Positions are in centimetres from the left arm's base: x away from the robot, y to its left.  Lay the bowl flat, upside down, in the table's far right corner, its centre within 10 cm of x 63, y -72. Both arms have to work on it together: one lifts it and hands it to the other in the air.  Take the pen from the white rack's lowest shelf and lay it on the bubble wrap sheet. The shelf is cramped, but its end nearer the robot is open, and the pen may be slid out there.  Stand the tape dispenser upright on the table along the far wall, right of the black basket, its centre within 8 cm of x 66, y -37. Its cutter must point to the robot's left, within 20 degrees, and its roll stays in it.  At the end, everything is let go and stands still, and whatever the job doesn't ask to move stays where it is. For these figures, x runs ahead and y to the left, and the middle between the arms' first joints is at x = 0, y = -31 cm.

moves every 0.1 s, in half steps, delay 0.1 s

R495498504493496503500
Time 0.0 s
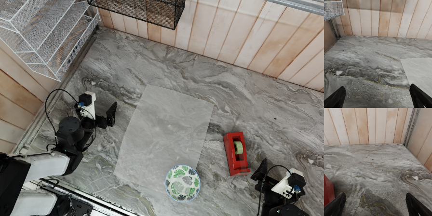C568 R597676271545525586589502454093 L446676331532524592595492469094

R492494507486492503500
R482484520470484510500
R473476530456476513500
R462484530440468517500
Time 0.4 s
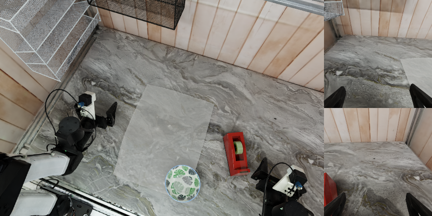C568 R597672273541530586590501456093 L446676331532524592595492469094

R452510521427464522500
R439538509416462527500
R434546502413460530500
R433546499414460532500
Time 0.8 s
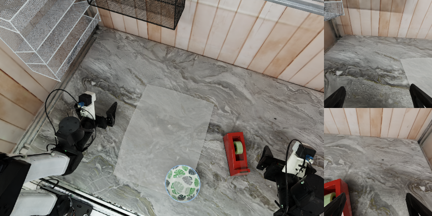C568 R594664282527553581595498470093 L446676331532524592595492469094

R434542496416460533500
R432538492421460533500
R431532489424460536500
R430530487425460538500
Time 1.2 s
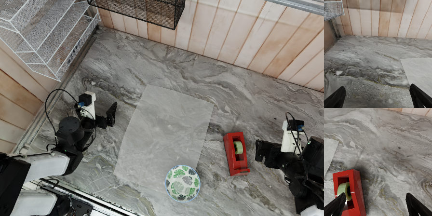C568 R588665288506580560599504486093 L446676331532524592595492469094

R430526485426460542500
R429524483429460543500
R427520477429460543500
R434516468437468538500
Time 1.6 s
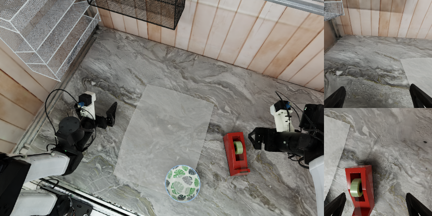C568 R583668295484593533599517500093 L446676331532524592595492469094

R439508460449474533500
R450502449463482525500
R462498453473488519500
R470498462482492514500
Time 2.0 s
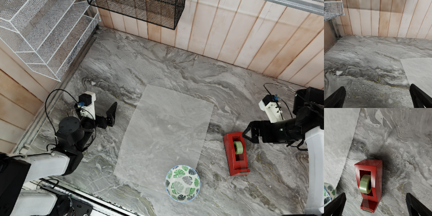C568 R578669295471595513596528506093 L446676331532524592595492469094

R477498475487494511500
R480500482488494509500
R481500484490494508500
R482502488492496507500
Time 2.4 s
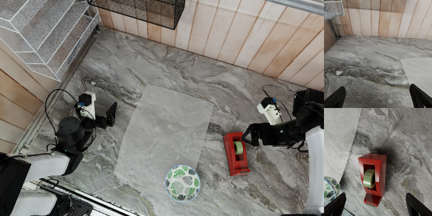C568 R577669292469595508595531506093 L446676331532524592595492469094

R487502490494498507500
R493502494
hold
hold
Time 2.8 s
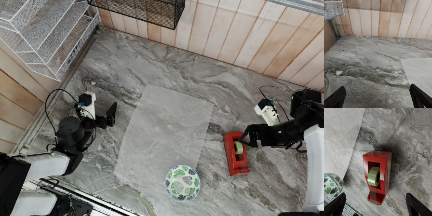C568 R575669291465594505594534506093 L446676331532524592595492469094

hold
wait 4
R497512499
R492526497
R484552491497500499500
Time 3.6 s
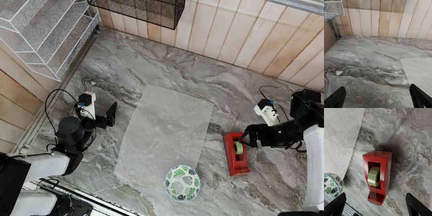C568 R575670291465594504594535506093 L446676331532524592595492469094

R477560490499498496500
R478540500
R484528504506500493500
R491516506510502492500
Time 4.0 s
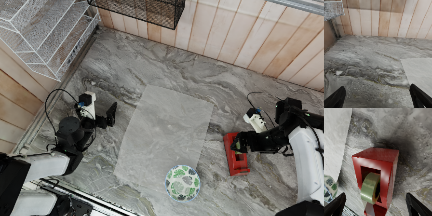C568 R571682288463593497593537506093 L446676331532524592595492469094

R496512501508502493500
R495510498506502493500
R496504501506502493500
R496502500506502493500
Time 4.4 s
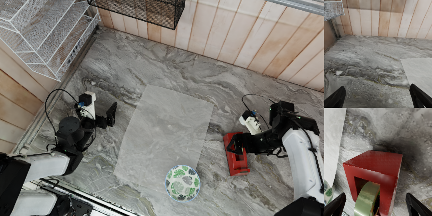C568 R569688287463593497593537506093 L446676331532524592595492469094

R497500499504500494500
R497500497503500492500
R497500497503500492500
R496504495502500493500
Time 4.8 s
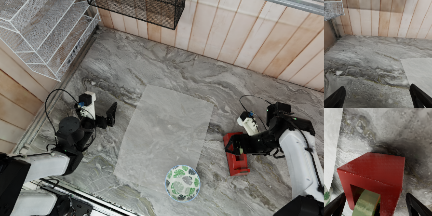C568 R568690287464593497593537506093 L446676331532524592595492469094

R499500496502502493500
R501496497504502494500
R503494497502502495500
R502492495502502495460
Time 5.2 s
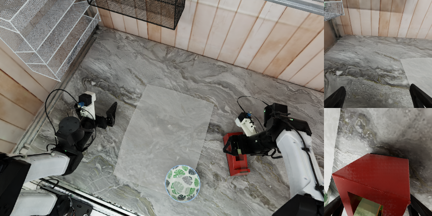C568 R567692287464593497593536507093 L446676331532524592595492469094

R503488497504502494460
R503488497502502495460
R499492496501502497460
R493502492496502501460
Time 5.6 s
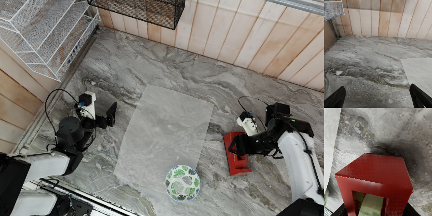C568 R569690288467595500594533508062 L446676331532524592595492469094

R493504492496502501460
R493504492496502501460
R493504492
R493504492
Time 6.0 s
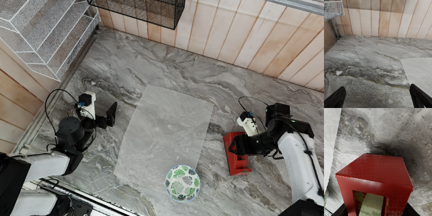C568 R569690288468595500594532508061 L446676331532524592595492469094

R493502492495500504490
R494504491495500504490
R494504491
R494502491
R494502491
R495502493
R494502491
R495502493
R495502493
R495502493
R495502493
R491490495498500505490
R490476497500500506490
R486446501506500509490
R483418507510500509490
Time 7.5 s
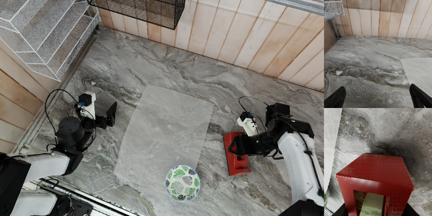C568 R568689287466594499594534506060 L446676331532524592595492469094

R489392515515502505490
R505370535525504499490
R513374561533520496490
R515388576537534496490
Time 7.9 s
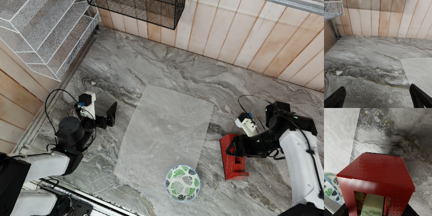C568 R563681284459591494591541502059 L446676331532524592595492469094

R512406590540548499490
R511412603545558499490
R514406622553564498490
R514402632557568497490
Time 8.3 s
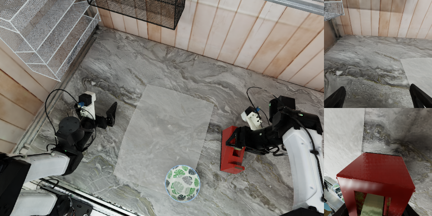C568 R562677290457590503588543481059 L446676331532524592595492469094

R515398636559570498490
R517394642561570497490
R520390643563572497490
R523382646565574496490
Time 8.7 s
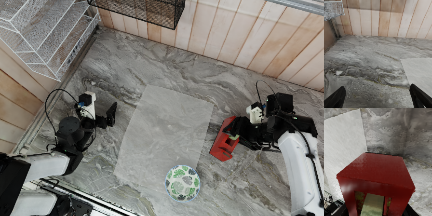C568 R560677299459589519577545455059 L446676331532524592595492469094

R529376645568576492490
R535368648570576492490
R540360645570578492490
R543352647572580493490
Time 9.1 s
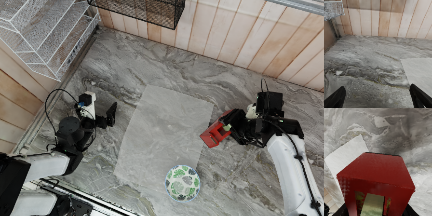C568 R557678308467588533558547433059 L446676331532524592595492469094

R544348644574582492490
R545342641574582492490
R548338638577584493490
R550334637577584493490
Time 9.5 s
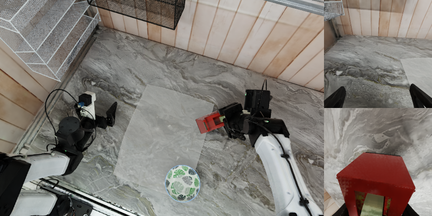C568 R556679316481588544534548419059 L446676331532524592595492469094

R553334634578586495490
R552338632576586496490
R553338634577588498490
R554338638578588497490
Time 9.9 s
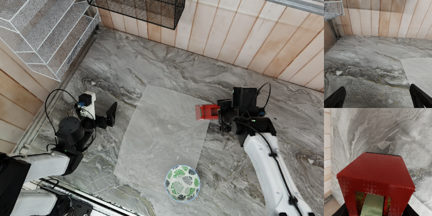C568 R556677322497586551506551414059 L446676331532524592595492469094

R556336635578588497490
R556332631578588497490
R552330632575576494490
R548332632570564492490
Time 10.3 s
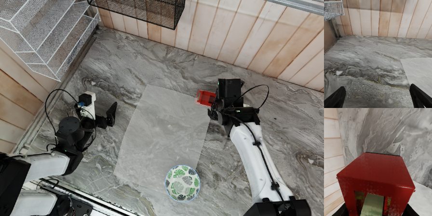C568 R555677331514583555478556421059 L446676331532524592595492469094

R546342626563548490490
R546356617558536488490
R549380590551528486490
R549400571546524486490
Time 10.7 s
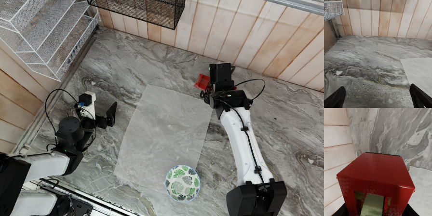C568 R555675344521580557465560428059 L446676331532524592595492469094

R551410557542520486490
R551408564546518486490
R550398573551518486490
R548390578553516488490
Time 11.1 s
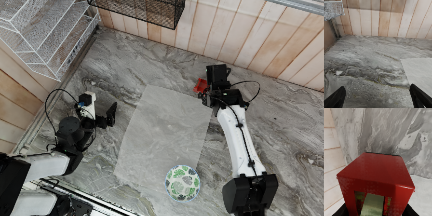C568 R555684343522584550464554424059 L446676331532524592595492469094

R544408567546514486490
R542428557538512487490
R540446547529510486490
R540470536521510487490
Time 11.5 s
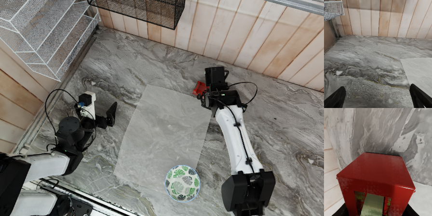C568 R554688342522585547463552423059 L446676331532524592595492469094

R538482532516508487490
R536494527512508487490
R537494528513508489490
R537492528513508489490
R537492528515508488490
R537490528515508488490
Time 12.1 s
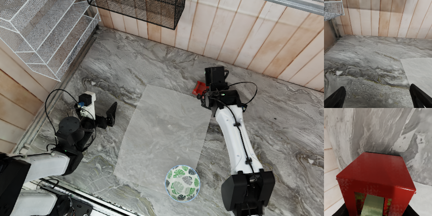C568 R554688342522585547464552423059 L446676331532524592595492469094

R537492528515508488490
R537490528515508488490
R536492527513508489490
R536492527513508489490
R536492525513508489490
R536492525513508489490
R534492525513508489490
R534492525513508489490
R534492525513508489490
R536492525513508489490
R534492525513508489490
R534492525513508489490
R534492525513508489490
R500500500500500500490
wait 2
R501498504
R504482509506500500490
R504464516513502499490
R505422528525502499490
R506380543538504498490
R511340554551506497490
R514300568563508497490
R524272577574512492490
R533244584584516490490
R543224588592518487490
R550208588596522486490
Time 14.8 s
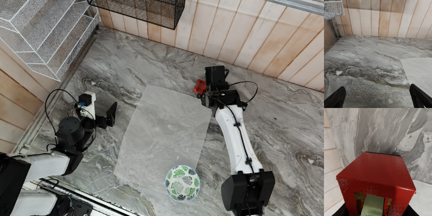C568 R555686344523583551464556425059 L446676331532524592595492469094

R545228577587518487490
R538252569578516491490
R528282555566512493490
R520304546558510494490
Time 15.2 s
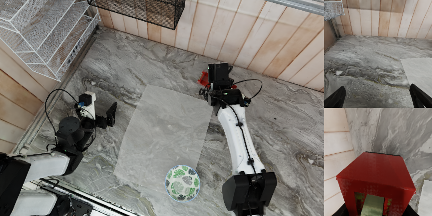C568 R559681349527577558463564433059 L446676331532524592595492469094

R517320543554508494490
R515334539549508494490
R515348537545506493490
R514360535543506494490
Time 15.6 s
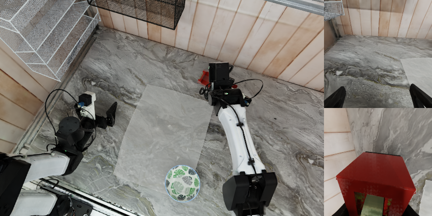C568 R559681349528577558463564433059 L446676331532524592595492469094

R514372535538506493490
R513382533536506494490
R511392534535504495490
R509410533531504496490
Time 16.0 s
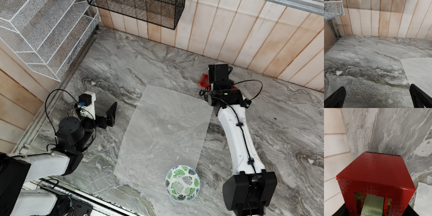C568 R559683347528579555463561430059 L446676331532524592595492469094

R508434525522502496490
R505452519516502498490
R505464517512500497490
R503480512507498497490
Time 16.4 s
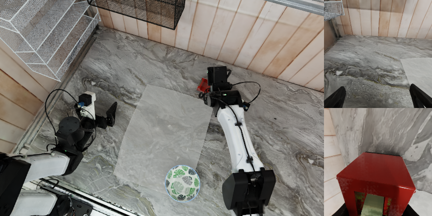C568 R559688345527582551462557427059 L446676331532524592595492469094

R504486509505498496490
R502494506502498495490
R502494506
R503492507
R503492507
R502490510
R502490510
R502490510
R503492507
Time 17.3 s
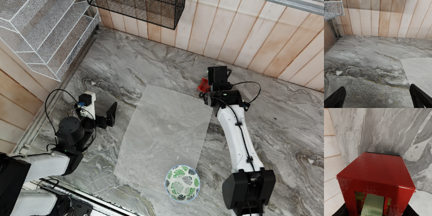C568 R559688345527582550462557427059 L446676331532524592595492469094

R502492506
R502492506
R502492506
R504494505
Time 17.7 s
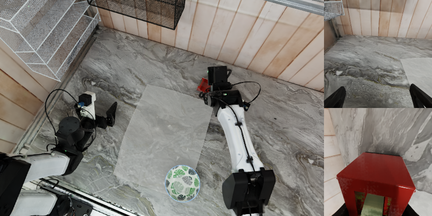C568 R559688345527582550463557427059 L446676331532524592595492469094

R506494504
R506494504
R503494503
R503494503
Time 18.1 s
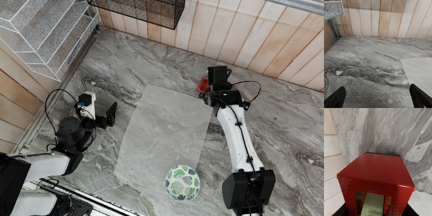C568 R559688345527582551464558427059 L446676331532524592595492469094

R503494503
R503494503
R503494503
R503494503
R503494503
R501494502
R501494502
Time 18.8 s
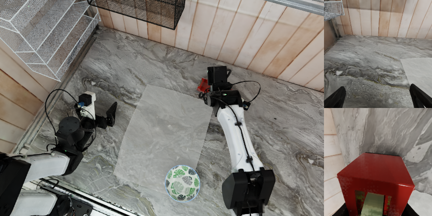C568 R559688345528582551464558427059 L446676331532524592595492469094

R501494502
R501494502
R501496502
R499494503
R501496502
R501494502501500502509
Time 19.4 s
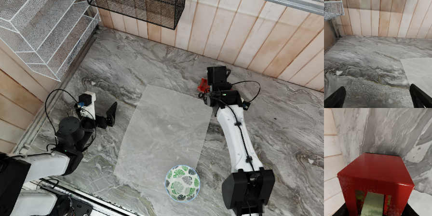C568 R559688345528581551465558427059 L446676331532524592595492469094

R499494503
R501494502501500502514
R501494502501500502507
R498494501501500502510
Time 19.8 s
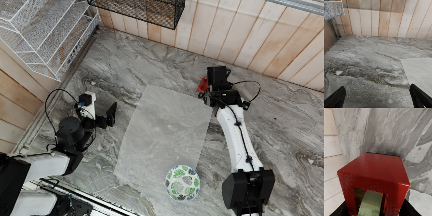C568 R559688346529581551465559427067 L446676331532524592595492469094

R495496498
R494498496499500503512
R494500496497500503509
R495504493497500503513
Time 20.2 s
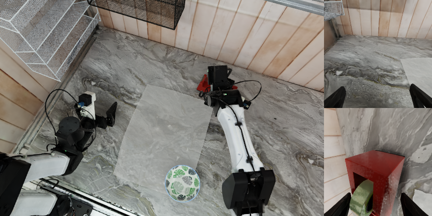C568 R560687346529580552464560428079 L446676331532524592595492469094

R495500498499500503509
R494498500501500504508
R494498500
R496498501
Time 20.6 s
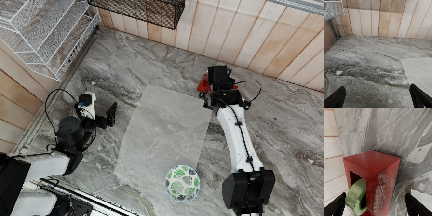C568 R560687346529581551464558427092 L446676331532524592595492469094

hold
R501496502
R499494503
R499492503
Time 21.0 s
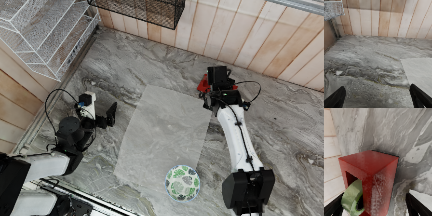C568 R559688345528582550463558427092 L446676331532524592595492469094

R499490503
R501488502
R501486504
R501486502
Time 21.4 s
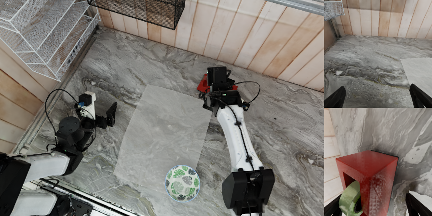C568 R559689345528582550463558427092 L446676331532524592595492469094

R501486502
R501486502
R501488502
R501488502
R497476497 L511498485494502500495
R494466491 L522496468486504501495
R489442478 L547494430469506504485
R484428465 L565498399453508506487
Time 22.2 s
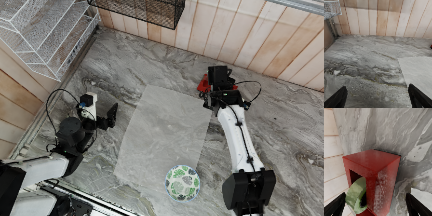C568 R559685345528581552463559428092 L449674328534526590594492467086

R480424443494496496500 L574514378437508510480
R475426430493492492500 L567530375426504514486
R478434407488484485500 L557550368418500522480
R484436399486478482500 L549558362418500526487
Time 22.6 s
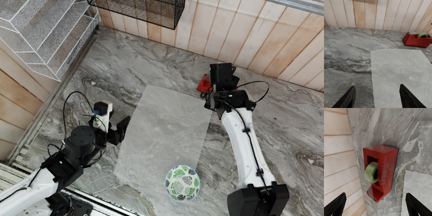C568 R557671338527580553465559428092 L467667310546542578589483457061

R491450418488480481500 L544556360420498527489
R494462442491482482500 L543548363424496526495
R498490468492488486500 L545544364428496524493
R501518480489492487500 L545538364429498522495
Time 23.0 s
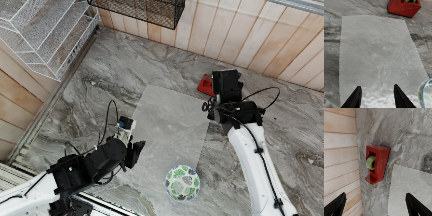C568 R555659326526580554474560424092 L481671288546570554587476457046

R500526489490496491500 L550532366432498518493
R502522493491498493500 L555528367431500516500
R500522494491498493500 L542522389443500514500
R500522494491498493500 L526516414453498512500
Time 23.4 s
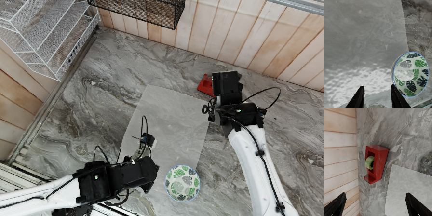C568 R555659325527580554476559423092 L493675268542586527587469461038

R500520496493498494500 L505510448470496510500
R499520498494498496500 L495504472481496507500
R500518500 L492502484490496506500
R500518500 L492500490493498505500
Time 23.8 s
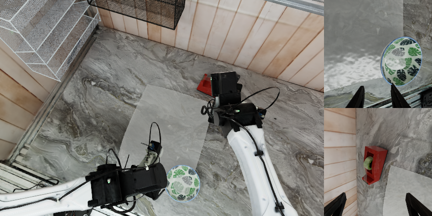C568 R555659324528580553479559422092 L496676261540590515588466466038

R500518500 L493498492496498506500
R500516500 L493498494496498506500
R500510500 L494498496
R500504500 L497500497
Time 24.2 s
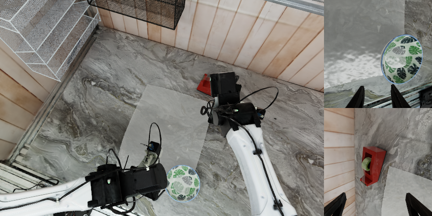C568 R555661324528581551479558421092 L496676260539591513588467467038

L497502497
L497502499
hold
hold
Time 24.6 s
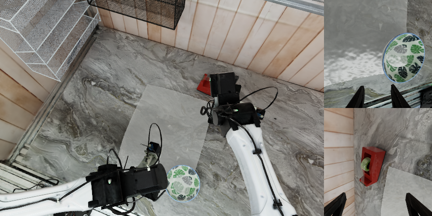C568 R555661324528581551479557421092 L495676260537592513589468468038

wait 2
L511508506
L519518510
L532534515
L537538518
L540534521502500495500
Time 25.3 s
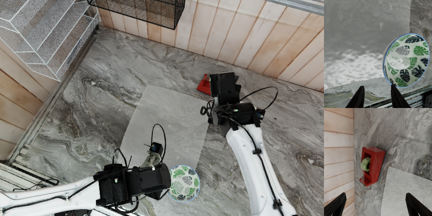C568 R555661324528581551479557421092 L497680260535593512590470468038

L533522519503502492500
L527518515503502492500
L522516513503502492500
L517520510
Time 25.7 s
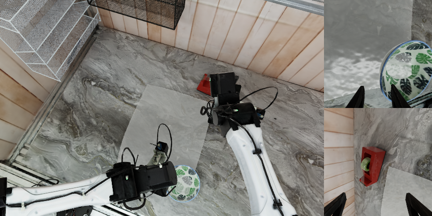C568 R555661324528581551479557421092 L501684262537592512590469469038

L513522510
L508524510
L506526509
L503526507
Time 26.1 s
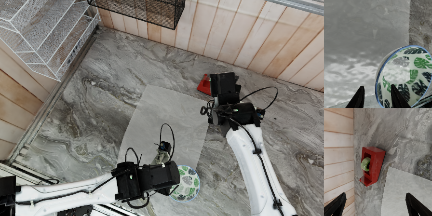C568 R555661324528581551479557421092 L504686262538592513589467469038

L500524506
L496520506
L493518505
L491516504501502504462
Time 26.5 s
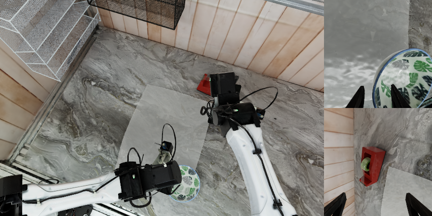C568 R555661324528581551479557421092 L505688263539591513589466469038

L489516504501502504462
L490514502501502504485
L493510503
L493508503
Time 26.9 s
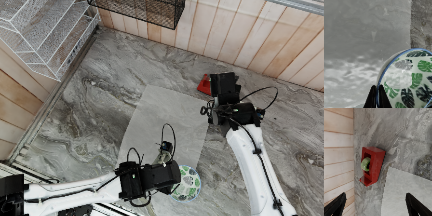C568 R555661324528581551479557421092 L505689263539591513588467468006

L492506501
L494506500
L492506501
L492506501
L494506500
L494506500
L494506500
L494506500
L494506500
L494506500
L494506500
L494506500
L494506500
L494506500
R502498499504496500500 L494492500
R504496499510492503500 L494480500
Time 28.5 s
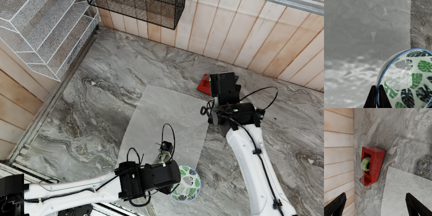C568 R555662324528581551479557421092 L505689263540591513588466467006

R509486496523480504500 L497452508500500500496
R514456497537470507500 L503422514499500496496
R521420505556464510500 L521410541496504478496
R520398522567458512500 L545402566494506457496
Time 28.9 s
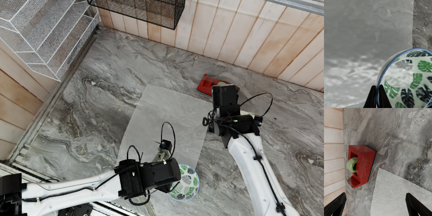C568 R556670319521582554485557419092 L503687265536593512590470468006

R513400527569454511494 L578394588492512432496
R507410528568450510494 L607386596493518417496
R503414523568448510494 L624380597495524405496
R501410519570448509500 L633382596496526403496
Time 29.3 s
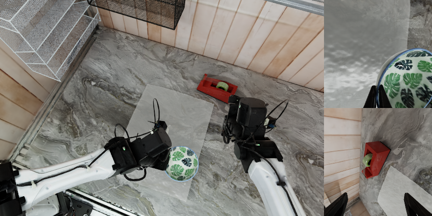C568 R561665319504567574493574433087 L504683280549587508585454474006

R500400515572448508500 L635378597499528399496
R499394513574448507500 L638364600502528396496
R498392507573446506500 L638346605505528393496
R496392501573446506500 L634336606509528391496
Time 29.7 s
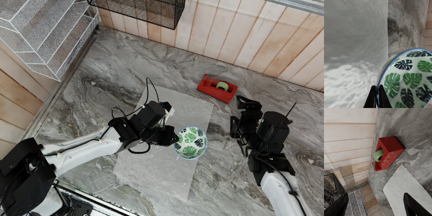C568 R565662319484548586498587451085 L515683297573568500566428479006

R495398498573446506494 L625330605509528391496
R495410493571446504494 L615330601509528391496
R494428490566446504495 L605328598509528393496
R495436483564446505500 L595324594512528394496
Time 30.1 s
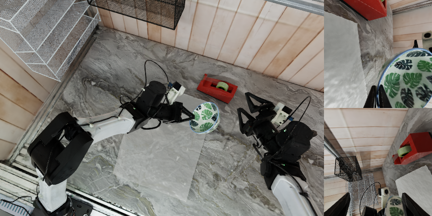C568 R568653320463521591500598478079 L531679316593536496535408483006

R495434476562446505500 L584320587513528398496
R496430474562448504500 L573318581516528399496
R492426475556456501500 L550330551518526415496
R490422476551464497500 L527346526518522431496
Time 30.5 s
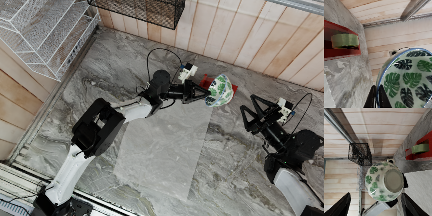C568 R570652320444498583494600499078 L546672337600496493496401488006

R486430475538476493500 L505368491518518452496
R489444478528484493500 L498382479521514466496
R493460483517492495500 L492398475520510475496
R497470488513496495500 L495408476522508479496
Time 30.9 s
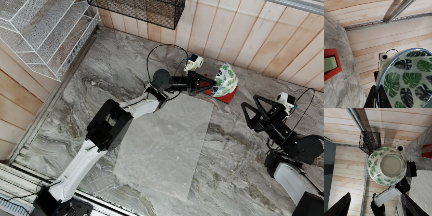C568 R569646318435486575493599512078 L549665340597481488479403490006

R502478493509498496500 L494410479523506478496
R502480495509498496500 L495412481523506478496
R502482495507498497500 L495418483522504480496
R503486497506500498500 L496436484518502484496
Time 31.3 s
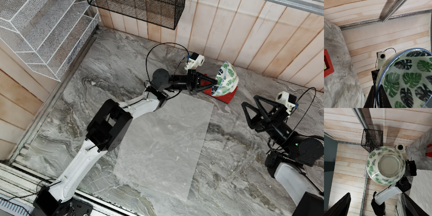C568 R568644317434485573494599515078 L549660339596477485475404487006

R501494497 L497462488511502489496
L499472492506500493496
L499478496
L500484500
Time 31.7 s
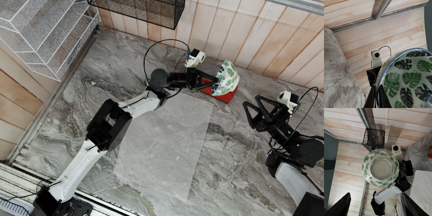C568 R569643316433484573495598517078 L548656338595473483470406482006

L501488502
L501488502
L501488502
L501490502
L501494502
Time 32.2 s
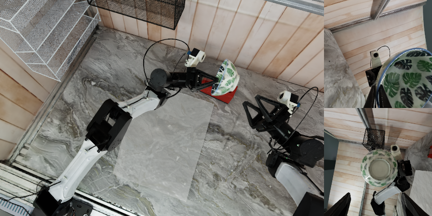C568 R569643316433484573495598517078 L548654338594472483469407481006

hold
L501508504
L501510504
L503510503
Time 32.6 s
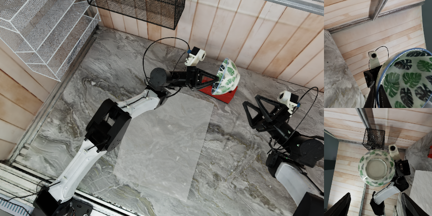C568 R569643316433484573495598517078 L548653338594472483468407480005

L501510502
L501508502
L500508500
L500508500
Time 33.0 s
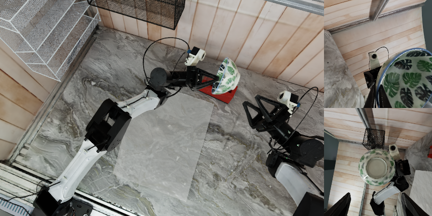C568 R569643316433484573495598517078 L548653338594472483469407481005

L502508499
L502506499
L500506500
L500504500
L500504500
L500504500
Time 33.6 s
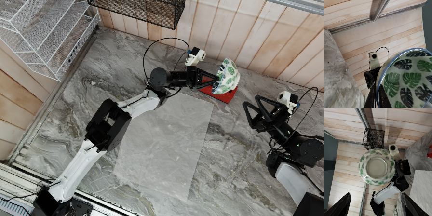C568 R569643316433484573494598517078 L548653338595472484469407481005

L500504500
L500504500
L500504500
R491498514 L500504500
R483496528 L500504500
R470490549500500500495 L500504500
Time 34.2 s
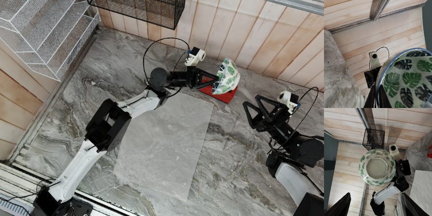C568 R569643317434484573495598517078 L548653338595472484469407481005

R461486560503498501495
R459494564 L500504500
R469514553 L500504500
R478532547491502504500
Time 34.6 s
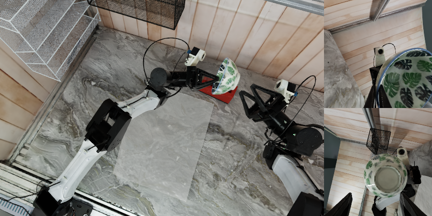C568 R564637323433481572495598521074 L548653338595472484469407481005

R480536542491502504500
R479530540493500503500
R478526537494500500500
R481526533494498500500
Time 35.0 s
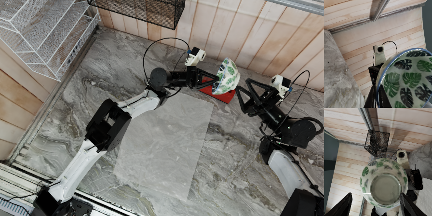C568 R561637327434482573495598520074 L548653338595472484469407481005

R484528526
R484526526
R482528526
R481528527
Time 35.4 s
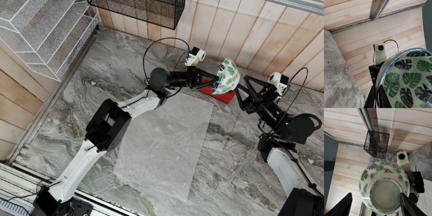C568 R561637329434482573495598519074 L548653338595472484469407481005

R479528523
R478530520
R478530515496496501500 L501504497
R478528515496496501500 L501504497
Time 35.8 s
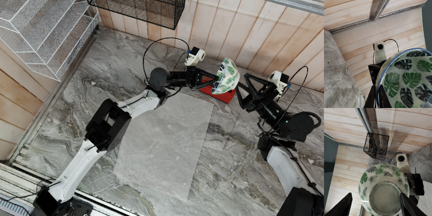C568 R561636331436482574495598519074 L548653339595472484469407481005

R477528513496494501500
R477530513496494501500 L501504497
R478526509496494500493 L501504497
R480514504498494501493 L503502497
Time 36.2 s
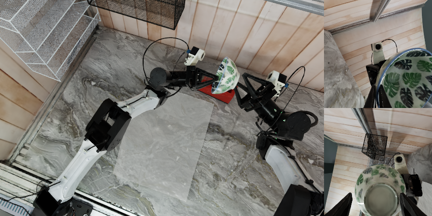C568 R559639332435483574494598517072 L548653339595472484469407481005

R497500499502498499492
R502498499502498499495 L502502495
R502498499502498499492 L502502495
R501498497502498499495 L504502494
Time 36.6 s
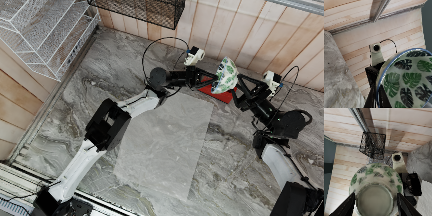C568 R558640333435483574494598517064 L547653339595472485469407481005

R499498498500498500493 L504504494
R497498497500498500495 L504504494
R497498499500498500491 L504504494
R495500498500498500492 L504504494
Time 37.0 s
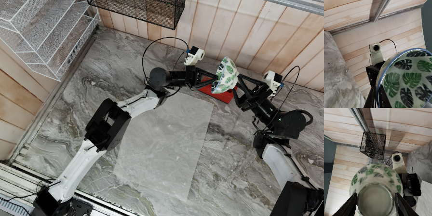C568 R558640333435483574494598517059 L547653339595471485469407480005

R496498500500498500487 L504504494
R496498500500498500487 L504504494
R496498500500500500488 L503504497
R496498500 L503504497
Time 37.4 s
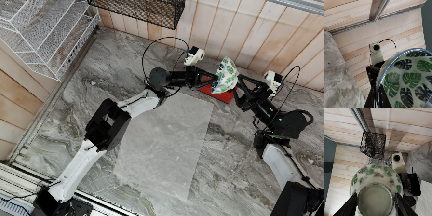C568 R559640333435483574494598517058 L547653339595472484469407480005

R496498500 L503502497
R496498500 L503502497
R496498500 L503502497
R496498500 L503502497
R496498500 L503502497
R496498500 L503502497
R496498500 L503502497
R496500500 L503502497
R496500500 L503502497
R495500498
R496500500
R495500498
R495500498
R495500498
R496498500
R496498500
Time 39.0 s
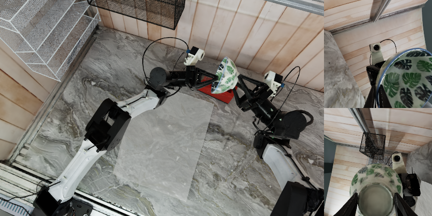C568 R559641333435483574494598517056 L547654339595472484469407481005

R496498500
R496498500
R496498500
R501498497 L496498500
R507500497 L489496500
R511502496 L486496501500502500526
R515502494 L482496503500500500526
R519498495 L473498508500500500519
R546494497504506499490 L453500534500492500500
R571492495506510498490 L426504551500490504500
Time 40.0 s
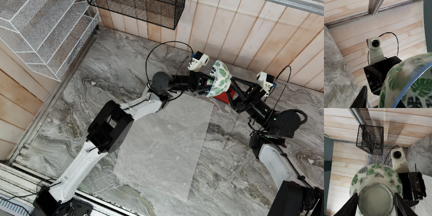C568 R553642332430485570493599513056 L549654333594472479468407482030

R589490491507512497490 L407506554501488508500
R613498487505516485490 L395498556504486520505
R635506483500520474490 L393484555512484530505
R650518482494524457490 L397464549518482536508
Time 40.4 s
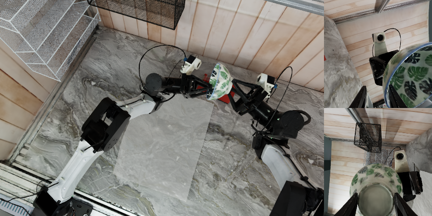C568 R557645330429489569494599510056 L542661334596479479476404485034

R648518478487524445490 L403452543526484539505
R639512475485520435490 L405466537526484544507
R635510477485516429490 L405494537522482549505
R635522472480516428490 L401522537515482554508
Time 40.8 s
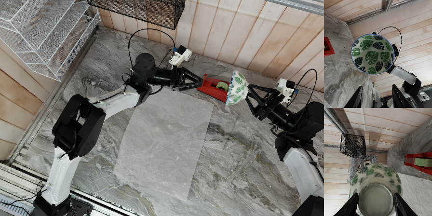C568 R573651329434511574516599499056 L532651335598498481493404472043

R638540463474516429490 L397538534512482558506
R638554456470516430490 L392536532511482560508
R639562454468516431490 L390520531515480559505
R641576455465516432490 L387506523516482558507
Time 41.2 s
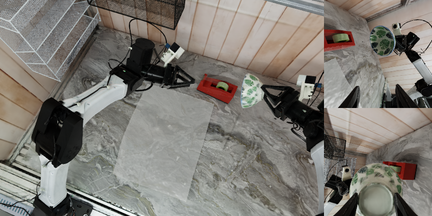C568 R586651328447539575548587489056 L524654336596524485518407466053

R643588454461518434490 L383498520518482557505
R647584453459518434490 L381498519519484559508
R651572453463518433490 L378500518517482560505
R654560454465516432490 L376500517517482560507
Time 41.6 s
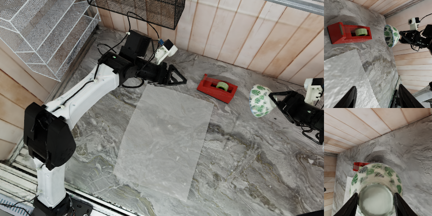C568 R598662325467565568571565472056 L515654336588548492541418460062

R656556454466518432490 L375498515517482560505
R658554453466518432490 L373492516517484560508
R660554452465520432490 L371488517516484558505
R655550456469518437490 L370488515516482558508
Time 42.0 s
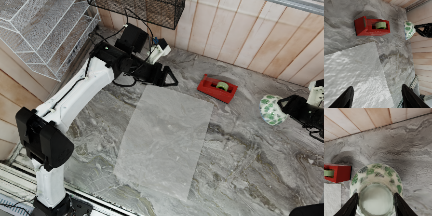C568 R611670322493582557585534461056 L505654336573569500561435455071

R649548458472518440490 L369492511515482561505
R625544463478516455490 L368490509515482561508
R608538474487514467490 L370482508517484560505
R593536485496512478490 L369482506517484560508
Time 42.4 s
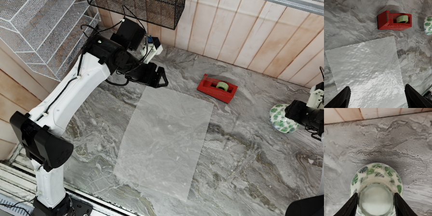C568 R622678319515588545589508455056 L495654337553585509577457454080

R584534490500510485490 L370482504517484560505
R575528490502508488490 L372480503516484558507
R568528488501508491490 L372476503516484558505
R564524483499508492490 L384474505514486551505
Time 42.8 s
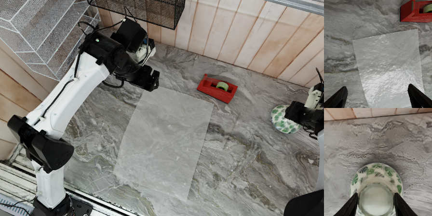C568 R625682320519587544589503455056 L485654336530594517587481454089

R565518481500510494490 L395474505512486541500
R565514479500510494490 L410476506507488529500
R565512479500510494490 L422480505504490520500
R563512479500510494490 L433480505503490514500
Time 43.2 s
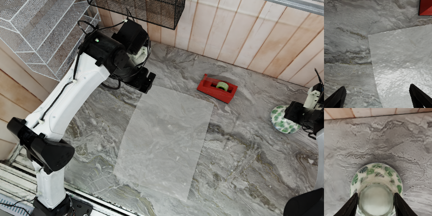C568 R625683320520587544589503455056 L478652336515596522589497455092

R564512477500510494490 L439478505502492510500
R557510480500508496490 L442478506502492510500
R543506483500506496490 L444478505501492508500
R521500494 L452478504502492506500
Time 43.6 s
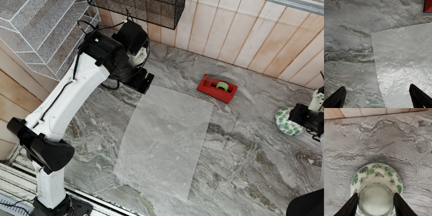C568 R632685318523587544588501452056 L476652336511597522589500455092

L463482504503494503500
R488500507 L479492502
R486500508 L496504500
R488500507 L502516499
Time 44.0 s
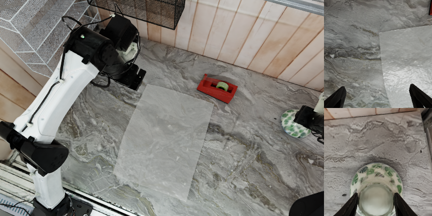C568 R635685317526587543587499450056 L471648337510596526591502458092

R491500504 L502518499
R496500500 L502518499
L503514501
L505510502
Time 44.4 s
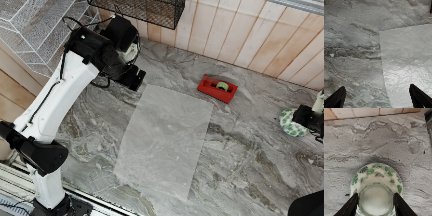C568 R634685318525587543587499451056 L470649336509596525591502458092

L505506502
L505506502
L503506503
L503506503
L503506503
L503506503
L503504501
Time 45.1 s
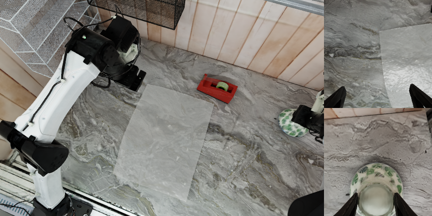C568 R633685318524587543587500451056 L471649336509597524591503458092

hold
hold
hold
hold
R500496500500500500521 L485500510502498510500
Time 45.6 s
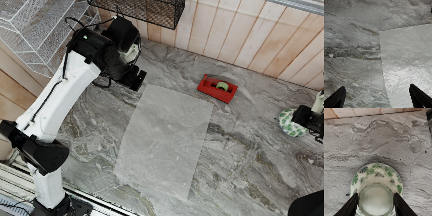C568 R633685318524587543587500451056 L471650337509597524591503458092

R500498500500500500521 L469502521505496519500
R500498500500500500516 L432504546512494541500
L396504565516490558500
R496492495 L368502580522488573500
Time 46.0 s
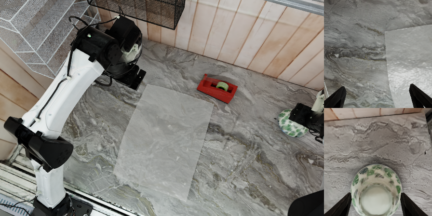C568 R634685318525586544587500451076 L468651340499596527591512459092

R494484491 L354500583523488581500
R490452480 L353498580522490582500
R485422467 L356492581523490579500
R462408446504498499500 L363490578520492567500
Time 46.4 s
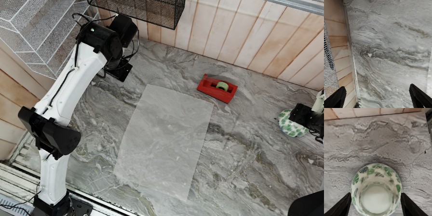C568 R633684317524587543587500451076 L449655353466588534583545466092

R442404430509498494500 L373490576519494555500
R423424414512496493500 L399492559514496540500
R422438423518494491500 L424494547512498530500
R420450433521494487500 L459490531510500520500
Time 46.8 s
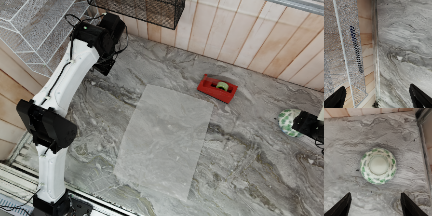C568 R624670304525585546588500452076 L432656362445575537571565472092

R422452438523494487500 L479490517506500515500
R440456457519496488500 L488484509506500509500
R459462471518498491500 L490486506505500507500
R484476491512500493500 L491486506505500507500
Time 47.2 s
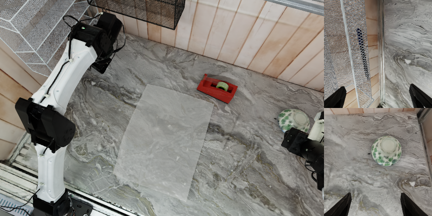C568 R611663292526580554590500456076 L429656365443572539568568473092

R492498497 L491488504503498507500
R498504501 L489490500502498506500
R498506501 L493490498
R497508499 L496494500
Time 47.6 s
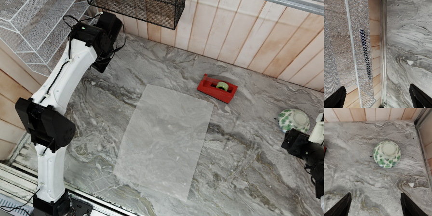C568 R610661292528577558590500457076 L429656366441570540566570474093

R497510499 L496496500
R497508499 L497496499
R497506499 L498496501
L500496500
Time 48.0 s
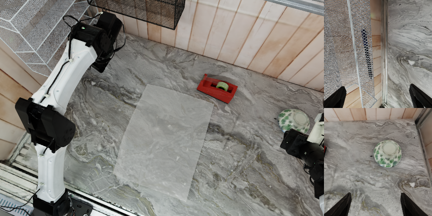C568 R609661292528577558590500456076 L428655366440570540565571474093

hold
hold
hold
hold
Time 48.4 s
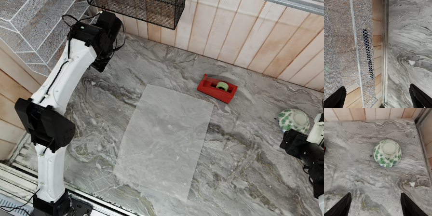C568 R609662291528577557590500456076 L428655366441570540566571474093

L491510506498498501500
L485518512
L469538525495494504500
L458556534492492507500
L469548530493494505500
L470548527494498502500
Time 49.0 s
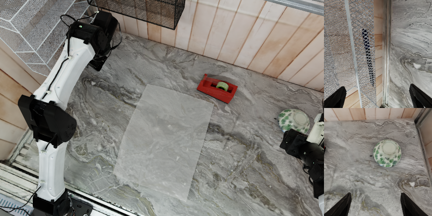C568 R609662291528577557590500456076 L423660369438570536565571475093

L472540526497500497500
L479540528497502488500
L485552523494502479500
L498556518492504469500
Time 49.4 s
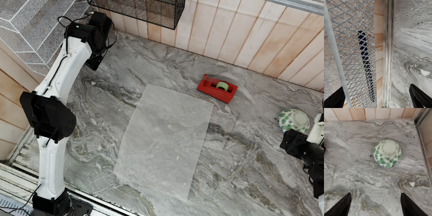C568 R609662291528577557590500456076 L418665372438571533566570474092

L511550513491506461500
L521536509493508466500
L524528508497508475500
L533514502498508473500
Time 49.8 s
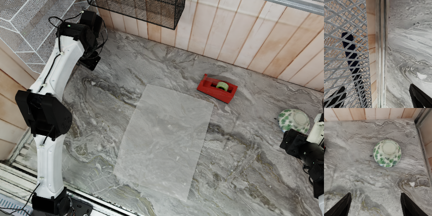C568 R609662291528577557590500456076 L416670373448580530575560472092

L538504498498510467500
L542496492497510460500
L543486489498510456500
L543486489498508458500
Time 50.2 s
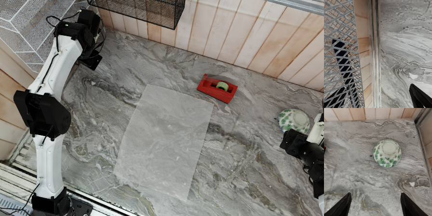C568 R609662291528577557590500456076 L418671374456584531580552470093

L545488489498508462500
L547490488499508470500
L548494485496508474500
L547498483497506475500
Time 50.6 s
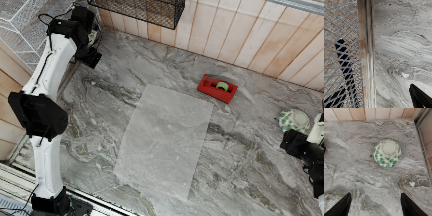C568 R609662291528577557590500456076 L420670374466589532585543470093

L548500481495506476500
L544502470491504478500
L538504459488502481500
L525504438481498486500
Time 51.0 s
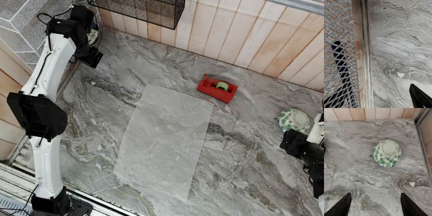C568 R609662291528577557590500456076 L422670373471590532587539469093

L515506423477496490500
L504508412474494493500
L498508408471492497500
L496508407471492498500
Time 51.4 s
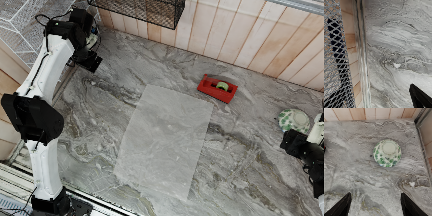C568 R609662291528577557590500456076 L421670366471592525587537468093

L494508408471492498500
L499508421475494497500
L506508439480496493500
L498506462490498502500
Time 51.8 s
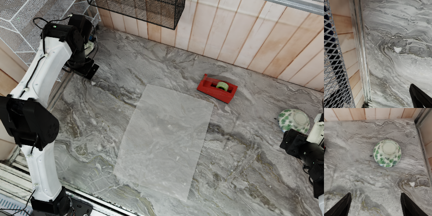C568 R609662291528577557590500456076 L419670357467593516587537467093

L487504473497498510500
L474502482504500520500
L465500494510500526500
L471496503511502523500
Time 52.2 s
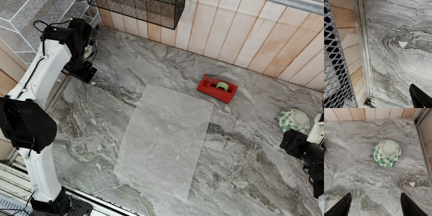C568 R609662291528577557590500456076 L415670355460590516584543468093

L475494508512502519500
L490490523513502510500
L504488537512504504500
L515488550511504500500
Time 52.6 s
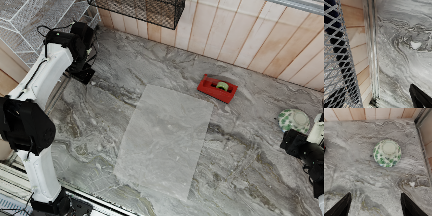C568 R609662291528577557590500456076 L412670356452586520580552469093

L519494553508504499500
L519506542504504499500
L517510526
L516504519498506501500
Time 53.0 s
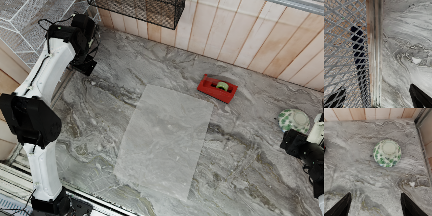C568 R609662291528577557590500456076 L414669365453584526580553472093

L514504514
L513506510
L515506511498504501500
L516506513
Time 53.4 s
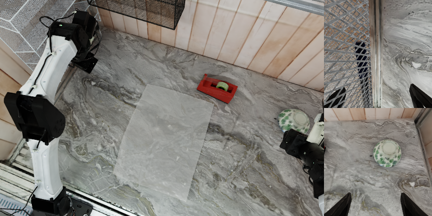C568 R609662291528577557590500456076 L415669368453584526580553472093

L516506513500504500500
L514506509
L512506504
L512504502
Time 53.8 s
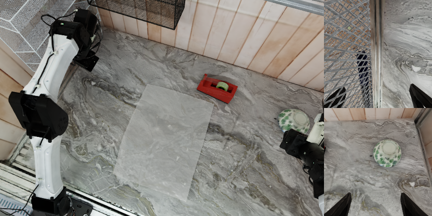C568 R609662291528577557590500456076 L415669370453584527579554472093

L512504502
L513506501
L511506500
L508506499
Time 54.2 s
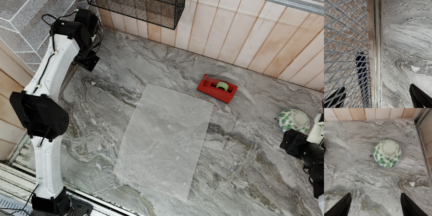C568 R609662291528577557590500456076 L416669370453584527579554471093

L502506499
L499506498
L499506498
L499504498
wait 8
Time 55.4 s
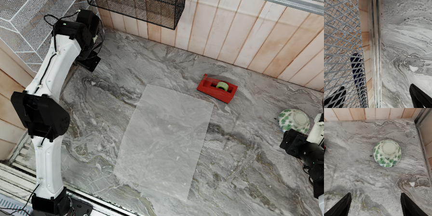C568 R609662291528577557590500456076 L417669370453584527579554470093

hold
L504500509503502497500
L507502519507504495500
L519502531512508491500
L530502544516512485500
L535498534512512476500
L539496521506510467500
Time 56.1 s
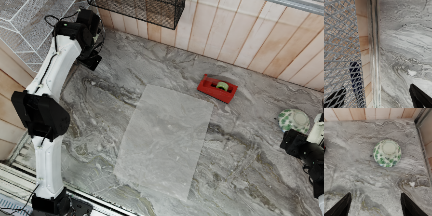C568 R609662291528577557590500456076 L418670373457585531580552469093

L542496507503508464500
L539492502502506462500
L542494498501504465500
L548496496499504466500
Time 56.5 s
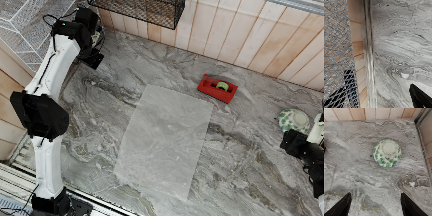C568 R609662291528577557590500456076 L421671374465588533583545468093

L549500489497504471500
L549502483495502472500
L537504464487498477500
L527504442478496483500
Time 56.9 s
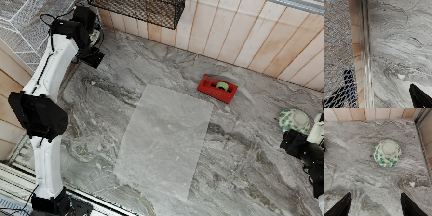C568 R609662291528577557590500456076 L422670374469589533586541469093

L520506430473494485500
L511506420468494489500
L504506434474494493500
L498506447478494498500
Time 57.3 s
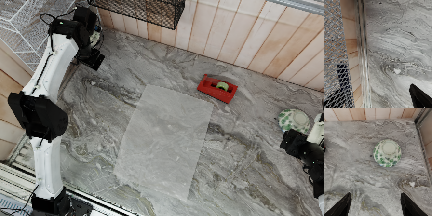C568 R609662291528577557590500456076 L423670370469591529586539468093

L487504462484494508500
L474502472488492520500
L477502481491494516500
L474500493497494520500
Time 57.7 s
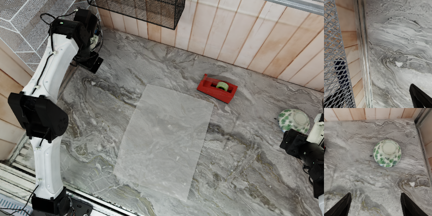C568 R609662291528577557590500456076 L421670366464590523585542468093

L473498502500494522500
L472496505503494523500
L477494507503496518500
L485492506504496511500
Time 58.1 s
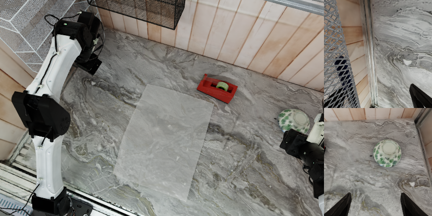C568 R609662291528577557590500456076 L418671366455587521581550468093

L490490506505498507500
L495490510507498502500
L500490517509500501500
L503490523510502498500
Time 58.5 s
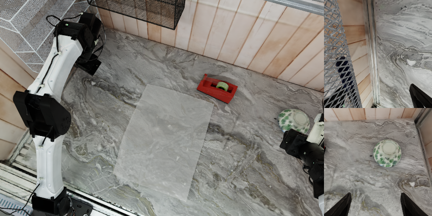C568 R609662291528577557590500456076 L417671366452585521579552468093

L504490526512504497500
L505488524512504497500
L504490520510502498500
L503490512508500499500
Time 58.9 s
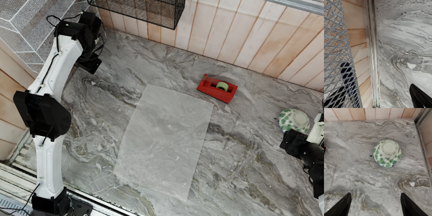C568 R609662291528577557590500456076 L417671368453585524579553468093

L501490508
L500490506
L500490506
L500490506
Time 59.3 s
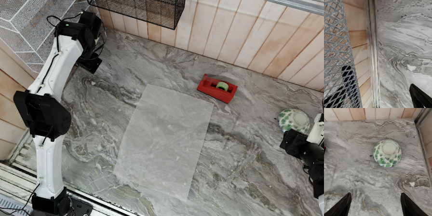C568 R609662291528577557590500456076 L418671369453585525579553469093

L500490504
L499490503
L501492502
L501492502
L500492500
L498492501
L500492500
L500492500
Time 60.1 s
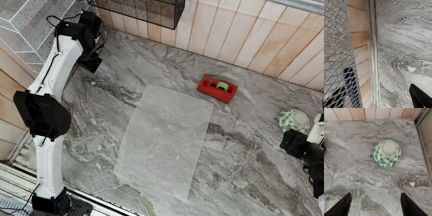C568 R609662291528577557590500456076 L418671370453584526579553469093

L500492500
L500492500
L500492500
L500492500
L504492511506504498500
L507492523509506496500
L517492549519512493500
L526490571526520490500
L533492584529522486500
L534494586531524486500
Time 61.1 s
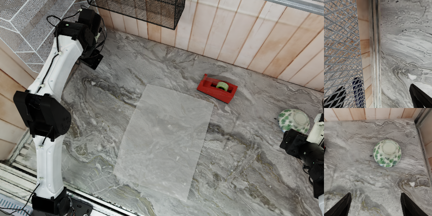C568 R609662291528577557590500456077 L419670376456583535579554471093

L529500562520518486500
L524506540511514485500
L528510517503510475500
L537510507499508466500
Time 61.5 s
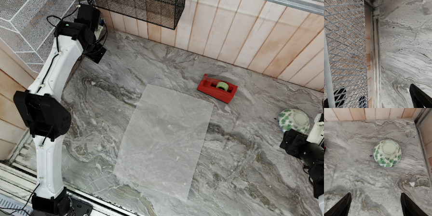C568 R609662291528577557590500456077 L423668383464581545580552470093

L544508498496508458500
L549504494495506455500
L538500492496504463500
L526496494499502475500
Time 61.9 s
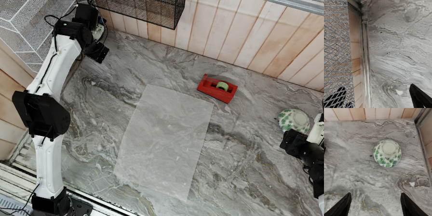C568 R609662291528577557590500456077 L428670382477587545586540467093

L506498472489498487500
L493502449481494495500
L483502429472492500500
L477504419468490502500
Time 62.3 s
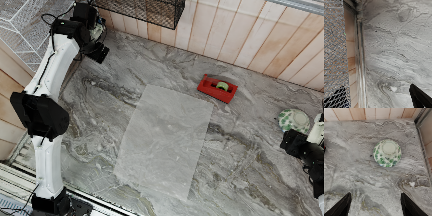C568 R609662291528577557590500456077 L428670379481589541588534467093

L475506415467490504500
L475508415466488507500
L475510422468490506500
L478510429471490507500
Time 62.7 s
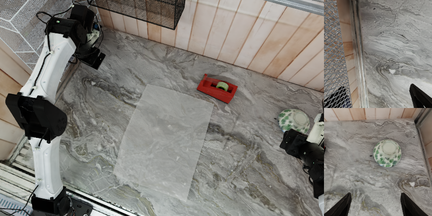C568 R609662291528577557590500456077 L425669370476593529588533466093

L485508446478492504500
L490506459484494502500
L483504474490496508500
L477504485493496516500
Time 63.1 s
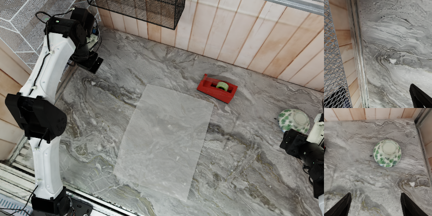C568 R609662291528577557590500456077 L423669364472594521588533467093

L466504496497496525500
L461506505501496530500
L461508509503494535500
L466512511503494540500
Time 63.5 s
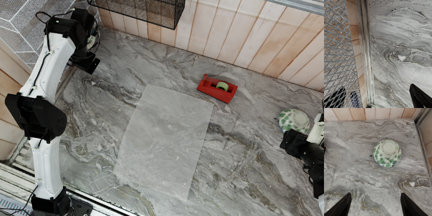C568 R609662291528577557590500456077 L418668364462590521585543468093

L475514508504494542500
L478512509506494547500
L493496503507496540500
L507482497509496533500
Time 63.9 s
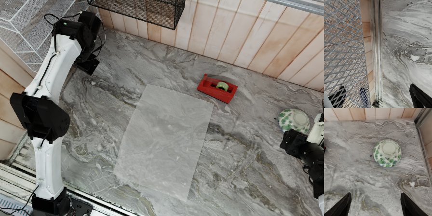C568 R609662291528577557590500456077 L416666364447582522576558470093

L520468486512500525500
L525454475514502520500
L532440451517508510500
L538420433522512502500
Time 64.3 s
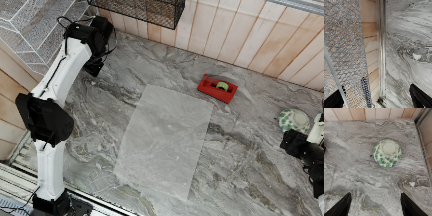C568 R609662291528577557590500456077 L421663362438574527568567471093

L521438423530520501484
L506462427538526502484
L488496432540532508475
L486508449542536509483
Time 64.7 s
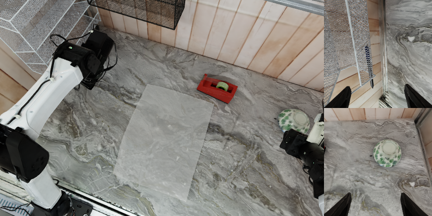C568 R609662291528577557590500456077 L423654345441569542564572471074

L497504486537528507491
L492500497539530506487
L482500498540532508487
L479508489529526508493
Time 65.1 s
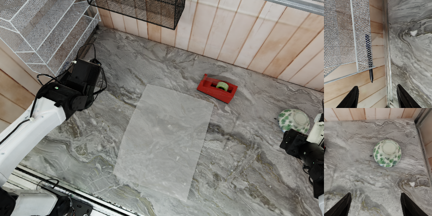C568 R609662291528577557590500456077 L419656335446559560557578473052

L475496501528524506495
L477492518529522502495
L473506508523522504500
L479506506519522503500
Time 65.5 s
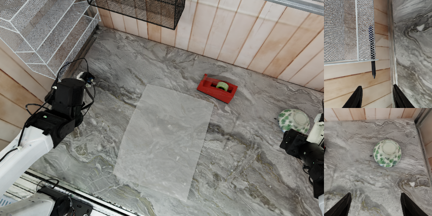C568 R609662291528577557590500456077 L412658331450550571551583478044

L489500511518522502500
L497498514515520500500
L499500513513518499500
L500502511511516500500
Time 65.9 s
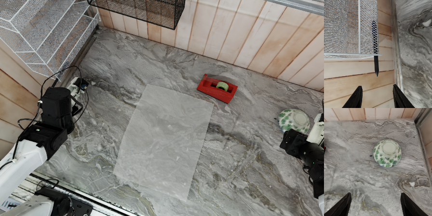C568 R609662291528577557590500456077 L408659330454544577548585480044

L497506508511514500500
L496506506511514500500
L496506506511514500500
L500504506508514499500
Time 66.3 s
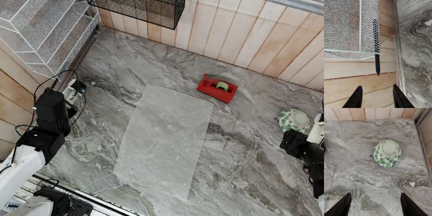C568 R609662291528577557590500456077 L406660330456542580547586481044

L506500509507512497500
L508500510506510498500
L509502507504508499500
L509506505504506499500
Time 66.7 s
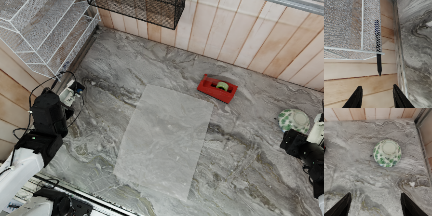C568 R609662291528577557590500456077 L405659330458540581546587482044

L507506506504506499500
L507506506
L504502505
L501502504
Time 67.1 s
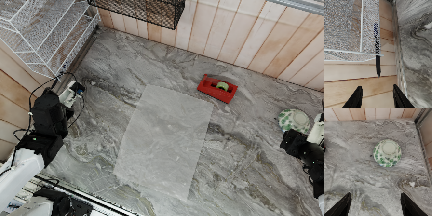C568 R609662291528577557590500456077 L406659330460539583547587482044

L501504502
L500506500
L499508498
L499508498
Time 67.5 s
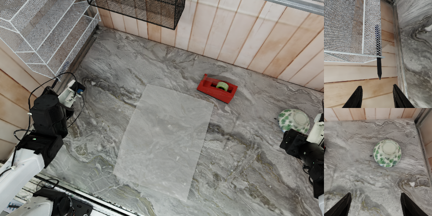C568 R609662291528577557590500456077 L406659331461538584547587482044

L499504498
hold
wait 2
L495504509
L490508519
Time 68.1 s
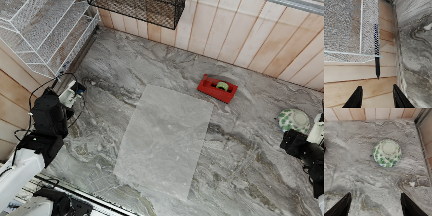C568 R609662291528577557590500456077 L406660331461539583547587482044

L485514534500500500494
L485508545502502499494
L489498547506502500500
L494482545510504498500
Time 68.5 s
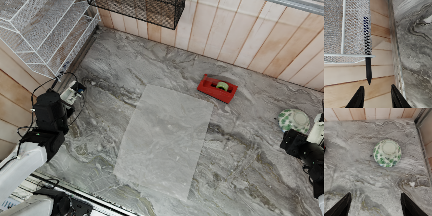C568 R609662291528577557590500456077 L403666334459543580546586478039

L497474542513504499500
L498474538512504497500
L497478536510502498500
L496480534510502498500
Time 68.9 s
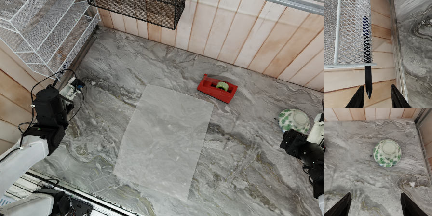C568 R609662291528577557590500456077 L401667338459542581546586479039

L497480531508502499500
L498478527508502499500
L499478524508502499500
L499478524508502499500
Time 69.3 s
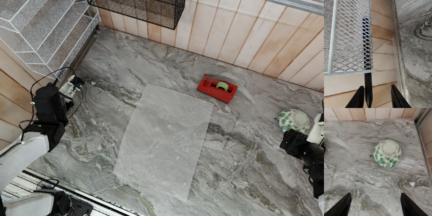C568 R609662291528577557590500456077 L400668340459542581547586479039

L500480522508502499500
L499480520508502499500
L502478516508502499500
L502478516506502500500
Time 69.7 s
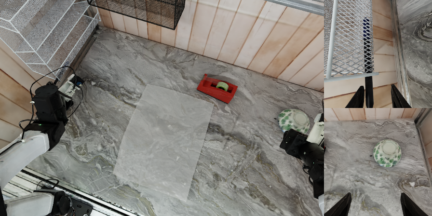C568 R609662291528577557590500456077 L400668341459542581547586479039

L501478514506502500462
L501480514506502500462
L503484512504502500484
L507504502498504501492
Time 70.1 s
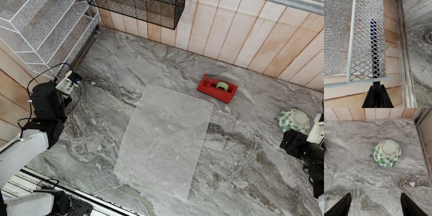C568 R609662291528577557590500456077 L400665343459538583547587483009

L504504500498502501492
L502502499498500501493
hold
hold
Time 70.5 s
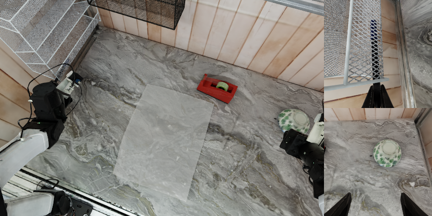C568 R609662291528577557590500456077 L400666343460539583547587482009

hold
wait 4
L497496493
L493494483
L485490456
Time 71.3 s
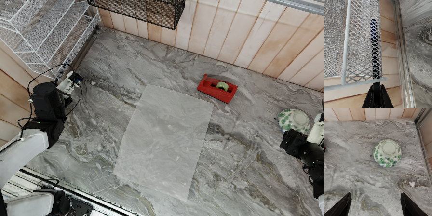C568 R609662291528577557590500456077 L400666343460540583547586481009

L475486430
L464490398
L457500386
L464510383495502498493
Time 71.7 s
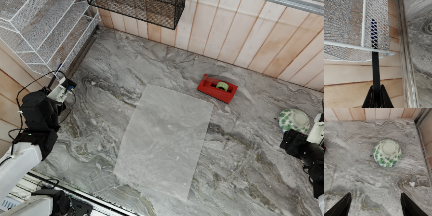C568 R609662291528577557590500456077 L396662333459537583547587484009

L472518386490504497493
L532538412480512487493
L588558433469520476493
L637580450457526463493
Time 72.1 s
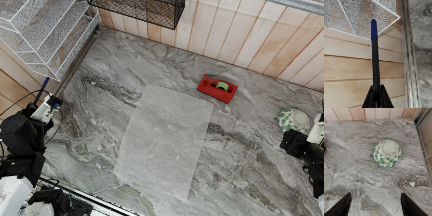C568 R609662291528577557590500456077 L394659318461537584548586485009

L644580452455520457493
L638564452457510457493
L632558454459504456493
L630558453459502456493
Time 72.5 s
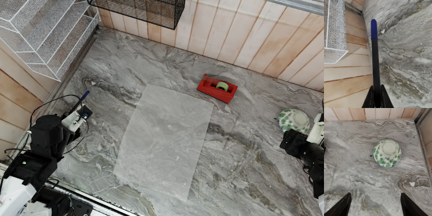C568 R609662291528577557590500456077 L421668313488560579556570456009

L628556454461500455493
L634550458462502453493
L640546462462504453493
L647542463461506451493
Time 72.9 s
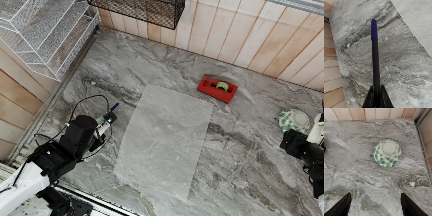C568 R609662291528577557590500456077 L444677307507575565563548439009

L652540466463508450493
L655536469464508447493
L659532472464510447493
L629530479473508455493
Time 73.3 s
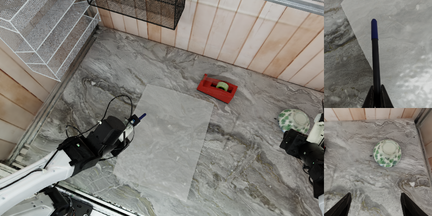C568 R609662291528577557590500456077 L467686302526584548565521427009

L602532486481504462493
L559538492489500472493
L532544498493498481493
L512540497497498488493
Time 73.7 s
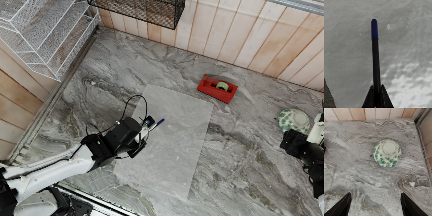C568 R609662291528577557590500456077 L482692300540583538564504424009

L502538495498498494493
L498524494
L496514495
L493512494
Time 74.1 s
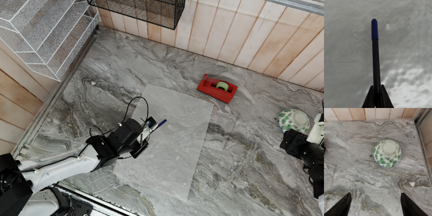C568 R609662291528577557590500456077 L484696300543582539565502424009

L492512490
L489514489
L489516489
L490514491
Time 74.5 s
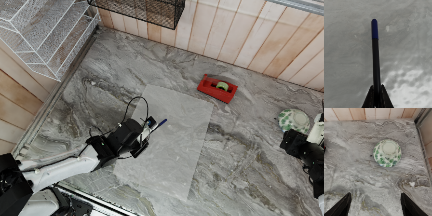C568 R609662291528577557590500456077 L483697300543581539565502424009

L496506495
hold
hold
hold
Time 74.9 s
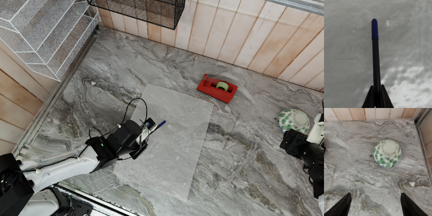C568 R609662291528577557590500456077 L483698299543582538565501424009

L497502499500500500525
L498500501500500500525
L500500500500500500518
hold
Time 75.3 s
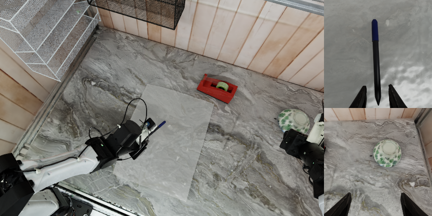C568 R609662291528577557590500456077 L483698299543582538565501424032

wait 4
L500498500
L500496500
L497464497
L493432492
L475402491500500500507
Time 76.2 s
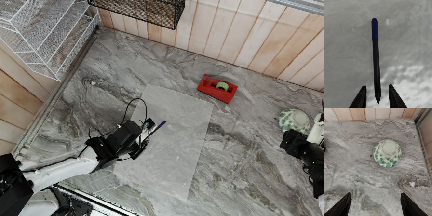C568 R609662291528577557590500456077 L482697299542583537565501424032

L461384494501500497507
L437390488498502501513
L419404485496502506509
L430432480495504509508
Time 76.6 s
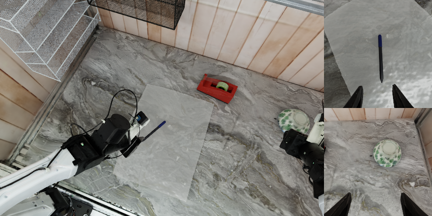C568 R609662291528577557590500456077 L477678299546579541567500426045

L447452480495506509500
L469478482493508509500
L482490488495508509500
L493490492500506504500
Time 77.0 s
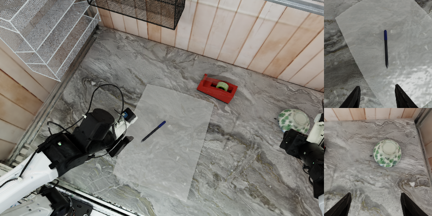C568 R609662291528577557590500456077 L469672297543581539567500426050

L499488496
L500486500
L500484500
L501484502
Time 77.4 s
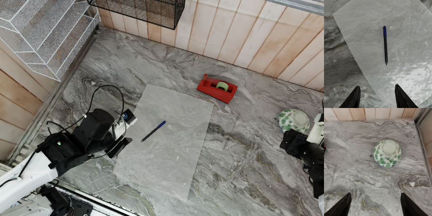C568 R609662291528577557590500456077 L469672296542583537566500425050

L501486504
L501492502
hold
hold
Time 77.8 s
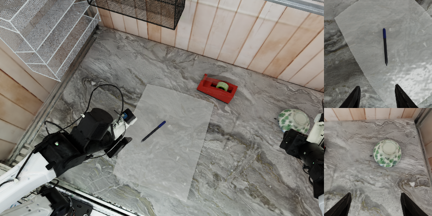C568 R609662291528577557590500456077 L469670297543582538565501424050

hold
hold
hold
hold
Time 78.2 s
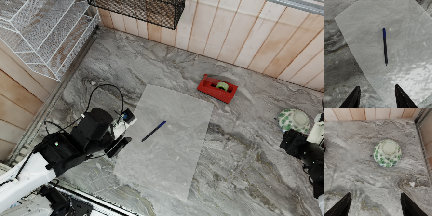C568 R609662291528577557590500456077 L469670296543582538565501424050

hold
hold
hold
hold
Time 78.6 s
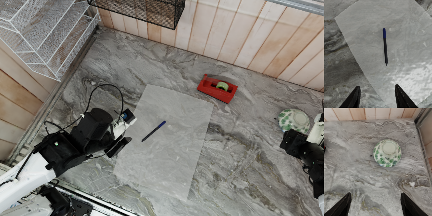C568 R609662291528577557590500456077 L469670297543582538565501424050

hold
hold
hold
hold
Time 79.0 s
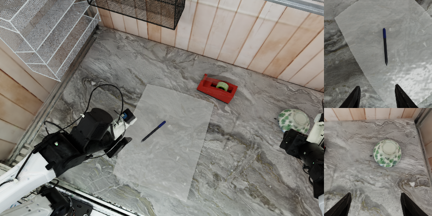C568 R609662291528577557590500456077 L469670297543582538565501424050

done
